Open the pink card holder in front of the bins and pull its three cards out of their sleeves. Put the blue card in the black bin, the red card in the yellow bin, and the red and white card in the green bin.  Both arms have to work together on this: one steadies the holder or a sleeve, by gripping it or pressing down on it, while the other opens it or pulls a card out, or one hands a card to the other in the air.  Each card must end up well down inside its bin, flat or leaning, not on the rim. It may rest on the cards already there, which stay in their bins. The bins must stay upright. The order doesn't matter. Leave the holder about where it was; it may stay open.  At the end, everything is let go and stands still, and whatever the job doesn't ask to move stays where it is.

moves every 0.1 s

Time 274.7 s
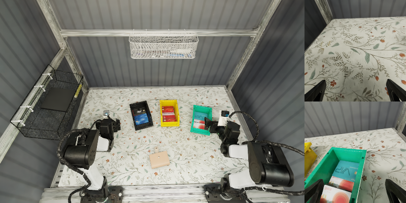C551 R593698376493532594599512503096 L427710382475545586597512521096

R500492490500495500490 L505497486497501496487
R501484480500490499490 L510493472493503492487
R499477472501485499494 L514489461491504489492
R494485476500486499500 L512490470493503490500
R482498474496480499490 L519503469488504488490
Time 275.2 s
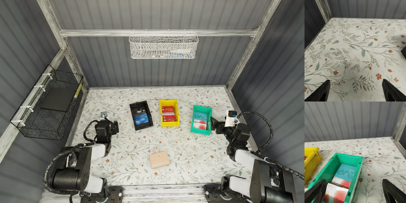C551 R596688370487527596599510510084 L429704374481549585598505518081

R476507470494476499490 L526516465482505485490
R477507473495478499495 L524517468484505487495
R473508476497477499493 L527514468484505485490
R466515478497474499493 L531517467483505484491
R470515481497478499500 L527515472485504486495
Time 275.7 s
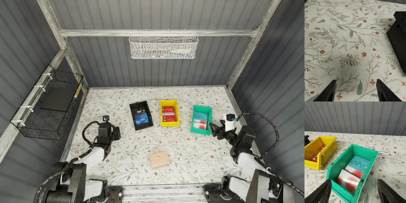C551 R589689363466530589594509533071 L439708364496565576599492512065

R468515481498477499492 L529511472485505485490
R466516481499476499492 L531510471485504484490
R471514484499480499500 L527505477488504486495
R468516483500479499493 L530502476488504485491
R465515481501477499493 L532502475487504483491
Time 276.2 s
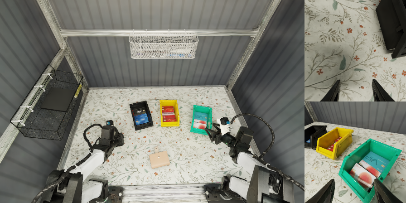C551 R581694359448532579585508552058 L449713353512576563597477509049

R469513483500480499500 L528499480489504486495
R469511483502478499492 L530499478489504485490
R466511482502476499492 L532499476487504483490
R471510484501479500500 L528498480490504486495
R469509483502478500493 L530498478489504484491
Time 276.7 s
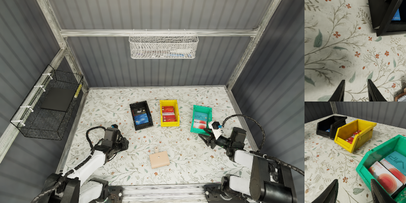C551 R570700354432533565571507570048 L459715345529581550592462508036

R468507483503477499493 L533499475487505483491
R472505486502480500500 L529498479490504486494
R472505486502479500492 L531499476488504485490
R471505485503477500492 L533500473486504483490
R474504487502480500500 L527501476488504486495
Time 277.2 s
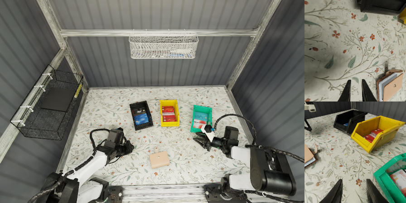C551 R560705350420535548552504585035 L470716337546580538585448509019

R473506484502479501493 L528504472486504485491
R471507482502478501493 L531506469484505484491
R475505484501481501500 L526506473487504486495
R473506483501479501492 L529504473487505485490
R471506483501478501492 L533502473486505483491
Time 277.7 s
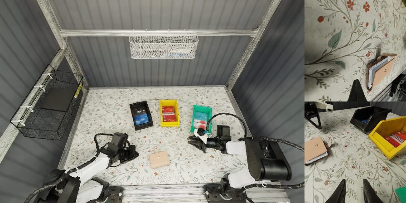C551 R552708346413537532535501594025 L479718328559578524577438513001

R475505484500481502500 L529501478489504485500
R474507481499480502493 L519499487493502489500
R472508479499478502493 L510495496497500493500
R476505483499481502500 L507495499499500496500
R477505482499482502494 L505497498499501497500
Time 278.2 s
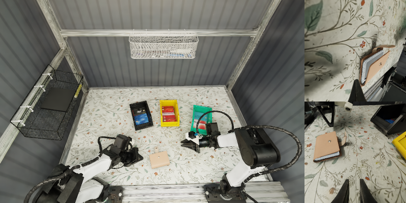C551 R542713342408539510510498599015 L485719323567572515570431518000

R479504482498483503494 L504497498
R477506481497482503500 L502498499
R484503484496486503500 L501499499
R488500485497488503492
R489499485496489503492
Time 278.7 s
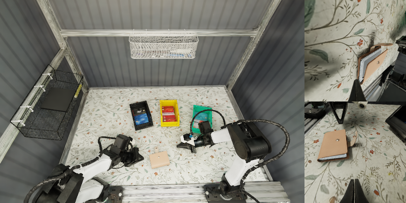C551 R535716339409540495493496600000 L486718322569571514569429517000

R488500485496490503500
R488500485495490503500
R490500486495491503500
R490499487495492503500
R490499487494492503500
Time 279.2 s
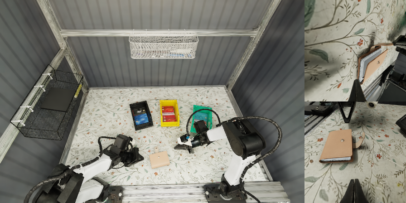C551 R531718337410541487483495598000 L486718322569571514569430517000

R491498487494493503500
R494497489494495503500
R497496490494496503500
R498496491494497503500
R497496491494497503500
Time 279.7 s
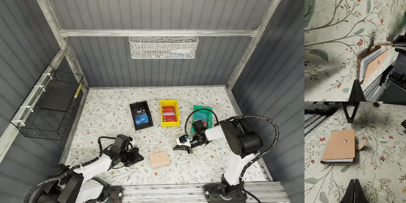C551 R530718336410541483480495598000 L486718322569571514569430517000

R497496491494498503500
R498496492494498502500
R499497495496499502500
R499498497497499501500
hold
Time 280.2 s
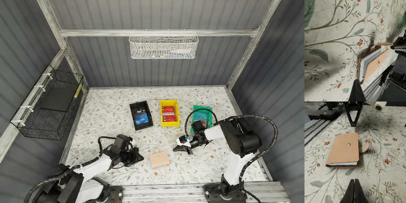C551 R529717334410538480478500598000 L486718322569571514569430517000

hold
hold
hold
R491505499 L506506501
R482510497 L511512502
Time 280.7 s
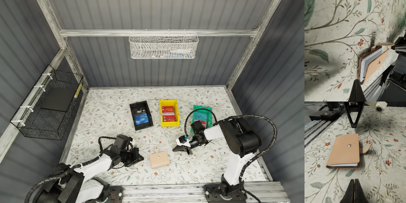C551 R528718334410538478476499597000 L487720322569571513569430517000

R478512496 L516515505
R480512497 L517514508502498499500
R483508502501504499500 L516508510503497498500
R484505504502504499500 L514504510504496498500
R490505505502504498500 L509500509503496498500
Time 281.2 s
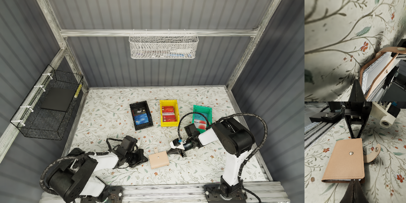C551 R520720331410536475474500596000 L492725322568572511570431517000

R496505505501504497500 L505498507503496499500
R500505505501505497500 L502498506502497499500
R500505504501504497500 L502498504501497499500
R500502503501504497500 L502498504
R500498503501503497500 L502498504
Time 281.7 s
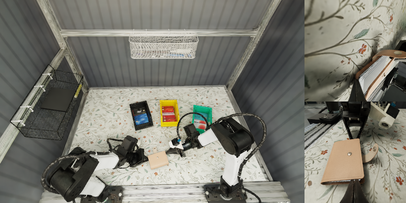C551 R519719331410535476475501597000 L493725323569572512570431518000

R499494501502503497500 L498488503
R498491500502503497500 L494477502
R497487497503503497500 L495472503
R498486496502503497500 L498475502
R499486492502503497500 L506487503
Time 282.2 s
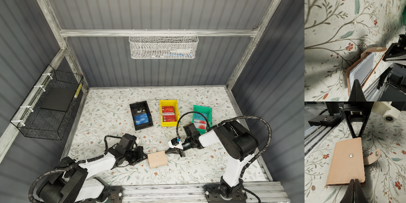C551 R518715330410536477475500597000 L492718325569571515568429517000

R499485490501502498500 L513493503
R500489490501502497500 L516498504
R502493493501503497500 L517502503
R503496495501503496500 L510509503
R504498495501503495500 L507512504
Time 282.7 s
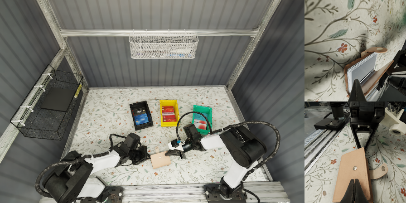C551 R517711325410537475474501597000 L497719325568572513570431518000

R503497496502503495500 L502514504
R503498495502503495500 L499518501
R506499485503502493500 L497514498
R509500475504501491500 L498508499
R511503467505500488500 L496506497
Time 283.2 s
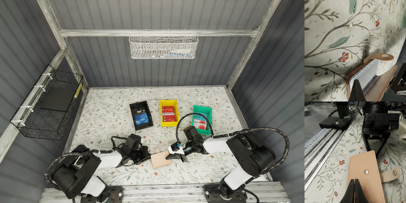C551 R518709320412540474472501596000 L498722326570570515568429516000

R513507466505500487500 L495506496
R513518468505500486500 L495507496
R514527471504501486500 L495507496
R512532477503502488500 L495506496
R510532484504504491500 L495506495
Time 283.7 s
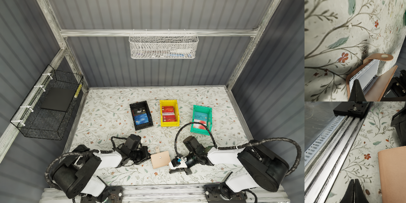C551 R522716302421553468465504593000 L498722327570570515568428516000

R504525496506505496500 L496506495498500502500
R501521504506505498500 L496506495498500502500
R498512510506505500500 L496497493497500502500
R497505511506505501500 L496488492497500503500
R502492516506505501500 L499486491494501509500
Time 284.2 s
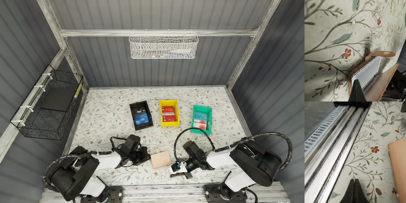C551 R523721300423556469465503594000 L497722325569571515569429517000

R508482521505504500500 L503486493493501515500
R514482532504506500500 L511485498494502517500
R516485541504507500500 L510486500494501517500
R519494535502505499500 L505493498494500516500
R521501531500504499500 L503495497493500516500
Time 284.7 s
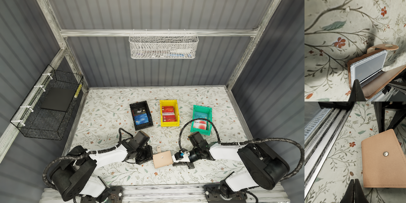C551 R528716314420556479475500597000 L499720322552585504583448521000

R521503532500504499500 L505493496494500516500
R521503534501505500500 L507491498495500515500
R520501536502504501500 L508490499495500514500
R518500533502504501500 L507491499495500513500
R516500529502503500500 L506491499496500512500
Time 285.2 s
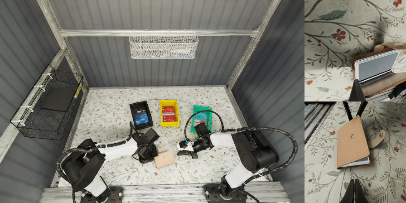C551 R535717329419557486483501599000 L501719320534594495592468524000

R513500522502503500500 L506491498497500510500
R509500513 L504492499498500506500
R506501506 L509492498497500510500
R503500502 L513493498495501513500
R503500502 L515492498496501512500
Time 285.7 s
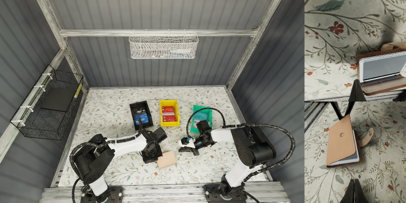C551 R538718333419557487484500599000 L504719319520597489596483524000

R502499502 L511493498497501510500
R502499503 L506494496497500509500
R502499502 L507496497497500509500
R501499502 L509496497497500508500
L510496497497500508500
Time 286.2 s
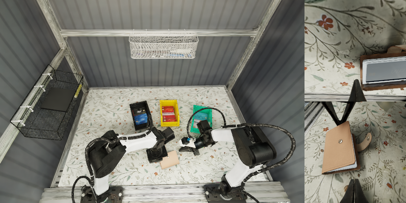C551 R538717334419557488485500599000 L506720318509598484597495523000

L509495498498500506500
L506494499499500504500
L504493499
L503492500
L504492501
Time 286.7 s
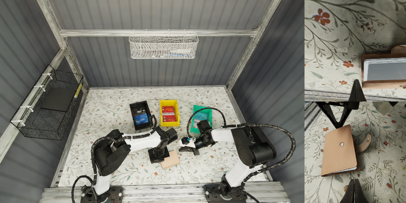C551 R538717334419557488485500599000 L507720317504598482597500523000

L505493502
L505493502
L504494502
L501497500
hold
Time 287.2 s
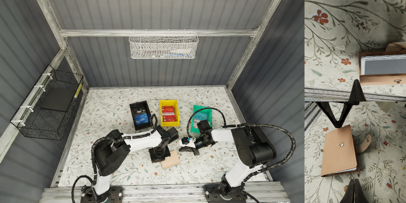C551 R538717334419557488485500599000 L508719318504598483597500523000

hold
hold
hold
R511496502500498500500 L513496499500498500500
R520493502500497500500 L523493498500497500500
R525492502500496500500 L529491498500496500500
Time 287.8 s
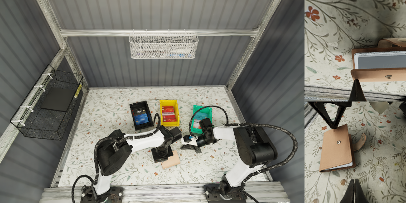C551 R542715337418557490486497599000 L513717318505599483597499524000

R519496494498495500500 L520494497499496500500
R516503487496494500500 L512500497499496501500
R514508487495494500500 L508505497498496502500
R513509489495495500500 L510507497498497501500
R511508491496496500500 L511506497499497501500
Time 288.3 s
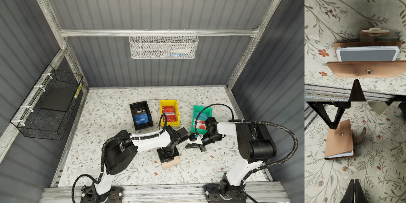C551 R548715337419557487482497598000 L519717317504599484596500528000

R509507491497496500500 L510504497
R509508491497496499500 L510503498
R509508492496497499500 L509503499
R510509493496497499500 L508504499499498500500
R508508492496497498500 L505504499
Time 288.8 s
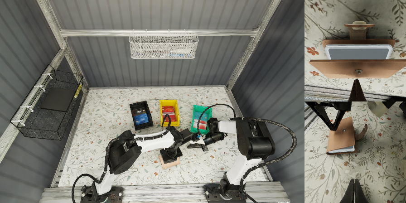C551 R551715338418556486480495598000 L523718317505599484596500529000

R506508491496497498500 L503503498
R503507490496498498500 L501502498
R503507491495498498500 L501502499
R503507491495499497500 L501502499
R503507492495499497500 L501502499
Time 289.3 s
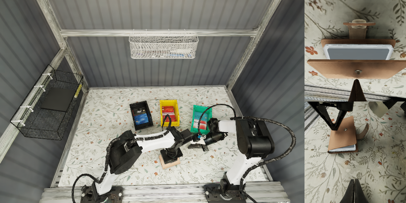C551 R551716337418555484479496598000 L523718317505599484595501530000

R503506493496499498500 L501502499
R502505494496499498500
R502503496
R501501498
hold
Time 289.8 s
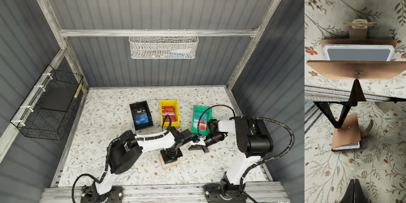C551 R552717335420557481478500597000 L523719317504599483595501530000

hold
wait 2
R488504493500503503517 L496489501
R476509484500505505517 L491478501
R478508485500505505512 L490478501
R472503489502507507514 L484478505504503493500
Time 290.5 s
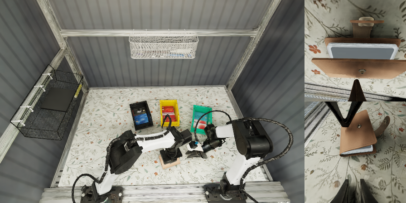C551 R548722328419556480479505598019 L522718316503598483595502530000

R469501498505509508514 L478478510508507486500
R467500496505508508508 L470481514512510481500
R468498501504506507500 L473485520514512478500
R472498510504505504500 L478489522516514476500
R473498512503504502500 L482492523517515475500
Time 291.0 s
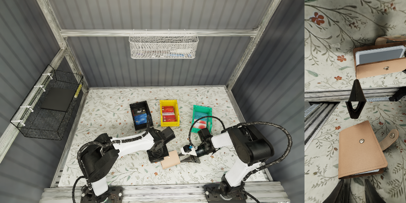C551 R537723324415551484483502599030 L508715319520598491596483521000

R473498512503504501500 L482492523517516475500
R474498511503504501500 L484490524518517474500
R474498510502504501500 L485491523519517473500
R474499510502504501500 L485492521520517473500
R473499509502503501500 L484496517520518474500
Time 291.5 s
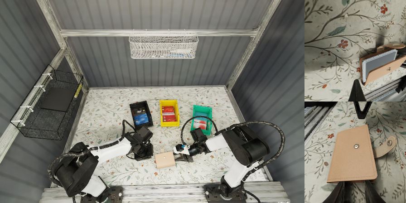C551 R528723326416552485484502599030 L495718324543590500590457506000

R473499510502503502500 L485498516521518474500
R480499510502503501500 L485502514522519473500
R488498510503503501500 L486502512522519474500
R494498508503503501500 L495496511520516479500
R501497510503503502493 L506488511518514484500
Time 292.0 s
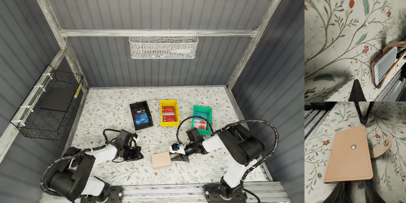C551 R523723326415551486485502599029 L486723326563577505577437489000

R506495512502502504493 L511486509514511489500
R507492516502502507484 L508489506510507493500
R506490517502500509488 L505492504507505495500
R501489513502498510494 L504494503506503496500
R498487510502497510488 L502495503505502497500
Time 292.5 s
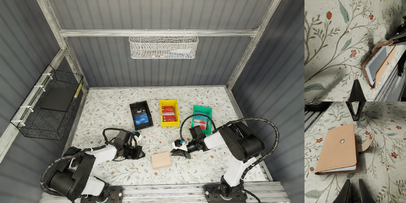C551 R527723332413549489489503599012 L488721328568573506572434479000

R496487508503497510488 L501497502503501498500
R496487508503497510500 L500497502
R496487509503497509500 L500497502
R496487510502498509500 L499498501
R496488508503498509500
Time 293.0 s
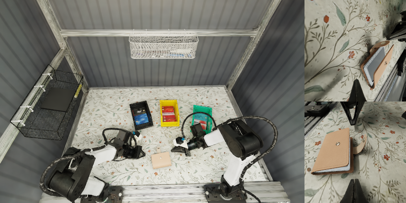C551 R527721335411543488488502599000 L489720328570571507570433476000

R496490504502498507500
R496491502503498506500
R496491502503498506500
R496491503503498506500
R496491503504498505500
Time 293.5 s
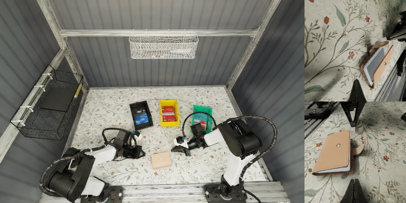C551 R527720335410542487488503599000 L489720328570571507570433476000

R496493503503498504500
R497495503503499503500
R498496502502499502500
R499498501
hold
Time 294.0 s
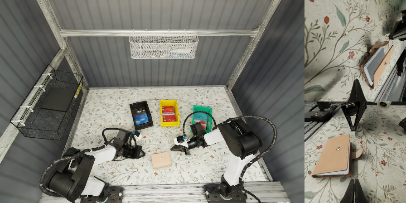C551 R526718336409538487486500599000 L489720328570571507570433476000

hold
hold
hold
R500502494 L507504495
R500503487 L513508491
R499503483 L518511489
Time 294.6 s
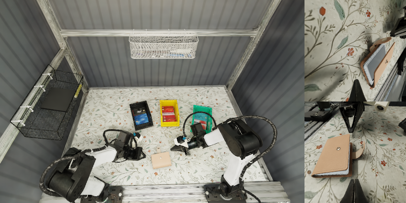C551 R526719335408538487486500599000 L490721325570571505570433477000

R498503480 L521512492
R492499487 L519510500502497500500
R488497495 L516508506502496500500
R486497499502503499500 L511504509503496500500
R487499500502503499500 L507502509503497500500
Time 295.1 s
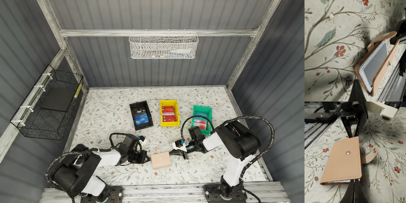C551 R523719330408537484483500599000 L495724323570572505570433477000

R489499500501504498500 L505501507502498500500
R489498500500504498500 L503502505
R493494498500504498500 L499495503
R496489497500504498500 L495487502
R500483493501504498500 L495479503
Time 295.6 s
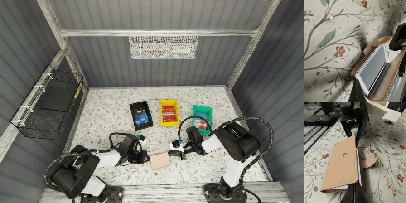C551 R519716328408536485484500599000 L495723323570571506571433477000

R501480490501503498500 L497474505
R502488491499503497500 L499481505
R503498494497503496500 L499490502
R503506496497503496500 L498497499
R503507497497503496500 L499498500
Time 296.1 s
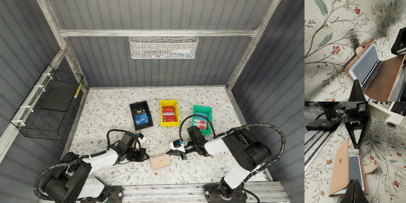C551 R519711327408536486484498599000 L494718324569572507571433478000

R503506497498503496500 L501496502
R503506497498503496500 L501495503
R502504498499502497500 L502495504
L502495504
R500499501 L502497502
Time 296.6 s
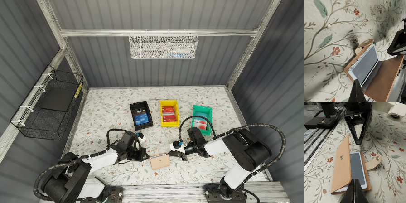C551 R520713326409539487486500599000 L494717324569572507571434477000

hold
hold
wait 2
R499498499 L508502500
R498498498 L517503500
R498497497 L518509500
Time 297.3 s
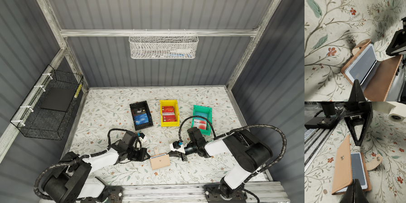C551 R519713325409539487486500599000 L497717323570571506570433475000

R498498498 L515515501
R498497499501500500500 L506520503501496500500
R497497499 L501523502501496501500
R497495493501498499500 L498519500500497501500
R498494487501497497500 L499513500
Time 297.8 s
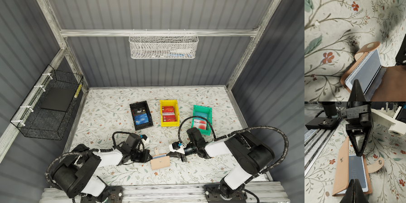C551 R518711324409539487485499599000 L499722324570571506570433476000

R501494477501495494500 L500507500
R505497469501493492500 L498508498
R510505463501491489500 L497509497499498502500
R514513460501490487500 L497510497499498502500
R515523461501490486500 L497509497498498502500
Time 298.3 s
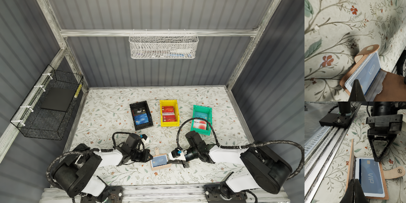C551 R519708312414547479475497597000 L500722325571570508569432475000

R516530463501490486500 L497507497
R514534470500493489500 L496507496498499503500
R513533476501496492500 L496507496498500503500
R508528486501498496500 L496507496498500503500
R503522494 L495507497498500503500
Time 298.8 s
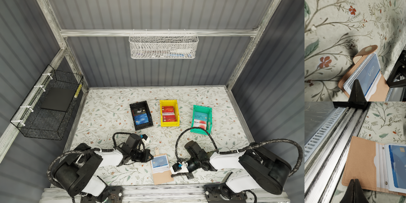C551 R524720300423557472467503594000 L500722325572569508569432475000

R498511502503500501500 L495507497498499503500
R497505504503500501500 L495507497498499503500
R502492510 L495498495498499503500
R507483515 L495488493498499503500
R512482527501501500500 L496487493495497507500
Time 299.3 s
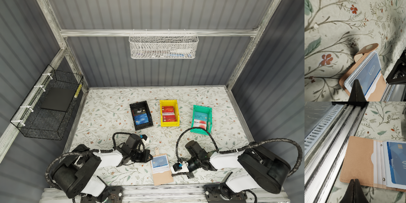C551 R525719303422558475469499595000 L499722323570571508571434477000

R515485536501502501500 L499488493493495510500
R518494530498501500500 L504487498493495510500
R519500526496501501500 L507486502494493511500
R518501526496501502500 L506486502494492511500
R517500530497502502500 L506487501494492511500
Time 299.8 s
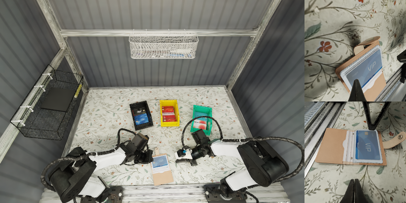C551 R532717319421559484479499598000 L500720321557582505582444486000

R516498533498502503500 L505489500492491512500
R515497533499502504500 L504491500492491512500
R514499530498502504500 L504492500492491512500
R510499519498500504500 L503492500494493508500
R504498508498498504500 L504491499493492511500
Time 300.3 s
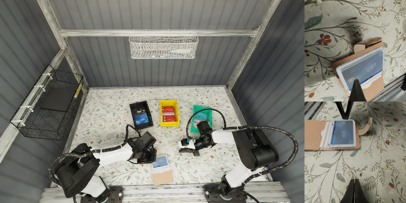C551 R539718333420559490485497599000 L501720320543590501590457497000

R500497500497497504500 L506490497491491514500
R499496497497498504500 L509489497490489517500
R498497498497499503500 L508489496489488518500
R498497499497499503500 L505493494488487519500
R498497499497499503500 L503495492488488518500
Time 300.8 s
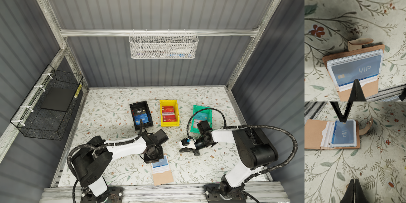C551 R539718333420559488484498599000 L506719319524597494597477511000

R499497500497499503500 L502495492490489515500
R499498499 L500495492492491513500
L501494494493492511500
L503494495494493510500
L505494495494493509500
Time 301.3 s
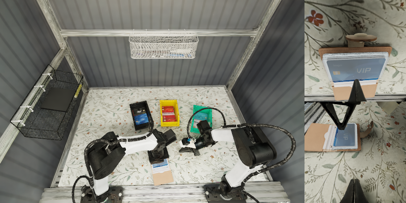C551 R538717332419556486483500598000 L508720317510599487598493521000

L504494495494494509500
L502494496495495506500
L499493497497497504500
L497492497498498502500
L499491498
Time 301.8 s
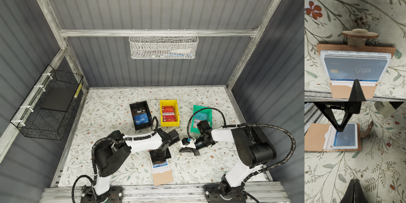C551 R538717332419556486483500599000 L509721316505599484597499524000

L500491499
L500491499
L501492499
L501494499
L501496499
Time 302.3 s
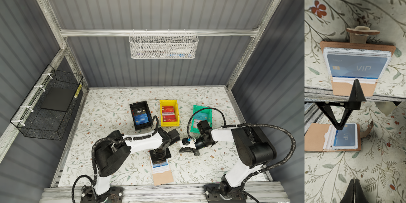C551 R538717332419556486483500599000 L509719316504598483597501525000

L501497500
L502497500
L502497500
L502498500
L501498500
L501498501
L501498501
L501498501
L501498501
hold
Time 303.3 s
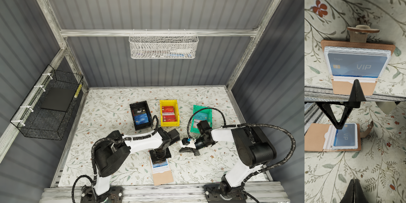C551 R538717332419556486483500599000 L509719316504598483597501525000

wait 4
L500504498500502500500
L500507496500504500500
L500511494500505500500
L500514493500507500500
L493522491498506504500
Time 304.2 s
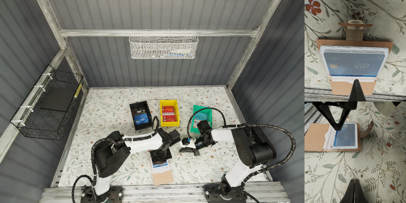C551 R538717332419556486483500599000 L510719315505599484597499522000

L487529490497505507500
L482533489496503509500
L479537487495503511500
L478536487495503512500
L476536487495503513500
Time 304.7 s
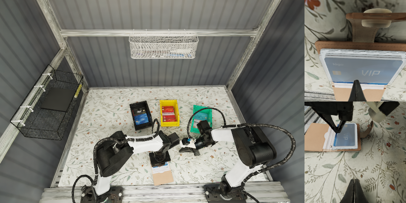C551 R538717332419556486483500599000 L508723313501598482598503521000

L476536482493503513500
L476535478492503513500
L476534473490503513500
L476534469489503513500
L475533465488503513500
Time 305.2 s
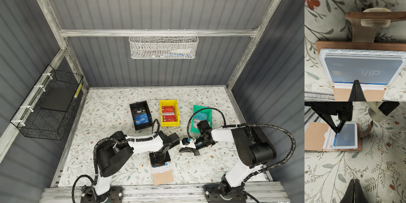C551 R538717332419556486483500599000 L508723313501598482598503520000

L475533461486503513500
L476533462486503513500
L476532463487502512500
L476532464487502512500
L476532464487502512500
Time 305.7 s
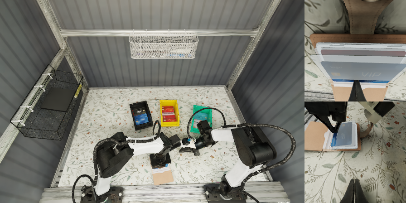C551 R538717332419556486483500599000 L508724310500598481598503518000

L476532466487501512500
L475529469488500513500
L476527472488499512500
L476526472488499512500
L484521484494498508500
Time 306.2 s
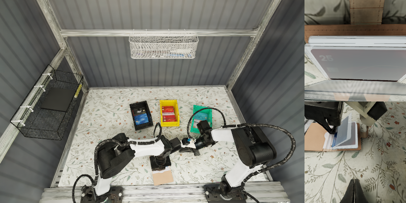C551 R538717332419556486483500599000 L508725309499598481599504517000

L492515496500498504500
L493515497500498504500
L498509500501498501500
L503502502501499498500
L506494503501499497500
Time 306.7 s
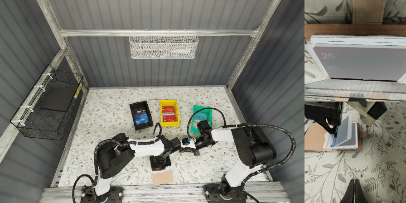C551 R538717332419556486483500599000 L508725309499598481598504518000

L508486504501499496500
L507486505507499497519
L503490504513499500519
R487497495496504503500 L498496501517499503534
R473495490492508507500 L495502501519499506520
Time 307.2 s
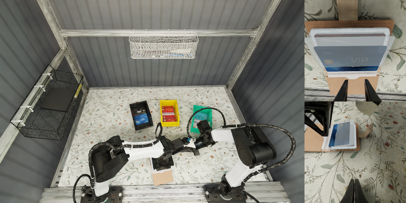C551 R537718332418556487485501599000 L512719309503600492599498517033

R463493486489511510500 L493505504520498507530
R461488487489512512500 L493505508520497506520
R467484498492512513500 L493505509517497505510
R470483505496509511500 L493504509515497504520
R473485506499506509500 L494504508513497503519
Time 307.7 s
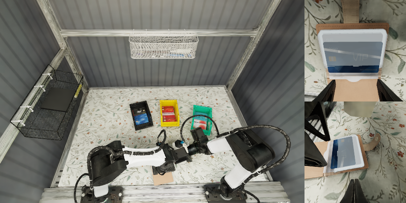C551 R526718327413549490495512599000 L511720309498599511599500517072

R476488504500503506500 L494504507512498503511
R485494501499502504500 L494504506509498502500
R489499500 L494504505507498502520
R490500500 L494504505505499502519
R489501499 L495504504504499502510
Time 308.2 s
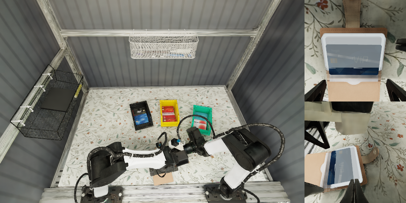C551 R520716328411545491496513599000 L511719310497598517598500518096

R489501499 L495505503504499502500
R489500500 L496504502503500501500
R489499501 L497503501
R492498502
R495498503
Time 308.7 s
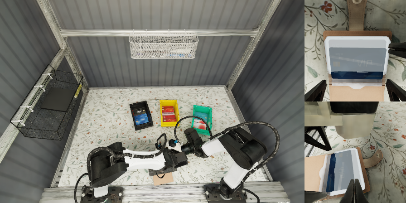C551 R517717327412546490496514599000 L509721311496598520598500519096

R496497503
R496497502
R497497502
R497497502
R497498501
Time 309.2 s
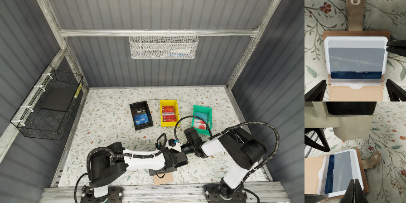C551 R517717327411545491497513599000 L509720311496598520598500519096

R498499501
hold
hold
hold
hold
R497505498 L500503500
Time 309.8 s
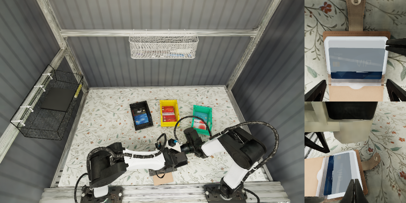C551 R516717328411545492497512599000 L509720311496598520598500519096

R495509498 L500506500
R495508498 L500506500
R498508499 L500507500
R500506500 L501507500
R501506500 L501507500
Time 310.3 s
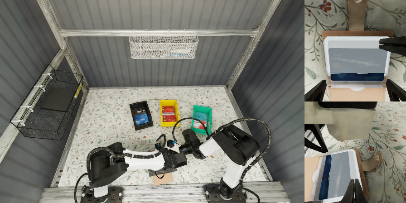C551 R515720328411545492497512599000 L509722311497598521598500519096

R502508499 L501507500
R503510497 L501508500
R504512497 L500509500
R505512496498500498500 L500508500
R506512495497501496500 L499507500
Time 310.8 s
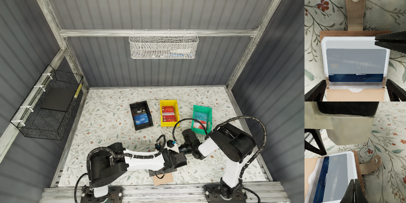C551 R514720329409541492495509599000 L510722311498598521598498519096

R507512495497501496500 L499507500499500502494
R507512495496501495500 L499507500499500502494
R507511495496501495500 L499507500499500502495
R507512495496501495500 L499506501
R507511495496501496500 L499505501499500502489
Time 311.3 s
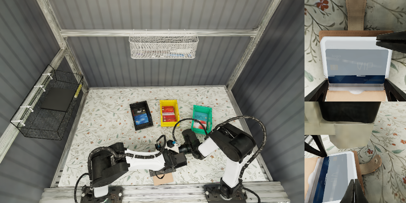C551 R514720329409541492495509599000 L509723311497598521598499519087

R506510495497501496500 L500503501499500501489
R506510494497501496500 L500501500499500501494
R506510493496501496500 L500501500499500501494
R506510494496501496500 L500500500499500501494
R506510494496501496500 L500500500500500500504
R506510494496501496500
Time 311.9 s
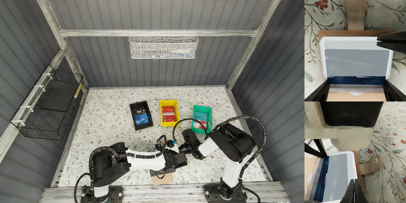C551 R514720328409541492495509600000 L509724311496598520598500518085

R505510494496501496500
R505510494496501496500
R505510494496501496500
R506510494496501496500
R506510495496501496500
R506510494496501496500
R506510494496501496500
R505510494496501496500
R505510494496501496500 L500498499498500500500
R506510494496501496500 L500496499497500500500
R506510494496501496500 L501496498496500499500
R506510494496501496500 L501496497496500499500
R505510494496501496500 L501496494496500499500
R506510494496501496500 L502496491496500499500
R506510494496501496500 L503495486497500499500
R506510494496501496500 L503495481497500500500
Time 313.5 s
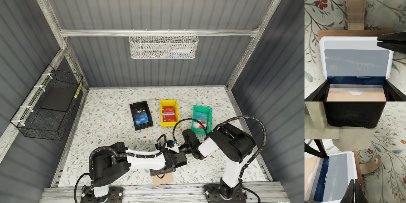C551 R514720328409541492495509599000 L509723311496598519598500519085

R505510494496501496500 L504494475497500500500
R505510494497501496500 L505494469497500500500
R505510495497501496500 L505493466497499500500
R506510497497502496500 L505493466497498499500
R505510497497502496500 L504491467497497500500
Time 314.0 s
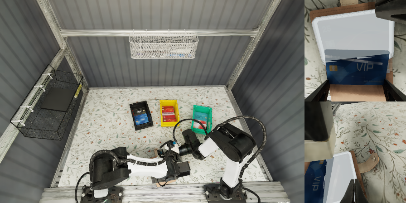C551 R514720328409541491494509599000 L512723303497598519599500516085

R505510497497502496500 L503490471497497500500
R505509497497502496500 L502489479498496500500
R505510498497502496500 L502481484499496500500
R505510497497502496500 L501473485500496500500
R505509497497502496500 L501475489500497500500
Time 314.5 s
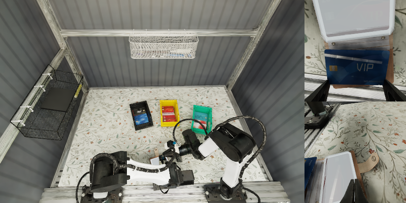C551 R514720328409541491494509599000 L513721294496599516599501516085

R505510497497502496500 L499480493
R505510497497502496500 L497485497
R505510497497502496500 L497486498
R505509497497502496500 L499486498500498498500
R505510497497502496500 L501487498500498497500
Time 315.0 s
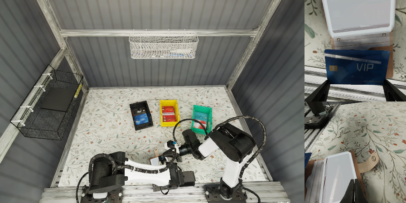C551 R514720328409541491494509599000 L512718293495599516598502518085

R505510497497502496500 L502491498
R505509497497502496500 L501496499
R505509497497502496500
R505509497497502496500
R505509497497501496500
R505510497497502496500
R505510496497501496500
R504503498497501496500 L490492506500505500500
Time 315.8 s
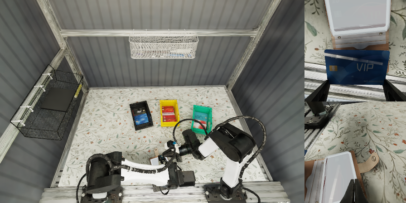C551 R514720328409541491494509599000 L513716292497599516598500519085

R503496499497501496500 L481482511500509501500
R502489501497501496500 L471473516500513501500
R502489501497501496500 L473480514500511503500
R507477504 L467481522500515505500
R511464507 L461481530500520506500
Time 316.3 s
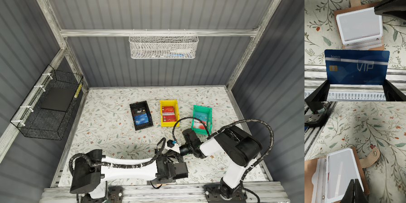C551 R517719327413548490498516599000 L506705298501599516600497507085

R509464506500498500516 L461484539500523506500
R501467504499495501516 L467486541500526505500
R495475501498493501513 L478495533500525506500
R495478498496492501517 L482503533499525506500
R495476498496492501516 L485505535499525505500
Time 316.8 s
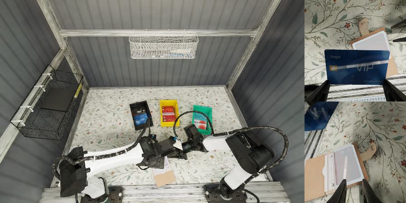C551 R521715327417554485498524597027 L496700314502599516599501486085

R493475499497492502509 L487504537499524504500
R493475498496492503517 L491504540500525503500
R494476497495492503517 L495503542500526502500
R493477497494492503509 L498503543500525501500
R493477498494492503516 L499502545500525500500
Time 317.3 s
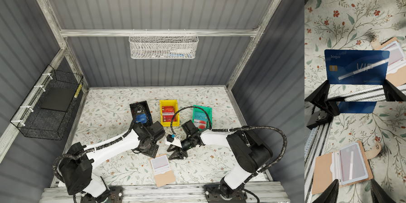C551 R521713326423559475494533594052 L489700328500599513593505463085

R493476497493492503516 L498502547501525499500
R492476497494493503509 L498502545501524499500
R492476496493493503517 L498502546501525499500
R492477495493493503517 L498502547501525500500
R492478496493493503509 L498502546501524500500
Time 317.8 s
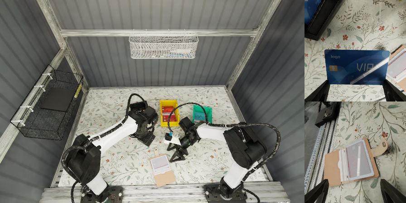C551 R522712325430561463492544589080 L486699345503599512582504443085

R492478496493493503516 L497503546501524500500
R492477496493494503516 L495503546500525500500
R491477496493494503509 L494504544500523500500
R491479497496496505500 L493504544500523501500
R491482499498497506500 L492505543499524501500
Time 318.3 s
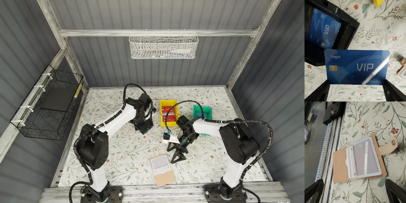C551 R522710323436561453490553584096 L483698361505599512568506427085

R490483501500498507500 L493505541499523501500
R489483504502499508500 L491506542498523501500
R488483505503499509500 L491507540498523501500
R488483506503500509500 L492507538498522500500
R488484506503500508500 L494509525498517500500
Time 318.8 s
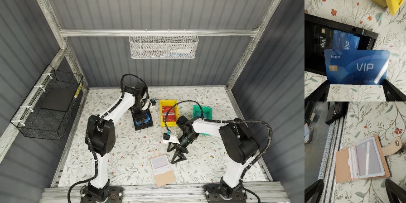C551 R522709322436559452488555583096 L480697379506599512548507412085

R491487505502500507500 L495509520497515500500
R494490504502500505500 L496509517497513500500
R497493503502500504500 L496509520498512499500
R498496502 L495510518498510499500
R499498502 L495510515497509500500
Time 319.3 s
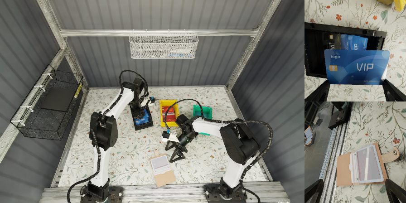C551 R520706323433556452485553583096 L478696385507599510536507407085

L497510513497508500500
L498511512498507499500
L497512510497506499500
L497511511498506499500
L497511512498505499500
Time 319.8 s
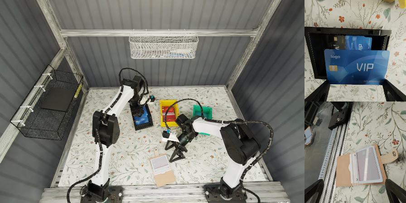C551 R519705323432556452484552584096 L477696389506599509530507405085

L498511508498504499500
L499512505498503498500
L499512504498502498500
L500512505498501498500
L499512505
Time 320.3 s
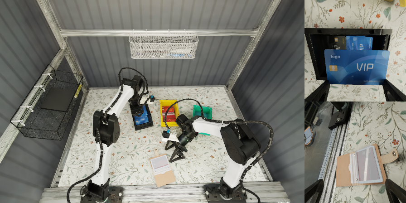C551 R519705323432556452484552584096 L477697390507599508528506404085

L499511505
L500507504
L502501503
L502498502
L502499502
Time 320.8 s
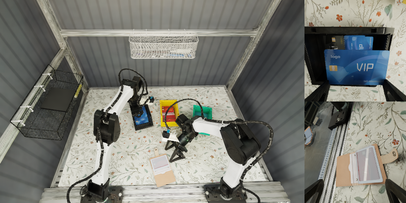C551 R519705323432556452484552584096 L476700390508600505527503404085

L501499502
L501499502
hold
hold
hold
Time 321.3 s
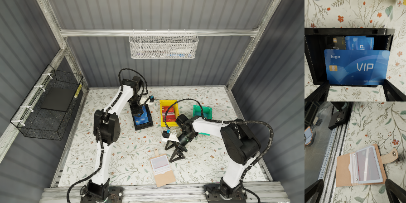C551 R519705323432556452484552584096 L477699390508599506527504404085

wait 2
R494508498 L500512503498500501500
R488516497 L500524506496500502500
R487521496 L500536505494500503500
R490525495498501498500 L498543502493500503500
R496525497497502497500 L498536499494500502500
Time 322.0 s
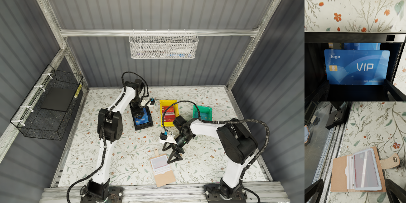C551 R516709323432556453483550585096 L477708392506600502527500404085

R498523498498502498500 L498528499497500502500
R499517498498501498500 L497524497
R500513497497501498500 L497523496
R500508496497500498500 L497518496
R501506494497500497500 L497510498
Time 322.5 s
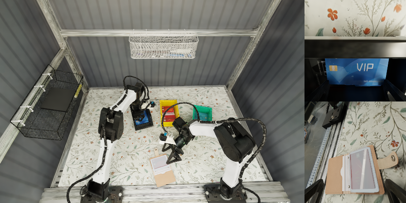C551 R516712323431556454483549585096 L477716393506600501527499404085

R502506491497500497500 L497507498499500501514
R503505488497500497500 L497506496498500501513
R504505486497501497500 L497491495499500501509
R504503486498501498500 L496476495501500500500
R502500489 L497467495502500500500
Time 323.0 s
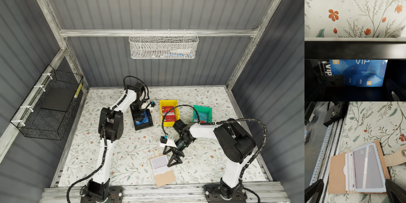C551 R517714319433557452484552584096 L477716393506600501527499404096

R501497491 L498453493505500498500
R501497491 L499441491507500497500
R502498490 L500439489508500497500
R502496490 L503452475506501494484
R502495491 L506469461503502492484
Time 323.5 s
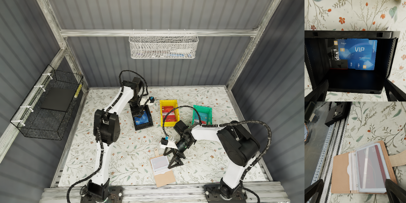C551 R517712317432557453484551585096 L477702389509599507527504404085

R501493491 L508483451501502489491
R502495492 L512485468503502490500
R503494491497500498500 L517484473506502489485
R504493489497501498500 L519484472507502488485
R504491487497501498500 L518487460505502487492
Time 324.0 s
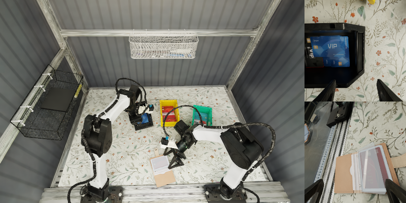C551 R518710316432557454484549585096 L479701372518598504524500403066

R504492488497500498500 L515484470505501489500
R504492487497500498500 L516483473506500488485
R504493486496500497500 L517486471506500487485
R505490484496501497500 L517490459504501487492
R505492486496501497500 L515488468504501489500
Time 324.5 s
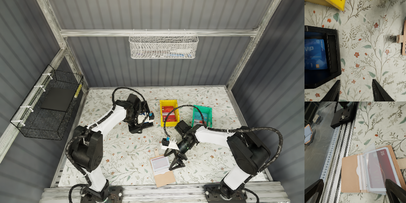C551 R518706313432557454483549586096 L482700357529596506522499402051

R506494484496501497500 L516486471505501488486
R506496482496501497500 L516488469505500487486
R507495479497500497500 L516492459503501486492
R506496483497501497500 L514490468503500488500
R506499482497501497500 L513492470504500487483
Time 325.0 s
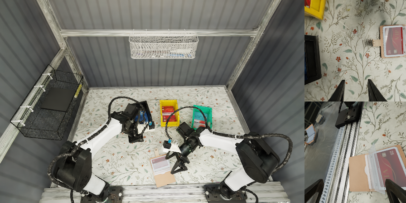C551 R520703309432557454483549585096 L486698344540591508520499402034

R507502480497501497500 L511496468504500487483
R508503476497501498500 L509502458503501486491
R505503482498501498500 L509497469503501488500
R504505484 L505502475503501484493
R503508484 L502508476504502480493
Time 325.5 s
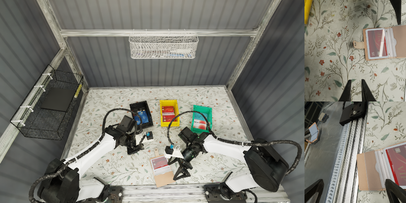C551 R522703301433557452483551584096 L487702330551585508518499402016

R505510483 L499513473503503480495
R504511484 L496514476504503479494
R502511487 L497512483507505478495
R501511489 L496513484508505479500
R501504496500506495484 L494515482508507479493
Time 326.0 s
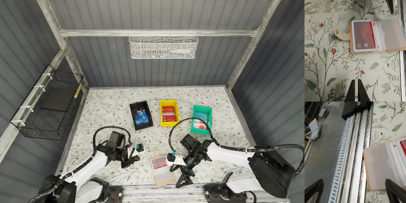C551 R525707294434557452484553584092 L481713319567574507518493402004

R500497504500510491484 L494515483509508478493
R500493508500512489491 L494514484509507479500
R500493510498515485483 L500506489509507484500
R500493512497517482483 L505496495510507488500
R498494514497519479479 L507490501510506492500
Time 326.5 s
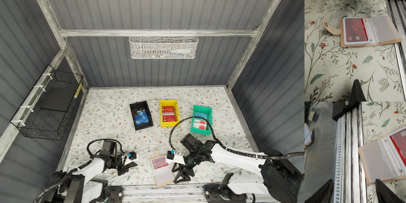C551 R525705297436566461503553585061 L479718314579561507514495401000

R496496515497520478487 L505492501506504494500
R494501516497521477482 L504495499503502496500
R493505517498522477489 L503496498502502496500
R492509518498523476483 L502497498502501497500
R492510519498523476488 L501498498
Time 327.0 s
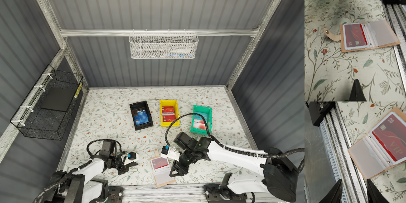C551 R522704301449581471534550580033 L480717314581558508511498401000

R491508520498524477483
R491508520499524477489
R491508518499523477484
R492509517499523477489
R493510517500523477486
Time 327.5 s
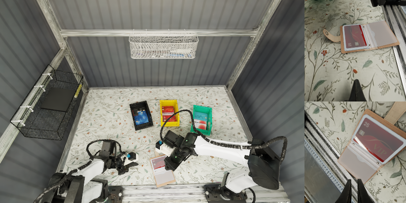C551 R517706307466592480564538567004 L480716314582557508511499401000

R494512516500523477492
R495515514500523477500
R495517513500523477500
R497518511500521478500
R498516509500519480500
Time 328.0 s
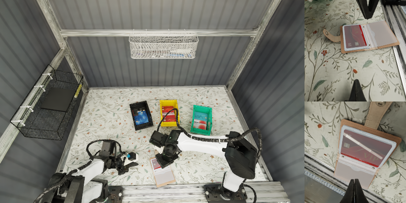C551 R513711311486598483585521549000 L480716314582557508511499401000

R499514507501517483500
R502510505501512487500
R502509504501510489500
R502509504501510489500
R500510505501510488500
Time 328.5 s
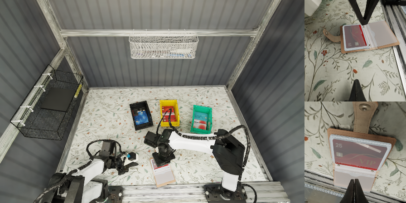C551 R512714313495599484592511538000 L480716314582557508511499401000

R499511504501510488500
R500511503501509488500
R502508502501507491500
R504506501502505493500
R505504501502503495500
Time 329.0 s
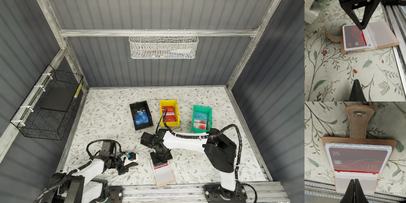C551 R511716313502599483595503531000 L480716314582557508511499401000

R504504501502502495500
R504504501502502496500
R503504501502502496500
R502503501501501496500
R502503501501501497500
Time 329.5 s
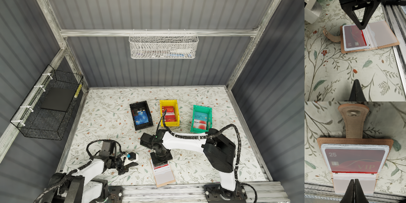C551 R512717314505599484596500529000 L480716314582557508511499401000

hold
hold
hold
hold
R500507498
R499515497499502500500
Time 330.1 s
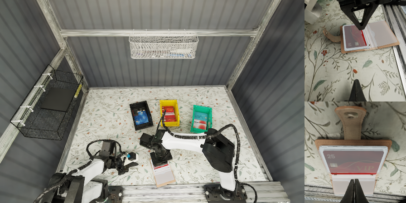C551 R512717314506599485596499529000 L480716314582557508511499401000

R504524495499501498500
R509531493498501495500
R513531492497500494500
R513528494497500494500
R518533491497500491500
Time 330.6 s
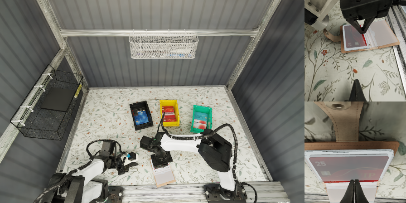C551 R513722313509598484596496528000 L480716314582557508511499401000

R523540489496499489500
R525539484494499488500
R528538480493499487500
R529536476491499486500
R532535471489499485500
R534535467488499484500
R537534463486499483500
R538534462486499484500
R538534462486499484500
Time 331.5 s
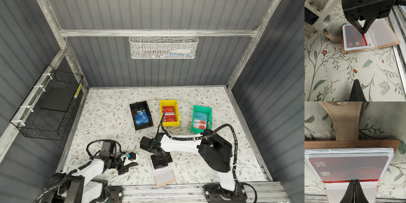C551 R513722312509598485596495528000 L480716314582557508511499401000

R538534462486499484500
R538534463486499484500
R537533465487500484500
R500500500500500500500
hold
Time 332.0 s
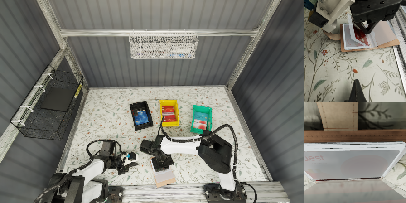C551 R515723309511598483596494529000 L480716314582557508511499401000

R500500500
hold
hold
hold
hold
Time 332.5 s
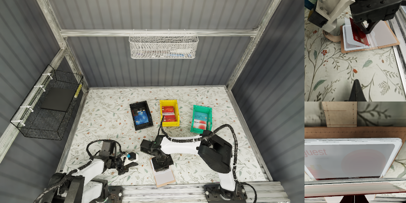C551 R515723309511598483596494529000 L480716314582557508511499401000

hold
R499498499506500502519
R498496500512500505519
R495494501517500508534 L514499504504500497500
R489493501519500513521 L527498508508500493500
R487491504521501513530 L537496513512500490500
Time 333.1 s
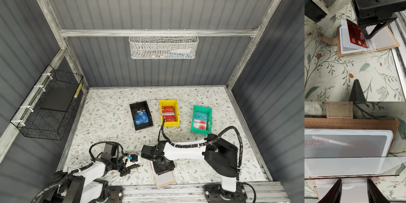C551 R516722307509600497595492530042 L484718311583555506508499400000

R488490508520502513520 L538492523514497489500
R489490509517502511511 L532486530515495489500
R491490511516503511520 L529482532514494491500
R492490511514503510520 L526480531513495492500
R493490509513502509511 L523484525510497494500
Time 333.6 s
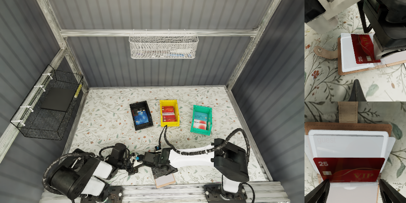C551 R515721307502599512596494529076 L493720315586550510509505401000

R493491508510502508500 L517487521508497495500
R494492508507501507519 L516488520507498496500
R495493507505501506519 L515489517506498496500
R496493506504501505511 L516491515506499497500
R496493506504501505500 L515492514505499497500
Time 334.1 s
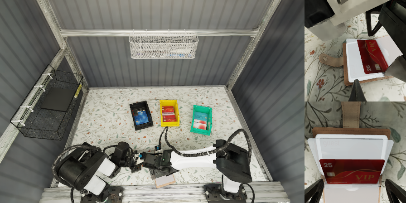C551 R514721308499598518596496528095 L497719318586549513511507401000

R497494505503501504500 L515492514505499497500
R498496503502501503500 L515492514505499497500
R499499502 L513492512505499497500
L510491511505499497500
L508491509504499497500
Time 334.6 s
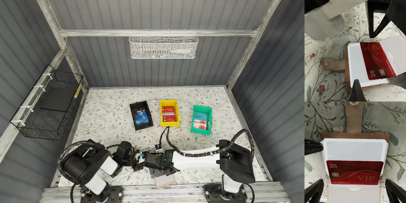C551 R513719309495598521596499527096 L499719320586549514511508401000

L507492509504500497500
L507492508504500497500
L507492508504500497500
L506493507504500497500
L504495504503500498500
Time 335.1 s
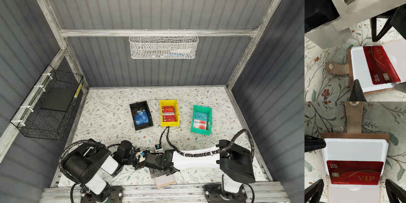C551 R512719309495598521596499527096 L500718321587547515512510401000

L502498502
hold
hold
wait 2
R501503498
R501506498500501499500
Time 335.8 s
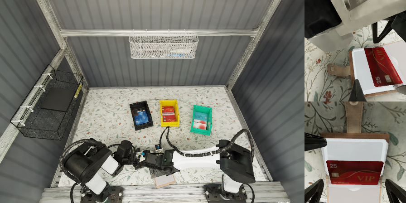C551 R513719309495598521596499527096 L501717322588546516512512401000

R501508497
R500510498
R500512499
R499511499501500499493
R499509499501500499493
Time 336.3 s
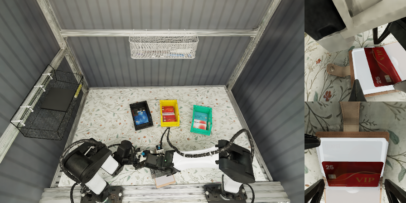C551 R513721309495598521597499526091 L501717322588546516512512401000

R499507499501500499494
R499506498
R500506498500499498490
R500506498500499498490
R500505499500500498495
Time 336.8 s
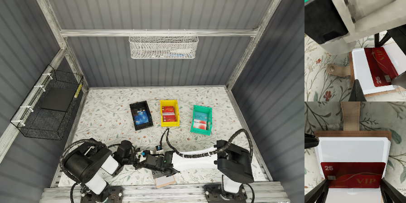C551 R513722309496598521597499526079 L501717322588546516512512401000

R499503500
R500502500
R500502500
hold
R500502500
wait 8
R500500500500500500518 L493499498
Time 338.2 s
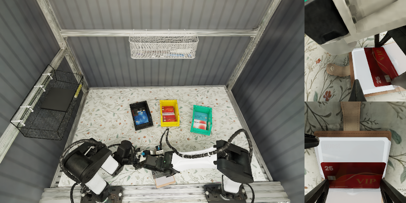C551 R513722309497597522597498526082 L501717322587546516512511401000

R500499500500500500518 L485498496
R498494501499500500510 L479497493
R496490504 L476496491
R495489504 L483499489
R495489507495499500500 L485500488499504500500
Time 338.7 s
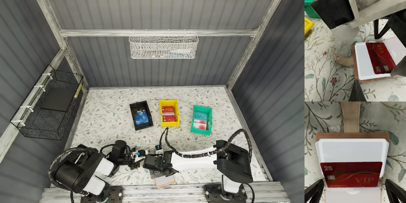C551 R513721309497597522597497525095 L494716322587546518514512402000

R496490508492499499500 L487501487499504500500
R497492509490499499500 L486499488499503500500
R498493505491498499500 L488500488499503499500
R499494501490497499500 L492501488499503499500
R498493502490497499500 L496502489499503499500
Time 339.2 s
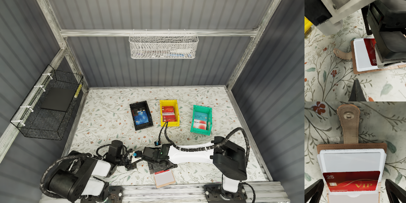C551 R512720313500599515597497524095 L490716321587547517514511402000

R497493503490497499500 L498501491499503499500
R497493505489498499500 L498499494
R499493502491498499500 L499499494
R500494499493497500500 L499498495
R501494496495497500500 L499498496
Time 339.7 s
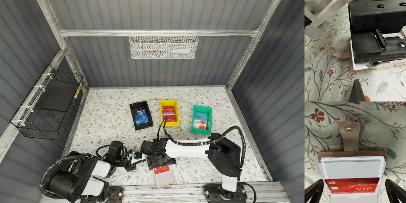C551 R511720316502600508597496524095 L490716319587546515512511401000

R500493496496498501500 L499498497
R499493497497498501500
R498493498497498501500
R498493498498498502500
R498495499
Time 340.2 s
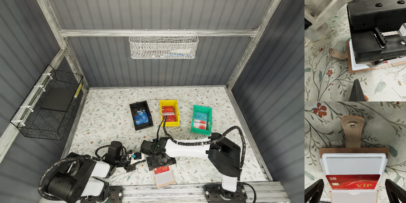C551 R511719315502600505596497527095 L490716318588546515511511401000

R500497500
R500497501
R500497501
R500497500
R500497500
R500497500
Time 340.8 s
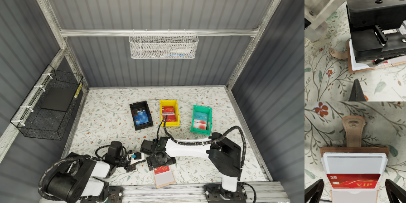C551 R511718315501600504596498527095 L490716318588546515511511401000

hold
hold
hold
hold
hold
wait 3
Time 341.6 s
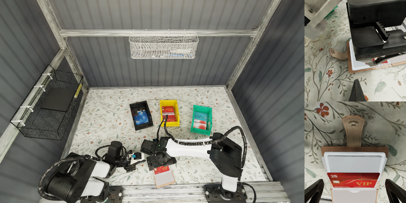C551 R511718315500600504596498527095 L490716318588546515511511401000

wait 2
R498503502
R497505503
R497505503
R497507503
R498510503
R498510503500501499493
R499510502500501499493
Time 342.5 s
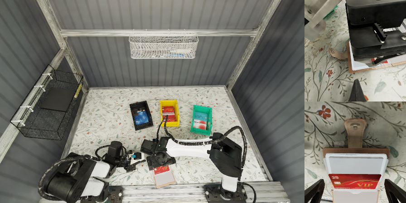C551 R510718315499600505596500527091 L490716318588546515511511401000

R500510501500500498495
R500511501
R500511501499500498489
R501511501499500498490
R501511501499500498494
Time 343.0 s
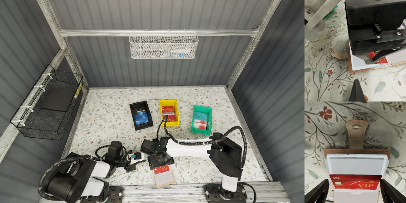C551 R510718315499600505596500527079 L490716318588546515511511401000

R501511501
R501511501
R501509500
R500505500
hold
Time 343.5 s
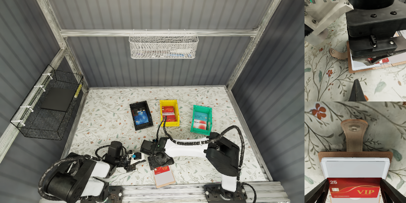C551 R510721316500600504596498526078 L490716318588546515511511401000

hold
hold
hold
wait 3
R500500500500500500518
R500500500500500500518
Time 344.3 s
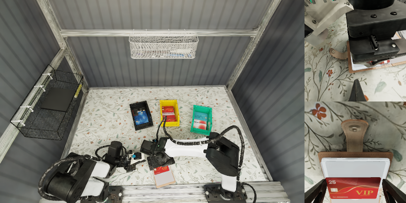C551 R510721316500600504596498527086 L490716319588546515511511401000

R500500500500500500510
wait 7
R499496499
R500493498
R501493491501500500500
R503493484502500500500
R503493486
R504493484503501501500
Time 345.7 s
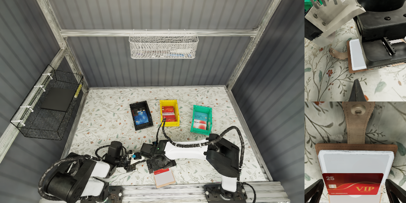C551 R511722312502600504596497528096 L490716319588546515511511401000

R503491487503503502500
R504491488504503502500
R501491491504503503500
R500493495504502503500
R499496498504502503500
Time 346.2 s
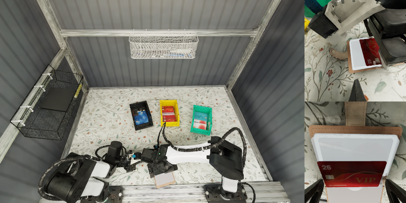C551 R512722308502600505596497528096 L490716319588546515511511401000

R499497499504502503500
R499498500504502503500
R498500501504502503500
R498499501503502502500
R498499501503502502500
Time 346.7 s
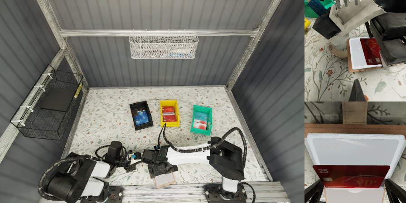C551 R513723307501600505596497527096 L490716319588546515511511401000

R498498501503502502500
R498498501503502502500
R498498501503502502500
R498498501503501502500
R499498501503501502500
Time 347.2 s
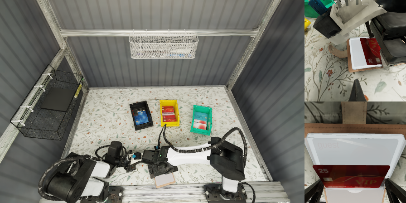C551 R513723307501600506596497527096 L490716319588546515511511401000

R499498501
R498498502
R498498501
R499498501
R499499501
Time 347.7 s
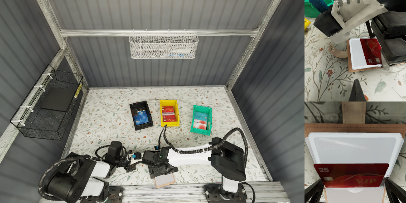C551 R512723307500600508597498526096 L490716319588546515511511401000

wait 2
R502499499
R502499499
R502499499
R502499499
R502499499
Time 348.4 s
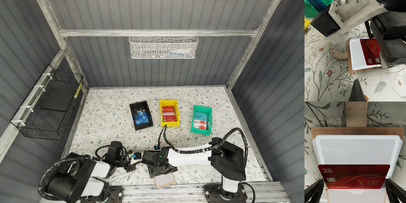C551 R512723308499600509597499526096 L490716319588546515511511401000

R502499499
hold
hold
hold
hold
R500499500499500500491
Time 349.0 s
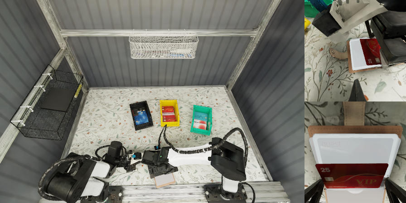C551 R512723308500600508597498526096 L490716319588546515511511401000

R499499500500500500491
R499499500500500500495
hold
hold
hold
R498499500500500500491
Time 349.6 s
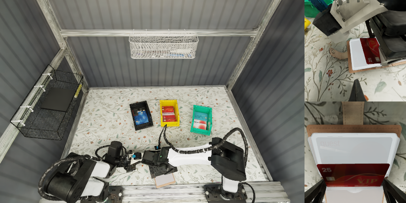C551 R513723307501600508597497526086 L490716319588546515511511401000

R498499500500500501491
R498500500500500501494
R499501500500500501494
R499501500500500501494
R499501500500500501504
hold
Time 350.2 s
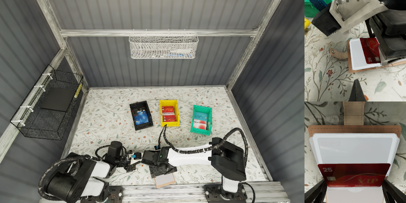C551 R512722307500600508597498526085 L490716319588546515511511401000

hold
hold
hold
hold
hold
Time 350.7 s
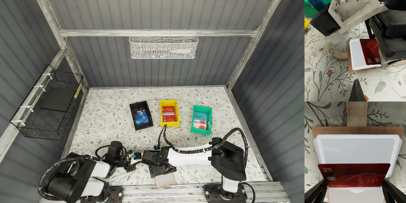C551 R512722308499600508597499526085 L490716319588546515511511401000

R502501499
R502501499
R502501500
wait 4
R501497501
R500494502
R501488501
R501482500
R501474496
R502469493
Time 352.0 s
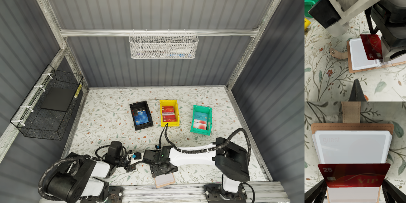C551 R513720307500600508597498526085 L490716319588546515511511401000

R501475495
R500484496
R498493498
R497496498
R496496499
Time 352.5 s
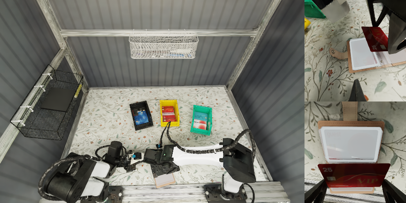C551 R515714306500600508596498527085 L490716319588546515511511401000

R496496499
R498499500
hold
hold
hold
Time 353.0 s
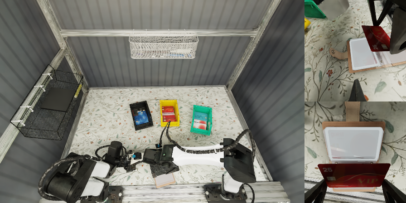C551 R514713306499600508597499526084 L490716319588546515511511401000

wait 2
R502493507501492499500
R505485514503484498500
R507478520504477498500 L502498500495499501514
R510474524505473498500 L505495499490498502512
R512472527506471499500 L507493499485496502521
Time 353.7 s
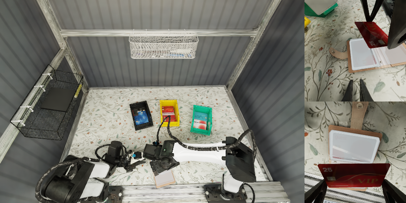C551 R515709310500600509590496543084 L490715319587546514512508401015

R512470528507469499500 L509492499482496503512
R511473535507470500500 L507496497480495503519
R511476541507471499500 L506498495480495504513
R510481539506475499500 L505499495483496504507
R509485541506477499500 L505498496484496503512
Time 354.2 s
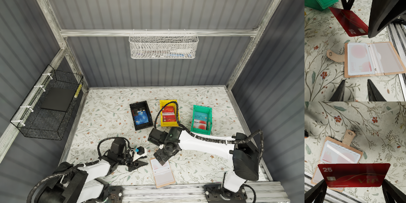C551 R518702324497599514574493567084 L493712318586551509516490402039

R508488542505478500500 L505497498486496503512
R508491546505478500500 L506496499486496503507
R506495536504482499500 L505495500489497502500
R504499535503482499500 L505494500490498502512
R502500537503481499500 L506494499489498502512
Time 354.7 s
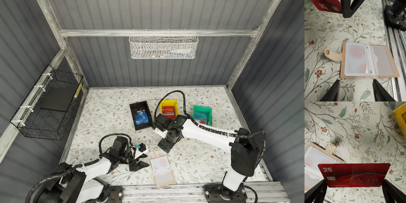C551 R521699339496598517560489579084 L494712317584554505520476405057

R502498544503480500500 L507493499489498502507
R502497537503484501500 L506494499491498501500
R502497536503483501500 L506495499490497501512
R501498537503481501500 L506494499489497502512
R501498543502480501500 L507492500489498502507
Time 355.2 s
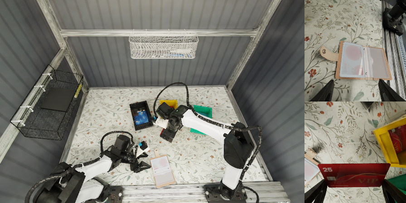C551 R523698352494598519547486587084 L495711316583555501523467409072

R502499535502484501500 L506492501491498502500
R503499535502483501500 L506494499491498502513
R503499535502482501500 L506496496489498502512
R501498542502480501500 L507495497488498502506
R502500533501484501500 L506495500490498502500
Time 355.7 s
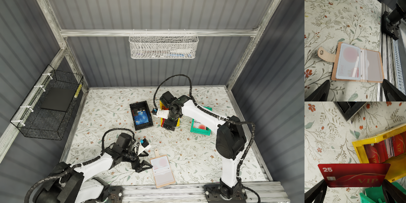C551 R525696371491597522531482593084 L497708316582556497527457414084

R504500532501483501500 L507495499490498502512
R505500532500482500500 L507495497489498502512
R504500537501481501500 L507495497488498502507
R502501530500484501500 L506495499490498502500
R505502525500485500500 L505497499492499501500
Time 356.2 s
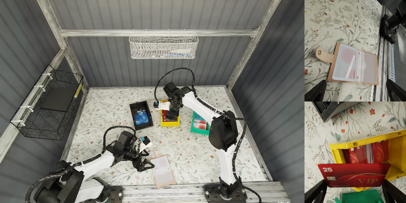C551 R527696385488597523516479597084 L498707316582557494530449419096

R503502520499486500500 L504498498495500501500
R502502519499487501500 L504498498496501500500
R502503516499489501500 L504498498
R502504512498490501500 L504497499
R503503510498492501500 L504497499
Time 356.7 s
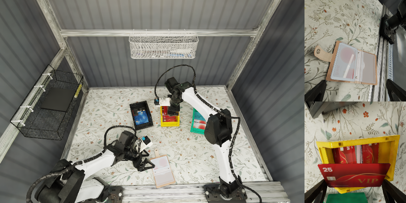C551 R528695393486596522505478597084 L499707316581558493531447421096

R502503509498493501500 L503497499
R501504507498494501500 L501498499
R501504507498494501500 L500500499
R502505508498494501500
R502505506499495501500
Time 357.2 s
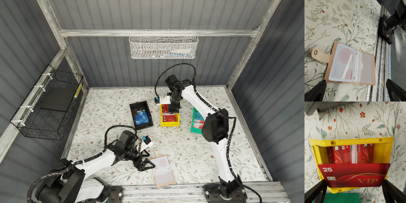C551 R528695396486597522500478597084 L499707316581557491530445422096

R502505503498496502500
R501505500498497502500
R500505500498497502500
R500505501499498502500
R500505501499498502500
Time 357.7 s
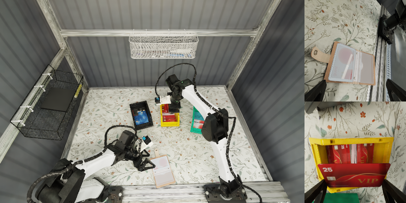C551 R528695397485597521498478598084 L499707316581557491530445422096

R500504501
R500505500
R500505499
R500504499
hold
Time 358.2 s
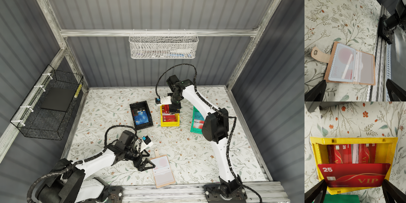C551 R528696396484597519497480598084 L499707316581557491530445422096

hold
hold
hold
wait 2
R503511501497500498500 L507508502
R506523502495500497500 L513516503
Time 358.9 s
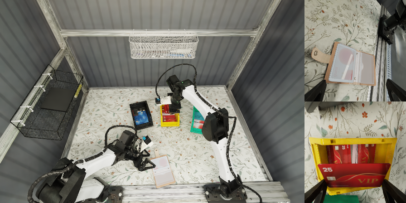C551 R528696397484597520497479598084 L500707316582557491530445422096

R505535502493500496500 L514521504
R504541502493500496500 L511520504
R501533501495499497500 L505518504503497500500
R499524502497499498500 L503516503503497500500
R499518501498499498500 L501511502503498500500
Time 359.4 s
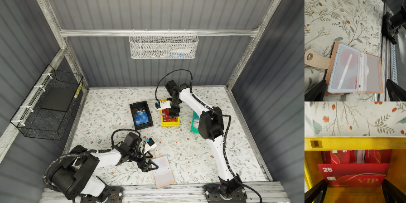C551 R530710397488599512496488599084 L504715316582557489529444422096

R500518501497500498500 L500507502503498501500
R500513500 L500503501
R500507501 L499503498
R499499502501500500514 L499502494
R499496502501500500512 L499502491
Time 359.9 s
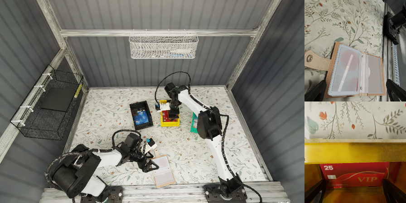C551 R530715397490599509496491599091 L504715316581557490529445422096

R499482502503500501509 L500501489
R499468501505500502500 L501500490
R499454501507500503500 L501499490
R499440502510500505500 L501498490
R498432496511502505500 L501495491
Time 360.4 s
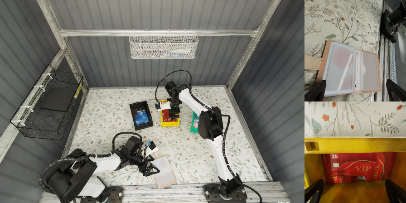C551 R530710397488599512496488599096 L505714311581557490529445421096

R496433490510504505500 L500492493
R494452474505509502486 L500489493
R493474462500515500486 L499489490
R490491453496518498480 L499489487499498502500
R488494455497520498488 L499489486498498503500
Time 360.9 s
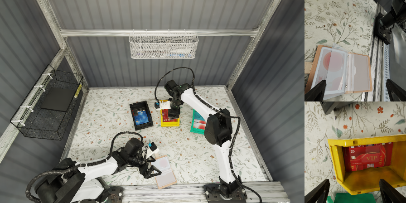C551 R528699385489599513506488599074 L507708308583555491527447420096

R493490473501517499493 L498494490498497503500
R494486475503518499488 L499495487498497504500
R494485473503520499488 L501494484498497504500
R496486478503516499494 L501496487499497503500
R493487473502517499488 L502499485500496502500
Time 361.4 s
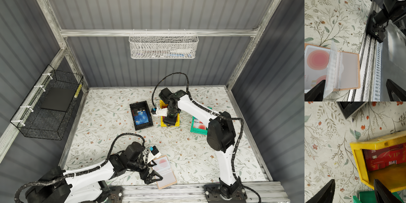C551 R525700373493599511522491597059 L508704301582556488526446420096

R494489469501519499488 L502504481500495503500
R497489475501516499494 L501505484500496503500
R495489471501517499489 L501508486500494502500
R494489468501519499489 L502511488501493501500
R498490473501515499493 L501511490501495500500
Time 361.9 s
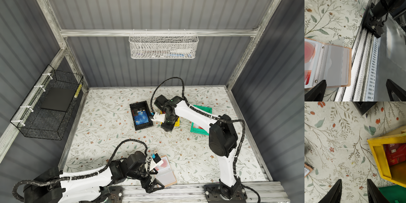C551 R521701360498600508539494592037 L510707291580559486527445421096

R496490470501516499488 L503510493502494499500
R496491467500519499488 L506508495503494498500
R499491473500516499494 L505507496503495498500
R497492470500516499492 L490501503505496498488
R499493469500519498492 L477493510509497498488
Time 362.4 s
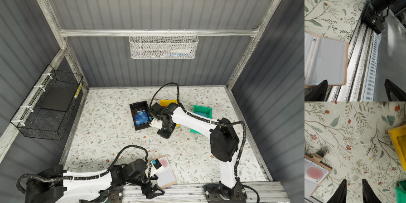C551 R518702350500600505552496585023 L510710287579559487528446421091

R499495464498521498492 L466491512512500498479
R497495462498522498500 L459498512513502501486
R499496463498523498494 L456517514514506506475
R500497463497524498500 L455529515516509509482
R500497463497523498500 L459534517518512509473
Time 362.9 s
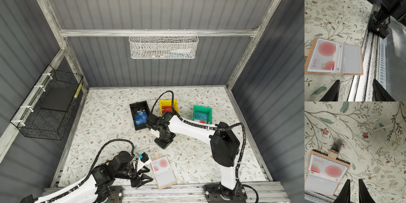C551 R517705336505600500569497572011 L498703297584554501528459413054

R499497464497523499500 L464532516519515506482
R501495473498518499500 L476523507516516503491
R500494473498518499500 L479520507517517502482
R499495473498519499500 L480517511519518500482
R501495475499515499500 L483513511517514499490
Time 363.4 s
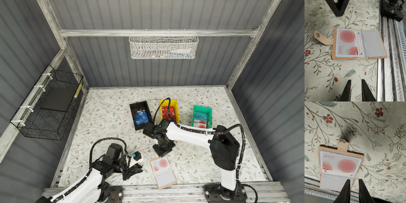C551 R516708324507599493584498555011 L485714307580560504523477405019

R500497475498515499489 L483512513518514499482
R499497478499516500489 L487505517522515497482
R498498481499515500500 L486503521522513497495
R497502483499514500500 L493501513517511498500
R495504488500514501500 L499497504513509498500
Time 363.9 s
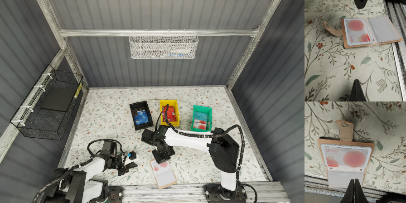C551 R515710317508599488591498542000 L479719313580560505514490401000

R495507490500512501500 L502494501509507497500
R497504494500509500500 L502495500505504498500
R497505496500507500500 L501496500503503498500
R498506497500506499500 L501497499
R499509496500506499500 L501498499
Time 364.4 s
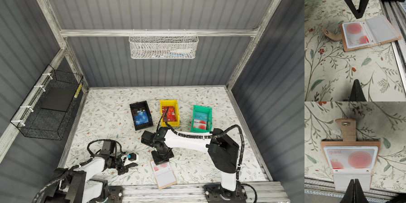C551 R513712315505599486594500533000 L480718313581559505508498400000

R500511496500506498500 L500499498
R500512495499506497500
R499511496499505497500
R500508496500504498500
R501505497500502498500
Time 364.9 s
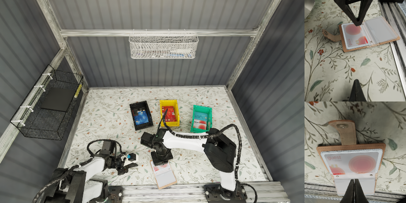C551 R512716314505599484596500527000 L480717313581558505507498400000

R502502497
R502502497
R503502498
R503502498
R503502498
R503501499
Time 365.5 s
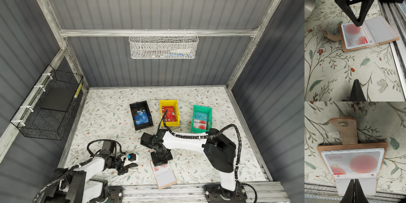C551 R512716313505599484596500526000 L480718313581558504507498400000

R503501499
R503501499
R503500500
R503500500
R502500500
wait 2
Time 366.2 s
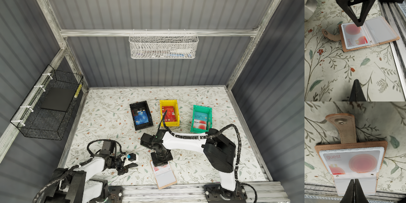C551 R512716313506599484597499526000 L480718313581558504507498400000

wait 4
R499505498501498500500
R499510496500496500500
R498514495500494500500
R496515496501493502500
R499519497500494501500
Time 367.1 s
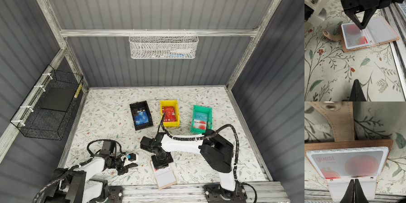C551 R514721311510598483595496530000 L480718313581558504507498400000

R502522497500496499500
R505523498499497497500
R509527497499497495500
R514533494498497493500
R519539492497497490500
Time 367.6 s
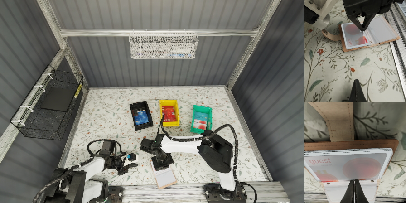C551 R515722310511598483595495531000 L480718313581558504507498400000

R522538488495497489500
R523536484494497489500
R526535480492497487500
R529534475491497486500
R532533471489497485500
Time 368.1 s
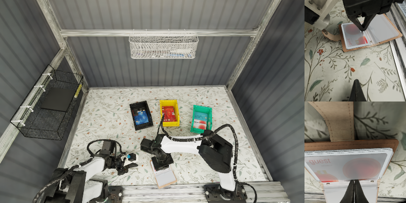C551 R515722310511598483595495531000 L480718313581558504507498400000

R535532467488497484500
R536532467488498484500
R535532468488498485500
R532529472489499486500
R532528471489499486500
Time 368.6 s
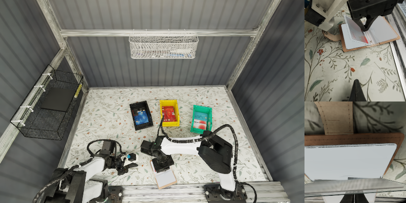C551 R516723308512598483594494533000 L480718313581558504507498400000

R533528471489499486500
R533528470489499486500
R533528469489499485500
R534528468488499485500
R526525475491499488500
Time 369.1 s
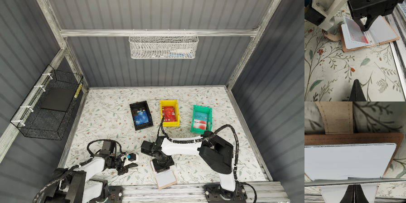C551 R516723308512598484594494532000 L480718313581558504507498400000

R519523481494499492500
R511520487497499496500
R504518493499499499500
R498510496500499501500
R495503498500500503500
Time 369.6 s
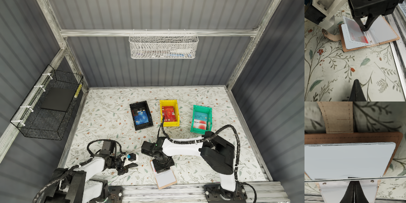C551 R516723308511598486594494533000 L480718313581558504507498400000

R493497498499500503500
R491491498498500504500
R491491498504500506519
R491490499510499508519
R490490499516499511534 L514499502504502496500
R487490501518500513520 L529497504508505492500
R486490506520501513530 L539498504510506490500
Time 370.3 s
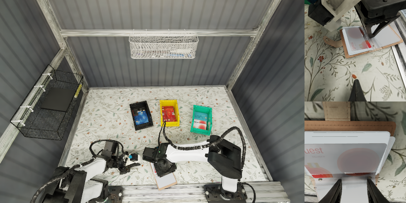C551 R517723306508600498594493535042 L484717313583555503502502400000

R485490509519502513520 L538498506509505489500
R485489510516502512511 L530495511509501490500
R484490509514502512520 L525493517509499492500
R484489509513502512520 L522494516507498495500
R484490508512501512511 L519497514504498497500
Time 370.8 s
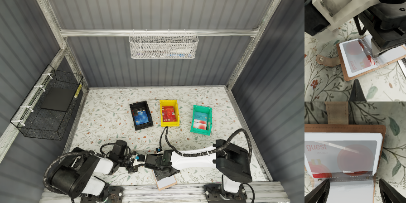C551 R518722306504599514594492534076 L495718314588548501498507400000

R484490507509501511500 L513498511504497498500
R484490507506501510520 L511497512504497498500
R485491507504502509520 L510499510503498499500
R486491506503501508511 L510501508
R488491505503501507500 L511501508
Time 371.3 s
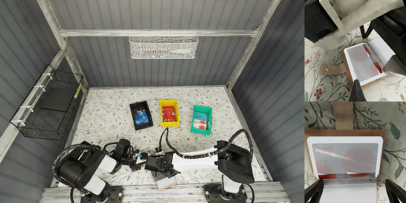C551 R516722307499598519594494533096 L498717317588546503499509400000

R490492504503501506500 L510501507
R493493503502501504500 L510502506
R497496502 L507501505
L505501504
L502501503
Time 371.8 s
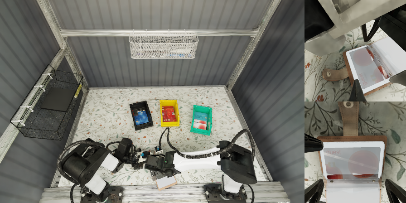C551 R514720308495598521595498532096 L501718319589546503499509400000

L502501502
L502502501
L502502501
L501501500
L501500500
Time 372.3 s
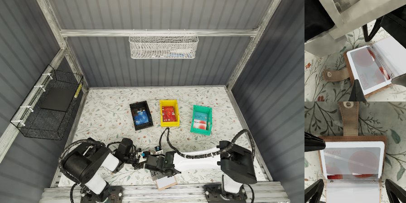C551 R514720308495598521595498532096 L501718319588546504499510401000

hold
hold
hold
hold
R499502497 L501504495
R498505495500498500500 L503506492
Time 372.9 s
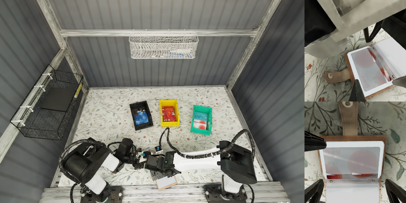C551 R514720308495598521595498533096 L502718319589546505500511401000

R499507495 L502510490
R500509497 L501510492
R502511499500500499500 L500509497
R503513499 L500507500
R503513499 L499505501
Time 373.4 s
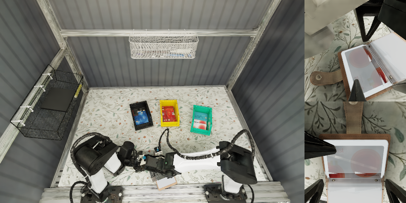C551 R513720307494598521594498533096 L503721317589546504499511401000

R504512499 L497508499
R504511499 L496511498
R504511499 L495511497498499502500
R504511499500500497493 L494511497497498503500
R503510499500500497493 L493511496496498504500
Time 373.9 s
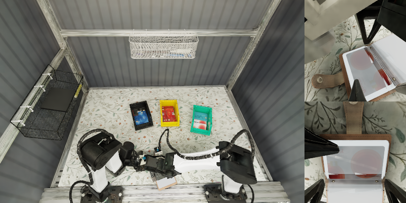C551 R513721307494597521594499533093 L504721317590543505499514401000

R503509501500500498495 L493511496496498504500
R501506503 L493512496496498504500
R500503503 L493511496496498504500
R500502503 L494511496496498504500
R500502502 L494511495495498505500
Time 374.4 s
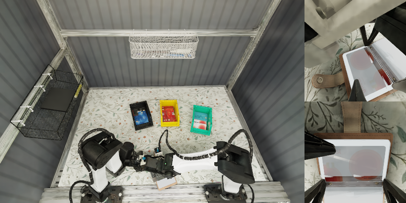C551 R513723307495598521594497533089 L504721317590542505499515401000

R500502502 L494511495495499504500
R500502502 L495510496496499504500
R500502502500499499489 L495509496496499504500
R500502501500499499489 L495509495496499504500
R501502501500500499494 L495509496496499504500
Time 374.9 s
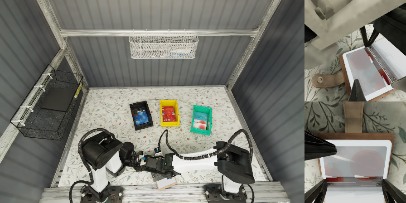C551 R513723307495598521594498534084 L504721317590542505499515401000

R501502501500500499495 L495509496496499504500
R501502501500500499495 L495509496496499504500
R501502501500500499505 L495509496496499504500
R501502501 L495509495496499504500
R501502501 L495509495496499504500
R501502501 L495509495496499504500
R501502501 L495509496496499504500
R501502501 L495509497496499504500
R501502501 L495509496496499504500
R501502501 L495509496496499504500
R501502501 L495509495496499504500
R501502501 L495509496496499504500
L495509496496499504500
R501498501498500499500 L495509496496499504500
R501494501497500500500 L495509495496499504500
R501492500494500498500 L495509495496499504500
R501490500491500498500 L495509495496499504500
R501489498490500497500 L495509496496499504500
R502490497490500497500 L495509496496499504500
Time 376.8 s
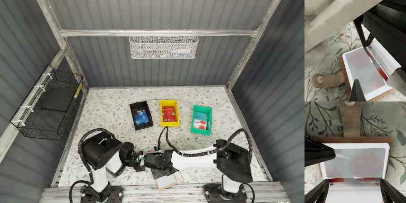C551 R513722308497599516594498533079 L504721317590542505499515401000

R502492490491499497500 L495509496496499504500
R502493486492499498500 L496509496496499504500
R500500500500500500500 L496509496496499504500
R500500500500500500500 L495509496496499504500
L495509496496499504500
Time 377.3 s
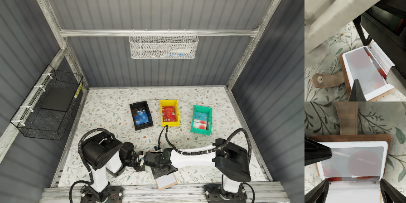C551 R514722308499599513594497533079 L504721317590542505499515401000

R500499498 L495509496496499504500
R501498499 L496509496496499504500
R501498499 L495509496496499504500
R500493499499500500490 L496498497496499504500
R500487499 L497487499496499504500
R500487499495500499477 L485488493496499503500
R498487499491499498482 L475490490
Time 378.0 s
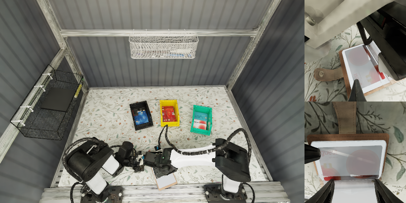C551 R514721308500599512594496533057 L500720316587548507502510400000

R496488498488499498473 L470493487
R498492495487499497482 L475490486502505497500
R500494492487498497490 L484486488505508495500
R500494491488498498482 L489485489505509494500
R498493492490499499483 L492487489505508494500
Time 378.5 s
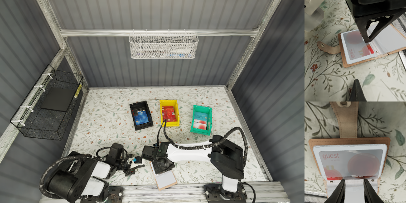C551 R514720309503600503594496533027 L489721313585552508506506400000

R498493493491499499491 L494487490505508494500
R497493494492499500500 L496486493506507493500
R498493494492499500500 L498484496506507493500
R498493495493499500500 L498484497507506493500
R497492494493499500500 L499483498507506493500
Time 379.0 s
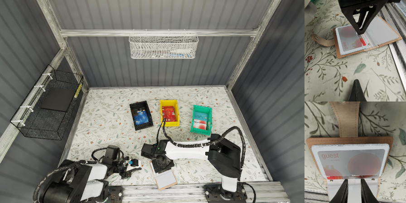C551 R514720309505600497594497533018 L484722309585552506504504400000

R497492495494499500500 L501483501508506492500
R496492495491499499482 L504484502507506492500
R496493495488499498482 L506483504508506492500
R497493495489500499495 L507483506508505492500
R499493493491499499500 L507482508508504492500
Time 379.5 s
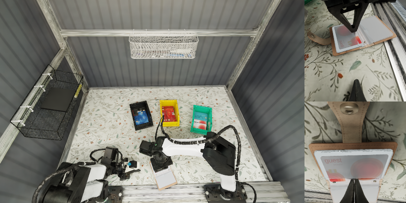C551 R512721310507599490594497534000 L483722307585552504502503400000

R501492492493499500500 L507482509508504492500
R499491493495499500500 L507483509508503493500
R498492494495500501500 L505486509507502495500
R498492494496500501500 L503491506505501497500
R498494495497500501500 L502496503
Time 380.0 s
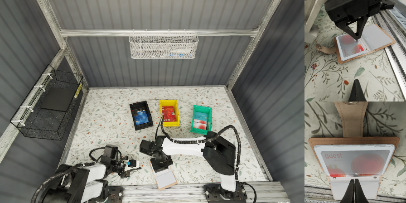C551 R512720308507599486594498534000 L485717309589546504500510400000

R500495497
R500496498
R499497499
R499498500
R499498501
R499498501
R499498501
R499498501
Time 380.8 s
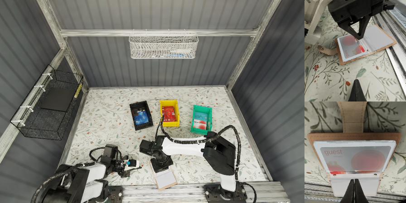C551 R513719307508598485594498534000 L485717310589546505500511401000

R499498501
R499498501
R499498501
R499498501
R499499501
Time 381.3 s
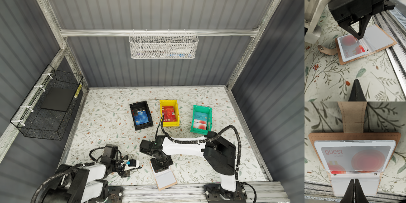C551 R513719307507599485594498534000 L485717310589546505500511401000

hold
hold
hold
hold
R500505503
R501510506
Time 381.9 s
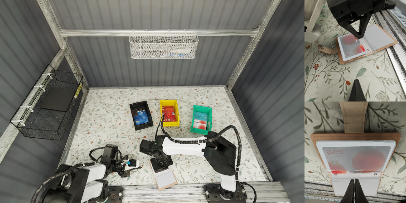C551 R512719308506599485594499534000 L485717310589546505500511401000

R506518503499499498500
R511526499498498494500
R517531494497498491500
R521534492496498489500
R524535492496499488500
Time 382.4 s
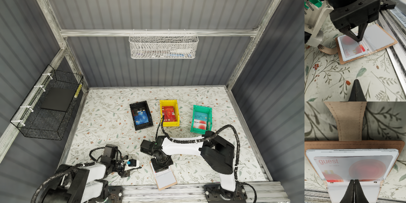C551 R513722309507599485594499534000 L485717310589546505500511401000

R526536491496498487500
R531535483493498484500
R537533475490498482500
R540532472488499481500
R544531468487499480500
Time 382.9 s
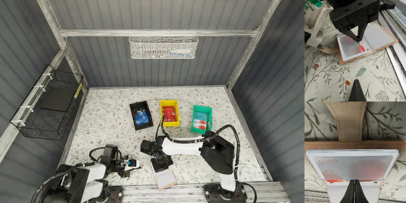C551 R513722309507599485594499534000 L485717310589546505500511401000

R543531468487499480500
R542530468488499480500
R543530468488499480500
R543530467488498480500
R543530467488499480500
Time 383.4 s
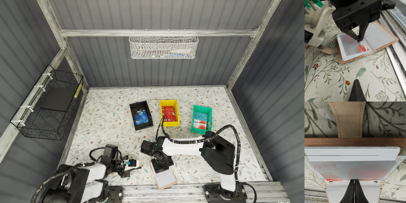C551 R514723307508598483594499535000 L485717310589546505500510401000

R542529468488499480500
R532525481494500485500
R525522487496500488500
R518520493499500491500
R511518499502500494500
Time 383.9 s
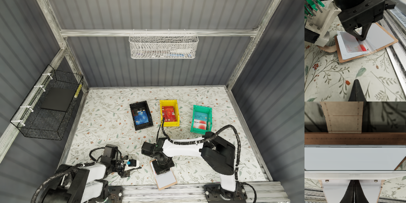C551 R515723306508598482594499535000 L485717310589546505500510401000

R505510501502501497500
R499502503503501500500
R498496504503501501500
R496490504503501501500
R497491504508501503519
R498493503513501504519
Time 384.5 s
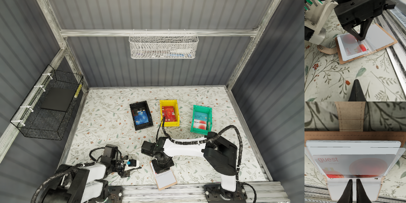C551 R514721307506599484594500535005 L485717310589546505500510401000

R500496501517501505534 L514498505
R502501500517501504520 L525496509500499500500
R502505503515502502511 L526496512
R501505506515503502520 L524495520502494499500
R501505506514503503520 L522495524503493499500
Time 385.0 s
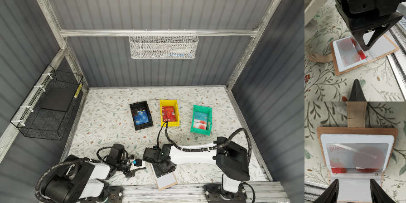C551 R513719306499600501593501536047 L491718309588548501497508400000

R502504505514502503510 L522495522503495498500
R501503505511502502500 L517492522505495498500
R500503505510502502520 L516490523506496497500
R501504505508503501520 L515490520506497497500
R503504503507502500511 L514494517504498498500
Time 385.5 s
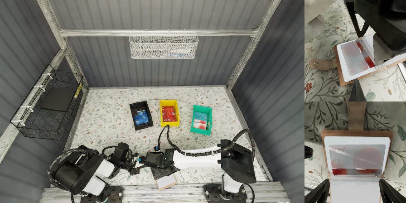C551 R513719306495599513593500536077 L497719313587548503500507400000

R502504503507502500500 L513495516504498498500
R502504503506502500500 L513494515504498498500
R503504503506502500500 L514494515504499498500
R504504503505502500500 L512494514504499498500
R504504502505501500519 L509494512504499498500
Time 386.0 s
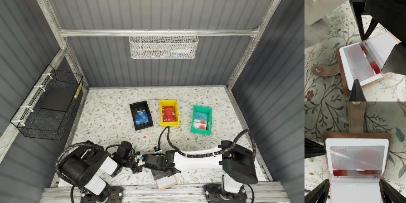C551 R513719307493598517594500535081 L499719315587548504500507400000

R504505502504501500519 L506494510504499498500
R503505501503501499511 L506494508504499498500
R502504501 L505495508503499498500
R501502501 L505495507503499498500
R501502501 L504496507503499499500
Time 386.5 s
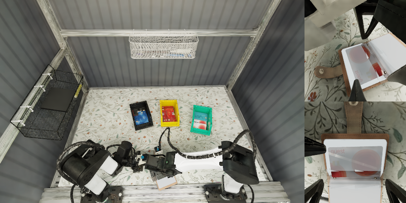C551 R513719307493598520594499534096 L500719316588547505501509400000

R502503500 L503496505
R502503499 L502498503
R502503499
R501502499
hold
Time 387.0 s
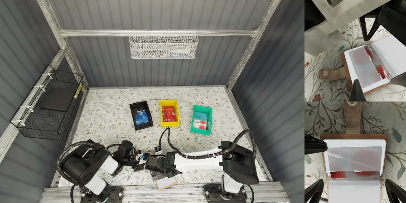C551 R513719307494598521594499534096 L501718317588547507502511401000

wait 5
R502504499 L503504499
R503506499 L506508498
R502506499 L505508498
R501506500 L502508500
R499506501501500500500 L500506503
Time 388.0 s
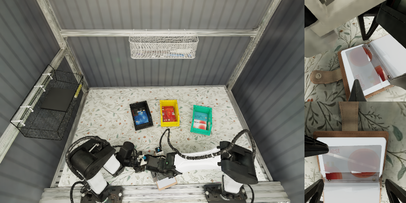C551 R514721307495598520594498534096 L502720316588548505501510401000

R499504501 L499506501
R500505501 L498507500
R500504501 L496510499
R501504502501500499500 L496511497
R500503502 L494511496497499502500
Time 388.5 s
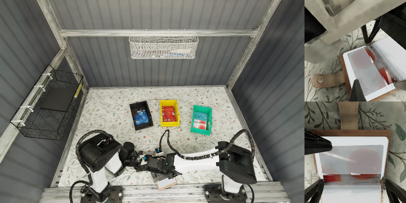C551 R515723306495598520594497534096 L504721318590544507500514401000

R500502502 L493511496496498503500
R499502502501500500493 L493511495496498503500
R499501502501500500493 L493511495495498504500
R500502504501500500495 L492511495495498504500
R500501506 L492511495495499504500
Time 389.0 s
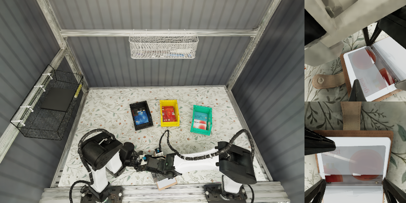C551 R514723306494598521594498535089 L504721318590543507501515401000

R500501505 L493511494495499504500
R501501504 L494511494495499504500
R500501504 L494510494496499504500
R500501504 L495509496496499503500
R500501504 L496508496496499503500
R500501503500500499489 L496508496496499503500
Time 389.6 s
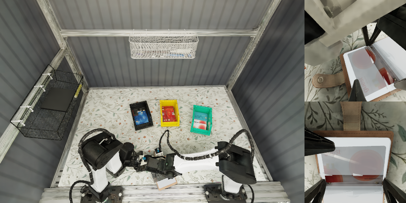C551 R514723306494598521594498535087 L504721318590543507501515401000

R500501503500500499490 L496508497496499503500
R502501503500500498494 L496508496496500503500
R502501503501500499494 L496508496496500503500
R502501503501500499494 L495509496496499503500
R502501503501500499504 L495509496496499503500
R502501503 L495509496496499503500
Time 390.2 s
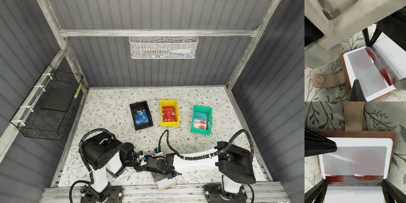C551 R513723306494598520594498535084 L504721318590543507501515401000

R502501503 L496508497496499503500
R502501503 L496508497496499504500
R502501503 L496508497496499504500
R502501503 L495509496496499504500
R502501503 L495509495496500504500
R502501503 L495509495496500503500
R502501503 L496508496496500503500
R502501503 L495509495496500504500
R502501503501500499514 L495509496496499504500
R502501503 L495509496496499504500
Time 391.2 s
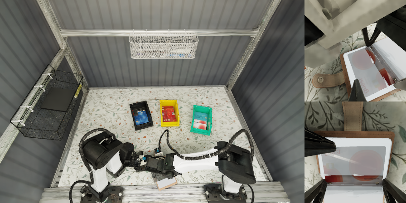C551 R514723307495598521594497535091 L504721318590543507501515401000

R502501503 L495509496496499504500
R499502501500500500493 L496508496496500503500
R499502501500500501493 L496508496496500503500
R499502502500501501495 L496508496496500503500
R500501502 L495509496496499504500
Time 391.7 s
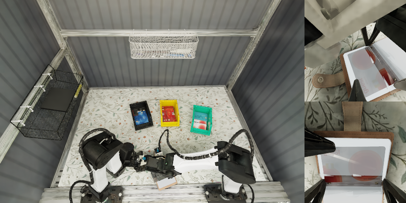C551 R514723307495598520593498536089 L504721318590543507501515401000

R500501502 L495509495496499504500
R501501502 L495509495496499504500
R499500502500501500500 L496508496496500503500
R497499502498501500500 L496508496496500503500
R497499503 L496508496496500503500
R497499503 L495509496496499504500
R497499503 L495509496496499504500
R497499503 L495509496496499504500
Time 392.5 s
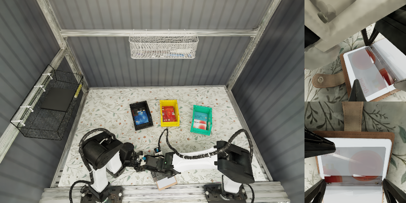C551 R514723307496598519593497536088 L504721318590543507501515401000

R498500503 L496508496496500504500
R498501503 L496508496496500503500
R498501502501501501490 L495509495496500504500
R498501502501501500490 L495509495496500504500
R500501502501501500494 L495509495496499504500
R500501502501501500494 L495509495496499504500
R500501502501501500494 L495509496496499504500
R500501502501501500504 L496508496496500503500
R500501502 L496508496496500503500
R500501502 L496508496496500503500
R500501502 L495509496496499504500
R500501502 L495509496496499504500
R500501502 L495509496496499504500
R500501502 L496509496496500503500
R500500500 L496508495496500503500
R500498498499500501500 L495509495496500504500
R501498497 L495509496496499504500
R501497496 L495509496496499504500
R501496495 L495509496496499504500
R502495493 L496508496496500503500
R503495493 L496508496496500503500
R504495492 L496509496496500504500
R504495492 L495509496496499504500
R504495492 L495509495496499504500
R504495493 L495509495496499504500
R504495493 L496508496496500503500
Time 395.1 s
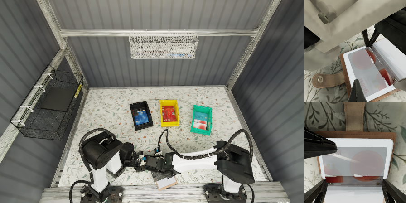C551 R513723307495598519593498536084 L504721317590543507501515401000

R504495493 L496508496496500503500
R503495493 L496508496496500503500
R502495495 L495509496496499504500
R501495497 L495509497496499504500
R499496499 L495509498497498504500
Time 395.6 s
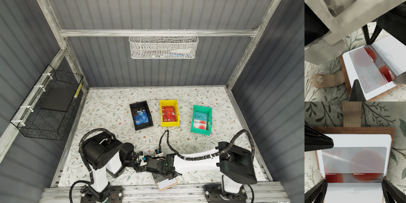C551 R515722305495598518593498536084 L504721316590542505499514401000

R499497500 L495509498497498504500
R498497501 L495509499497498504500
R498497501 L496509500497498504500
R498498502 L496509499497498504500
R497498502 L495509499497498504500
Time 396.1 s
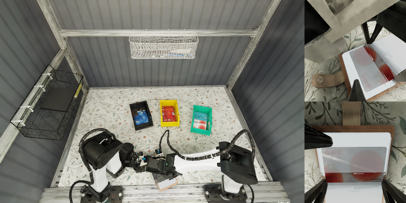C551 R515722304496598517593498536084 L504721316591542505499514401000

R497498502 L495509500497498504500
R497498502 L495509500497498504500
R497498502501500501514 L495509500497498504500
R497498502501500501508 L495509500497498504500
R497499502501500501505 L495509500497498504500
R496502503 L495509500497498504500
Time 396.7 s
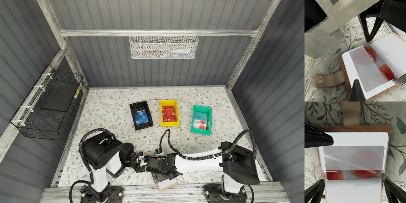C551 R515721304495598517593498536093 L504721316591542505499514401000

R497503502 L495509500497498504500
R497503502 L495509500497498504500
R497503502 L496509500497498504500
R498504504 L496509500497498504500
R500505505502499500500 L496509500497498504500
R501507504 L495509500497498504500
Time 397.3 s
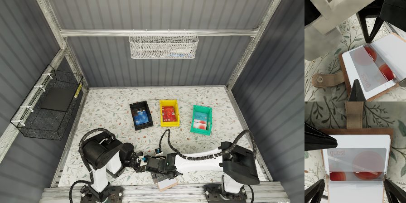C551 R514721305493598518593500536093 L504721316591542505499514401000

R503509503 L495509500497498504500
R505510502501499497500 L496509500497498504500
R507510501501499496500 L496509500497498504500
R508510500500499496500 L496509500497498504500
R507508500500499497500 L495509500497498504500
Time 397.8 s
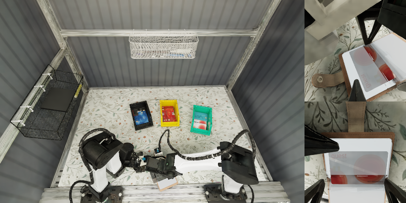C551 R513721305493598519593500536093 L504721316591542505499514401000

R507508500500499497500 L495509500497498504500
R507508500500499497500 L496509500497498504500
R507507499500499497500 L496509499497498504500
R507506499499499497486 L496509499497498504500
R505504499499499498486 L496509499497498504500
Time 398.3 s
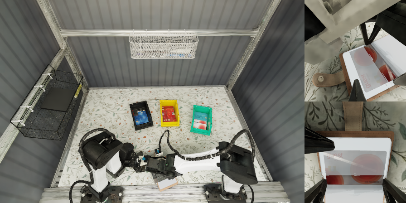C551 R514722306494598520593498537086 L503721317590542506500514401000

R502502499499500499492 L496509499497498504500
R502501499499500499494 L496509499497499504500
R502501499499500499494 L496509499497498504500
R502501499499500499494 L496509498497499504500
R502501499499500499504 L496509498497499504500
R502501499 L496509498497499504500
R502501499 L496509498497499504500
R502501499 L496509498497499504500
R502501499 L496509499497499504500
R502501499 L496509498497499504500
R501501499 L496509498497499504500
R502501499 L496509498497499504500
R501501499 L496509498497499504500
R501501498 L496509498497499504500
R501501498 L496509498497499504500
R501501499 L496509498497499504500
R501501499 L496509498497499504500
R501501499 L496509498497499504500
L496509498497499504500
R501500499 L496509498497499504500
R501496499 L496509498497499504500
R501491499498500501500 L496509498497499504500
R501489499496500500500 L496509498497499504500
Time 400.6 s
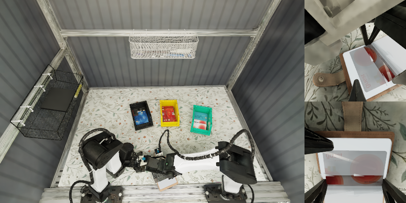C551 R514723306495598519593498537084 L503721317590542506500514401000

R502487498493500498500 L496509498497499504500
R502487498493500498500 L496509498497499504500
R502488496493500498500 L496509499497498504500
R503490494495500499500 L496509499497498504500
R504490492496500499500 L496509499497498504500
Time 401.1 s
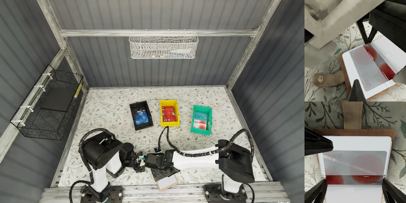C551 R515721305497599511593498537084 L504721316591542505499514401000

R505490488 L496509500497498505500
R507490483 L496510500497498505500
R511490478 L496509500497498505500
R513490472 L496509500498498504500
R515489469 L496509501498497505500
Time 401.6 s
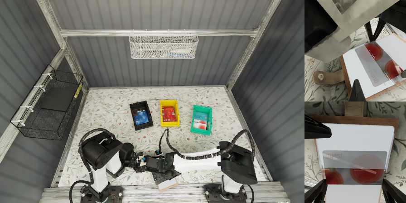C551 R516721300498599510593498538084 L504721316591542504499513401000

R515489469 L496509501498497504500
R514488472 L496509501498497504500
R512487475 L496509501498497504500
R506486483500502503500 L496509501498498504500
R499477487501502506500 L496509501498498504500
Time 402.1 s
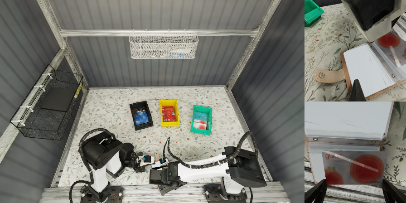C551 R523720290504600507592493538084 L503721316591542505499513401000

R495468489502502507500 L496509500498498504500
R493470492502502508500 L496509500498498504500
R489475496502502508500 L496509500498498504500
R487481500502502509500 L496509500498498504500
R486484500502501509500 L496509501498498504500
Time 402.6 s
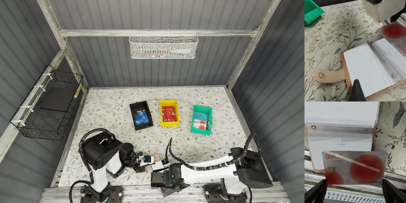C551 R526716288506600507593492537084 L503721316591542505499513401000

R485485500502500509500 L496509500498498504500
R484485500502500510500 L496509500498498504500
R485486501502500509500 L496509500498498504500
R488490502502500507500 L496509501498498504500
R492496502502500504500 L496509500498498504500
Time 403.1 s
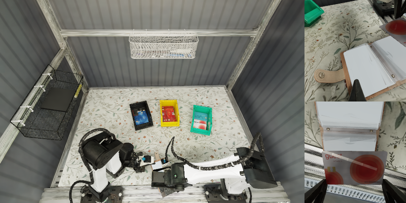C551 R523713287499600507593498537084 L503721316591542505499513401000

R496500502 L496509501498498504500
R498501502 L496509501498498504500
R499501502 L496509500498498504500
L496509500498498504500
L496509500498498504500
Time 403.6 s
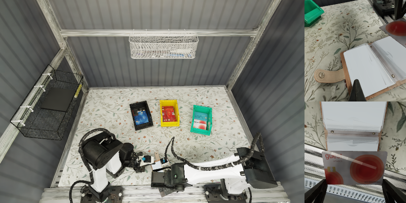C551 R522712288498600509593499537084 L503721316591542505499513401000

L496509501498498504500
L496509501498498504500
R505489507499496499500 L497502500498498504500
R510476514499492499500 L497496499498498504500
R514464519499488499500 L498490499498498504500
R512468515499488499500 L499491499498498503500
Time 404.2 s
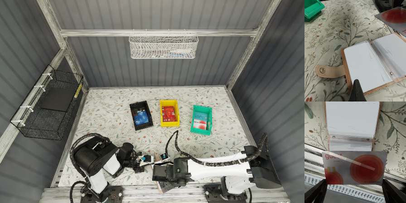C551 R522706292495599510591501541084 L502721316588547507502510401000

R519477518499486498500 L497482499
R526487524498485495500 L495475498
R531489530498484495500 L493467498503502497500
R525492521497486496500 L496473499503503497500
R524497518497484497500 L503485490499501501500
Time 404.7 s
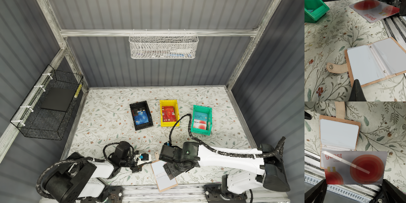C551 R529699305495599511587499550084 L498715315587549509505509401000

R526501520496483497500 L511492482497499504500
R530503526496483497500 L517489481499495505500
R525504518496486497500 L513488490500494503500
R523504516496484497500 L511490495499490504500
R523504519495483498500 L512491495498488505500
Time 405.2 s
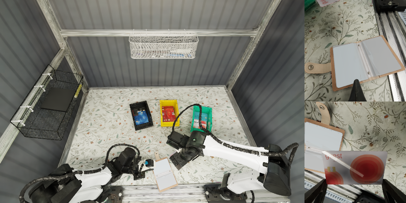C551 R537698316495599511580497560084 L501716306580559508507504400000

R527504526495483498500 L517488489499488505500
R522504518496485499500 L516483498501489502500
R519503516496483499500 L518480502501487501500
R519503519495482500500 L521478500500486501500
R522502527495483500500 L525476493500487501500
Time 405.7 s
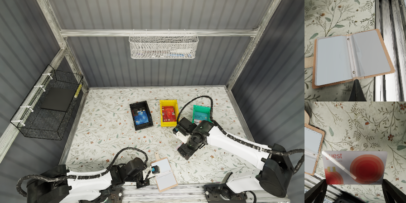C551 R548698329497599510572495569084 L503719298570571512515502401000

R516502521495485501500 L523475498501489498500
R512501520496484501500 L521478499500487499500
R513501522496483502500 L521481495499487500500
R517501529496483502500 L525480487498487501500
R513501523496486502500 L524478493499489498500
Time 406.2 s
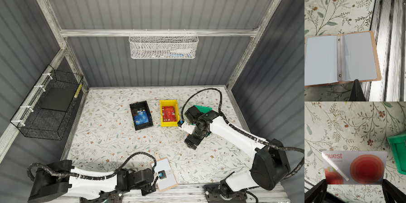C551 R556698340498600509565495576084 L506719293561578516523502403000

R512501522496484503500 L523479494498487498500
R513501524496483503500 L522481491497487499500
R516502530495483503500 L526481484497488500500
R513503522495486503500 L524480489497490498500
R512503520495485503500 L523484491498490497500
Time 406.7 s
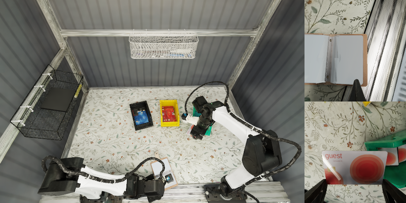C551 R565698354498600508554494584084 L511718288550584521535502406000

R513502521495485503500 L521489490498490497500
R516502528495484503500 L524491485497491498500
R513503521495487504500 L524488489497493496500
R513504519495486504500 L526487490498493495500
R514503520494485504500 L526490489498493495500
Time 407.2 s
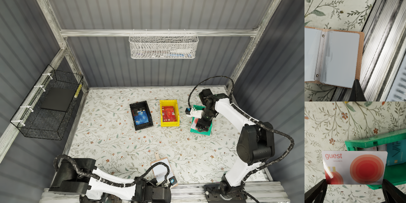C551 R572697364498600507544494590084 L513720284542588523542503410000

R515503526495485504500 L528494486498494496500
R512505520495488504500 L526492489498495495500
R510506514494488504500 L522488493498496493500
R507505510494489504500 L520484496499497492500
R505505510494490504500 L519483496499499492500
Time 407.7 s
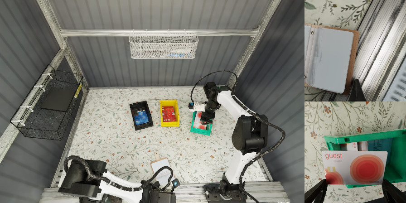C551 R579696377498600507532494595084 L515723282537590524547504412000

R503506507494491505500 L519483496500500492500
R504506504494493505500 L519483496500500491500
R502506502494494505500 L519483496500500491500
R501507500494494505500 L518485497499500492500
R499507500494494505500 L515487498499500493500
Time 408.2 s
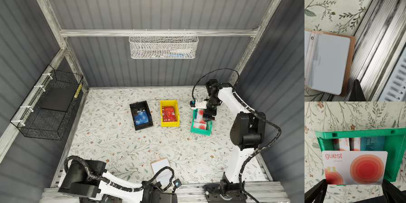C551 R582696381498600506526494596084 L518721281540588524547502412000

R499507500494495505500 L510491499499500495500
R500507501494496505500 L505495500500500497500
R499507499495496505500 L502496500
R497507496495497505500 L501497500
R495508494494497505500
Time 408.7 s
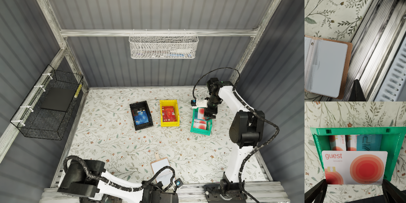C551 R583696383498600506524495597084 L520719281543587524548500412000

R495508494494498505500
R495508494495498505500
R495507494495498505500
R495507495495499504500
R497505496496499503500
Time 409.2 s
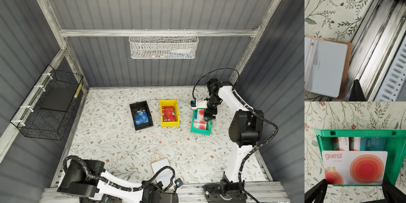C551 R582698382495600502522499598084 L520719281544587524548500412000

R498502498
hold
R500498500
R500498501
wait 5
R504513501 L498508500
R507526502501499500500 L497515500
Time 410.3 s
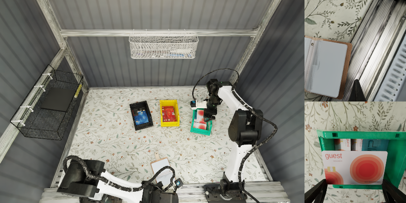C551 R582698382494600500522501598084 L520719281544587524548500412000

R507537501 L496517505
R505541501 L492519510
R501534504 L491516516
R500530506 L491512521
R500522505 L492509521
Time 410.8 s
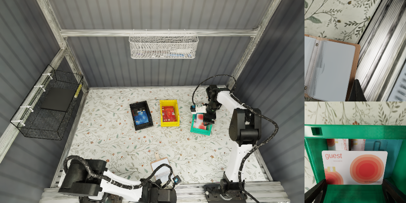C551 R584710382494600501521501598084 L519722285544586525550500413000

R500516503 L492508517499503502500
R500512501 L494505513499504501500
R500510499 L494504509499503501500
R500509497 L494504507499503501500
R500506498 L494505506499503501500
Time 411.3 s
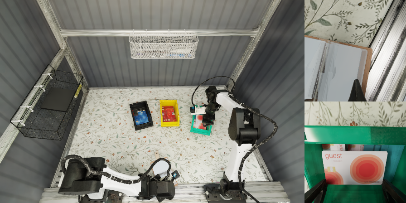C551 R584713382494600501521500598084 L518723290544586525549500413000

R500503499 L494505508
L493504509
L493504509
L494504506
L495505504
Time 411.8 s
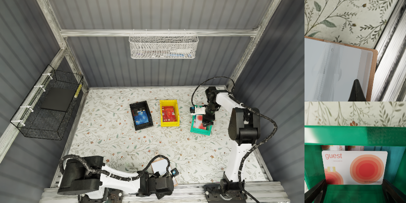C551 R584713382494600501521500598084 L517723292545586524548499412000

L495505503
L494505502
L494506501
L494506501
L494505501
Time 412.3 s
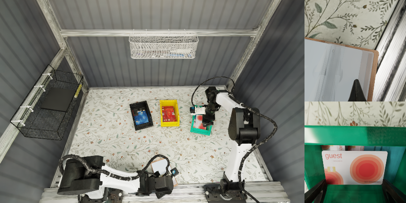C551 R584713382494600501521500598084 L517723293546586523548499412000

L495505501
L495505501
L495505501
L495504501
L495504501
L495504501
L495504501
L495504501
L495504501
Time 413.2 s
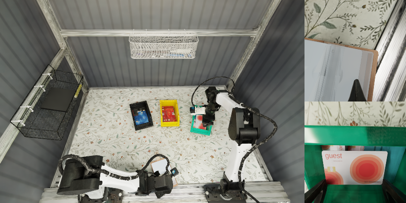C551 R584713382494600501521500598084 L517723293546586522547498412000

R500500499499500500514 L496494498
R500500499499500500512 L497484496
R500486500500500500509 L498477495500499502514
R500471501 L501472495500499500514
R500457503 L507468497500499497532
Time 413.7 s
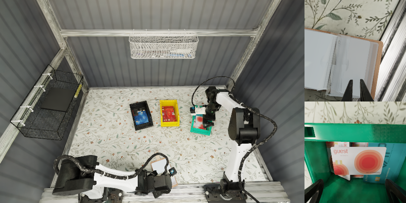C551 R584711381494600499521503598096 L513721293539589523547502412019

R500449505 L511467497500500495521
R500460502 L512472497500500494512
R500463498 L512474497500500494521
R500465496 L512475497500500493521
R500462499 L515473498500500493511
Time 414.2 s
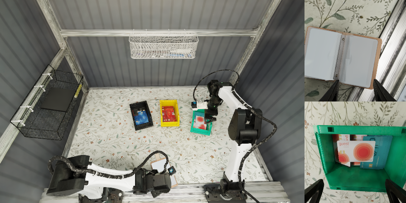C551 R584700382494600498521503598096 L511717293537590523547503412055

R500466501 L517473498501500492500
R500474500 L517471498501500492521
R500481500 L515471498500500492521
R500485500 L515470498500500492511
R500485502503501500500 L516473498500500491500
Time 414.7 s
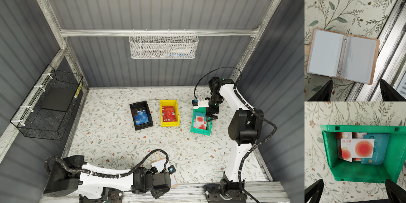C551 R584695382494600497521504598096 L510713293537590523547503412076

R500487503504501500500 L516474498500500492521
R500489503504501500500 L515474498500500492521
R500493501 L515472498500501492512
R500495501 L516472498500501491500
L516475498500500491500
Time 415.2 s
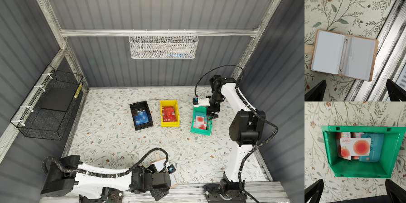C551 R584692382494600501521500598096 L510711293537590523547503412096

L516478498500500492500
R500502501 L517479498500500492500
R500502501 L518479498500500491500
R500502501 L518479498500500491500
R500502501 L516482498500500492500
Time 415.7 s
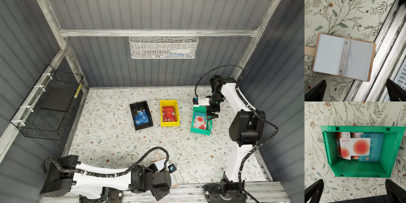C551 R584692382494600501521500598096 L511708293540589523547502412096

R500502501 L512488499500500494500
R500502500 L507494499500500496500
L504498499
R500502499 L502499499
hold
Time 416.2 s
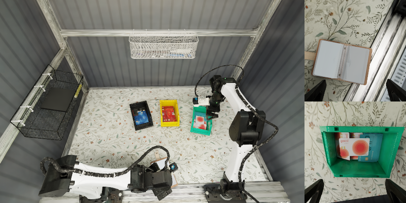C551 R584692382494600502521500598096 L514705293544587523548500412096

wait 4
L499501500
L499501499
L499502500
L499501500
L498502500
L499501500
L499501500
hold
hold
L499501500
L502507496500500501480
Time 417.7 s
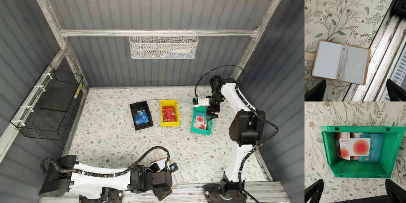C551 R584692382494600501521500598096 L514705293544587523548499412096

L505512491500500501480
L508517488500500501469
L508522488500499501479
L508523489500499501468
L510521489500498500479
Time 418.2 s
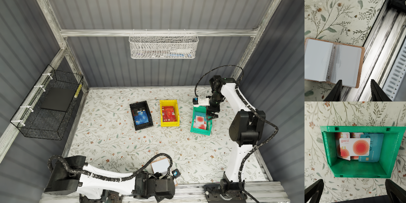C551 R584692382494600501521500598096 L517710288544587523546500411041

L511520489500498500468
L511520488500498499479
L510521490500499499474
L508521492500499499485
L505517496
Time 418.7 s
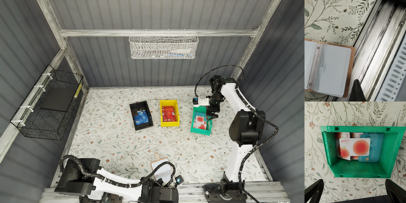C551 R584692382494600501521500598096 L520716283544587522546499411000

L504516499
L502515500
L501516501
L499516501
L500514501
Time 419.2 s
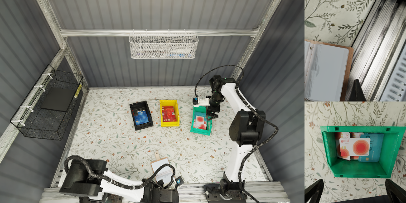C551 R584692382494600501521500598096 L521720282545587523547499412000

L500514501
L499515501
L498514501
L498511501
L498508501
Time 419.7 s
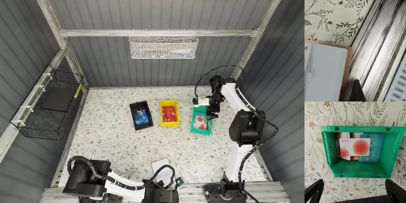C551 R584692382494600501521500598096 L522723282545586522547498412000

L498507501
L497507501
L497508501
L496507501
L497505501
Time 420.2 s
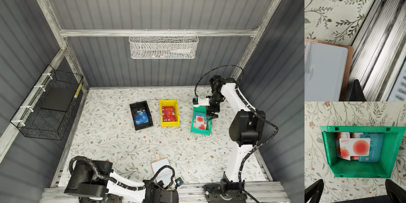C551 R584692382494600501521500598096 L521724283544587523547499412000

hold
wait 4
L499499505
L497499509
L496499514
L495498518
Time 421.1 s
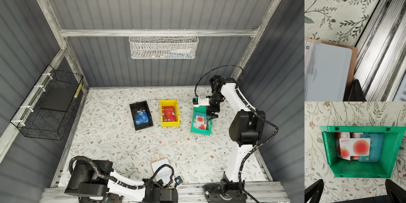C551 R584692382494600501521500598096 L521725285544586523548499412000

L493498519
L492498520
L490498526503500502500
L488498531505498502500
L489498531506497503500
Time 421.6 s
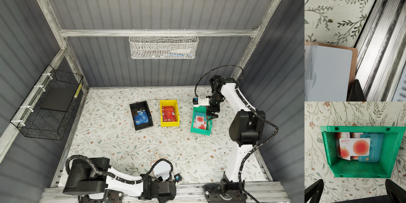C551 R584692382494600501521500598096 L521725285547587513542491410000

L489498530508495503500
L490488527510494503500
L491478525511493503500
L490472524510492503514
L491469523510492503514
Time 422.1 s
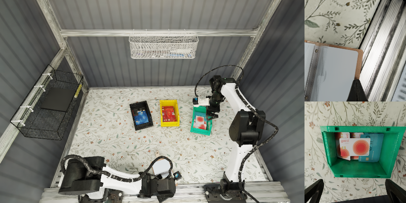C551 R584692382494600501521500598096 L520721288546587517544494410008

L492471517507495502532
L492475512505496503521
L493476507502498502532
L496474504501499500521
L497473503501499499532
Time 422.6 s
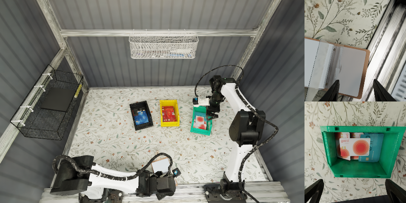C551 R584692382494600501521500598096 L517714290543587523547500412060

L497473503501499499521
L498473502500500499532
L498473502500500499521
L499478501500500499511
L499483501
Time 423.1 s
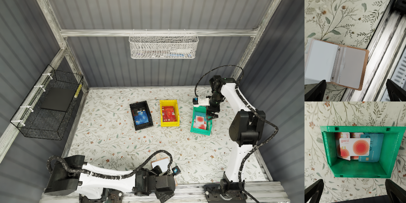C551 R584692382494600501521500598096 L516709291543587523547500412096

L499488501
L500488501
L502487501
L503487501
L503488501
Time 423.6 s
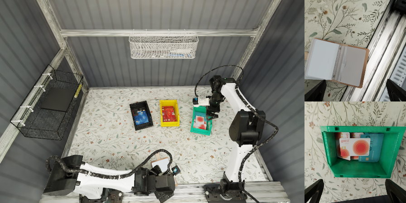C551 R584692382494600501521500598096 L516707291543587523547501412096

L502493501
L500498501
hold
hold
hold
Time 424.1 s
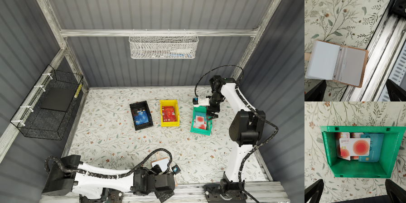C551 R584692382494600501521500598096 L516705291544587523547500412096

hold
hold
L496501514499502500484
L492502528499503501484
L489503536499505501491
L487505533499509502483
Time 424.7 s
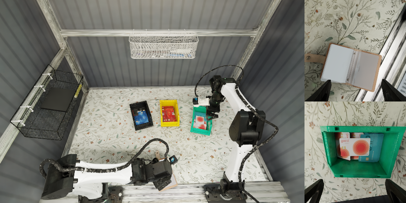C551 R584692382494600501521500598096 L514705302542587525550500414077

L486508530498512503483
L487509528498512503491
L487510529498513502483
L488510528497513502483
L490510528497513502491
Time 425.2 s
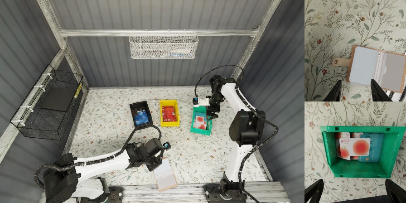C551 R584692382494600501521500598096 L507705317541589522547501412048

L495513529497514502487
L498514530498514501487
L501514521498512501493
L507520509498510499500
L515524500499509498500
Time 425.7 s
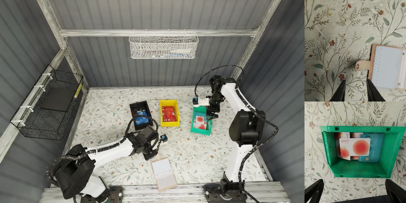C551 R584692382494600501521500598096 L503711330538591517540500408035

L517526498499507497500
L514527497499505497500
L510520494499504498500
L507514492499504498500
L506509492499504498466
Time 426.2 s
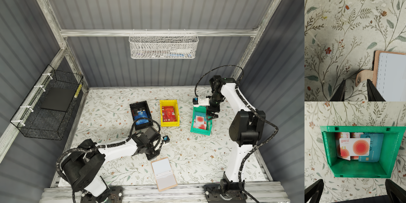C551 R584692382494600501521500598096 L506716332540590517538500407035

L504509491498503499466
L502510490497503500486
L502511490497503500500
L501510490497503500500
L500509491497502500500
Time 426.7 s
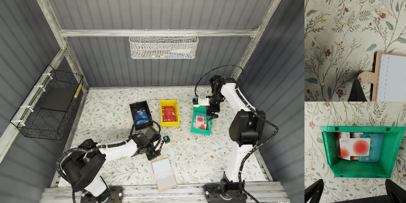C551 R584692382494600501521500598096 L507717332541589517537501407001

L498508497497502501500
L496508503497502501500
L494509509497502501500
L494509513497503501500
L492509518498502502500
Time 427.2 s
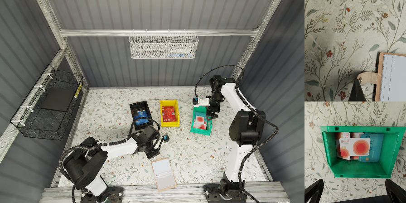C551 R584692382494600501521500598096 L507718333543589515536499407000

L492507518
L497498515
L501493511
L501493507501501499534
L500495505500500499534
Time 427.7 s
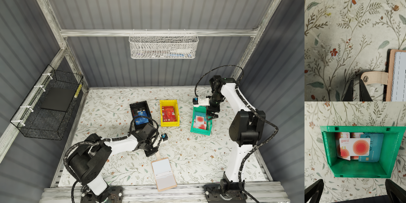C551 R584692382494600501521500598096 L505721337541590513534498406012

L500495505500499500523
L500495505
L500496505
L499497503
L495490501
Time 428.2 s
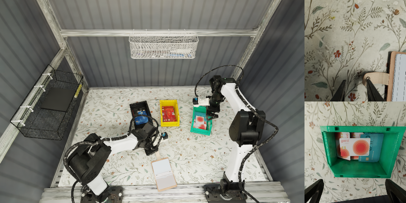C551 R584692382494600501521500598096 L505719338542590514535498406034

L491481500
L488472500500500500509
L487464499502501498509
L483463496502501498523
L478467493501502499518
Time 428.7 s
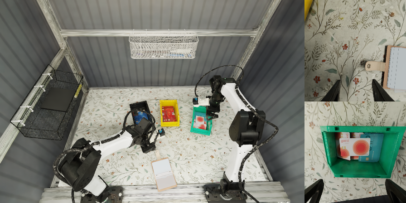C551 R584692382494600501521500598096 L500710339541590515536499407056

L474471491500502500528
L473473490499502500518
L473473489499502500527
L474472489500502500518
L483479490500502500510
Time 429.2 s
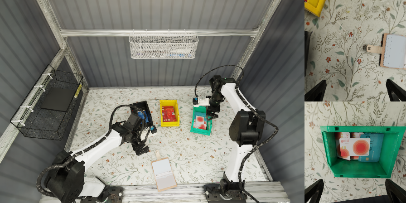C551 R584692382494600501521500598096 L489700337541590515537499407096

L492487491
L498495493
L500497495
L501496497
L501496498
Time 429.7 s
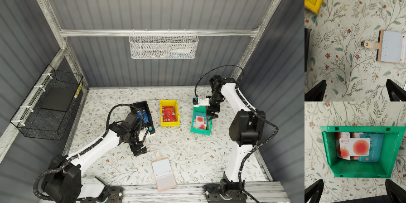C551 R584692382494600501521500598096 L487699336540591513535498407096

L501496499
L501497500
hold
hold
hold
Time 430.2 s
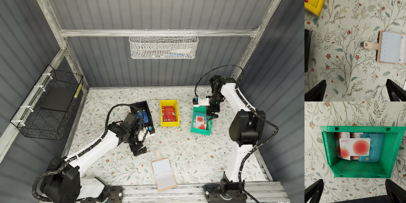C551 R584692382494600501521500598096 L488698335541590514535498406096

hold
hold
hold
hold
hold
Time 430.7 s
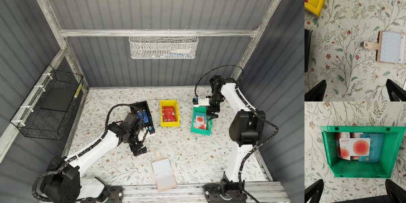C551 R584692382494600501521500598096 L488698335541590514535498406096

hold
hold
hold
hold
hold
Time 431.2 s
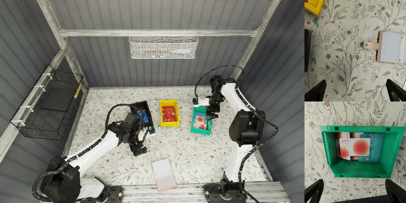C551 R584692382494600501521500598096 L488698335541590514535498406096

done
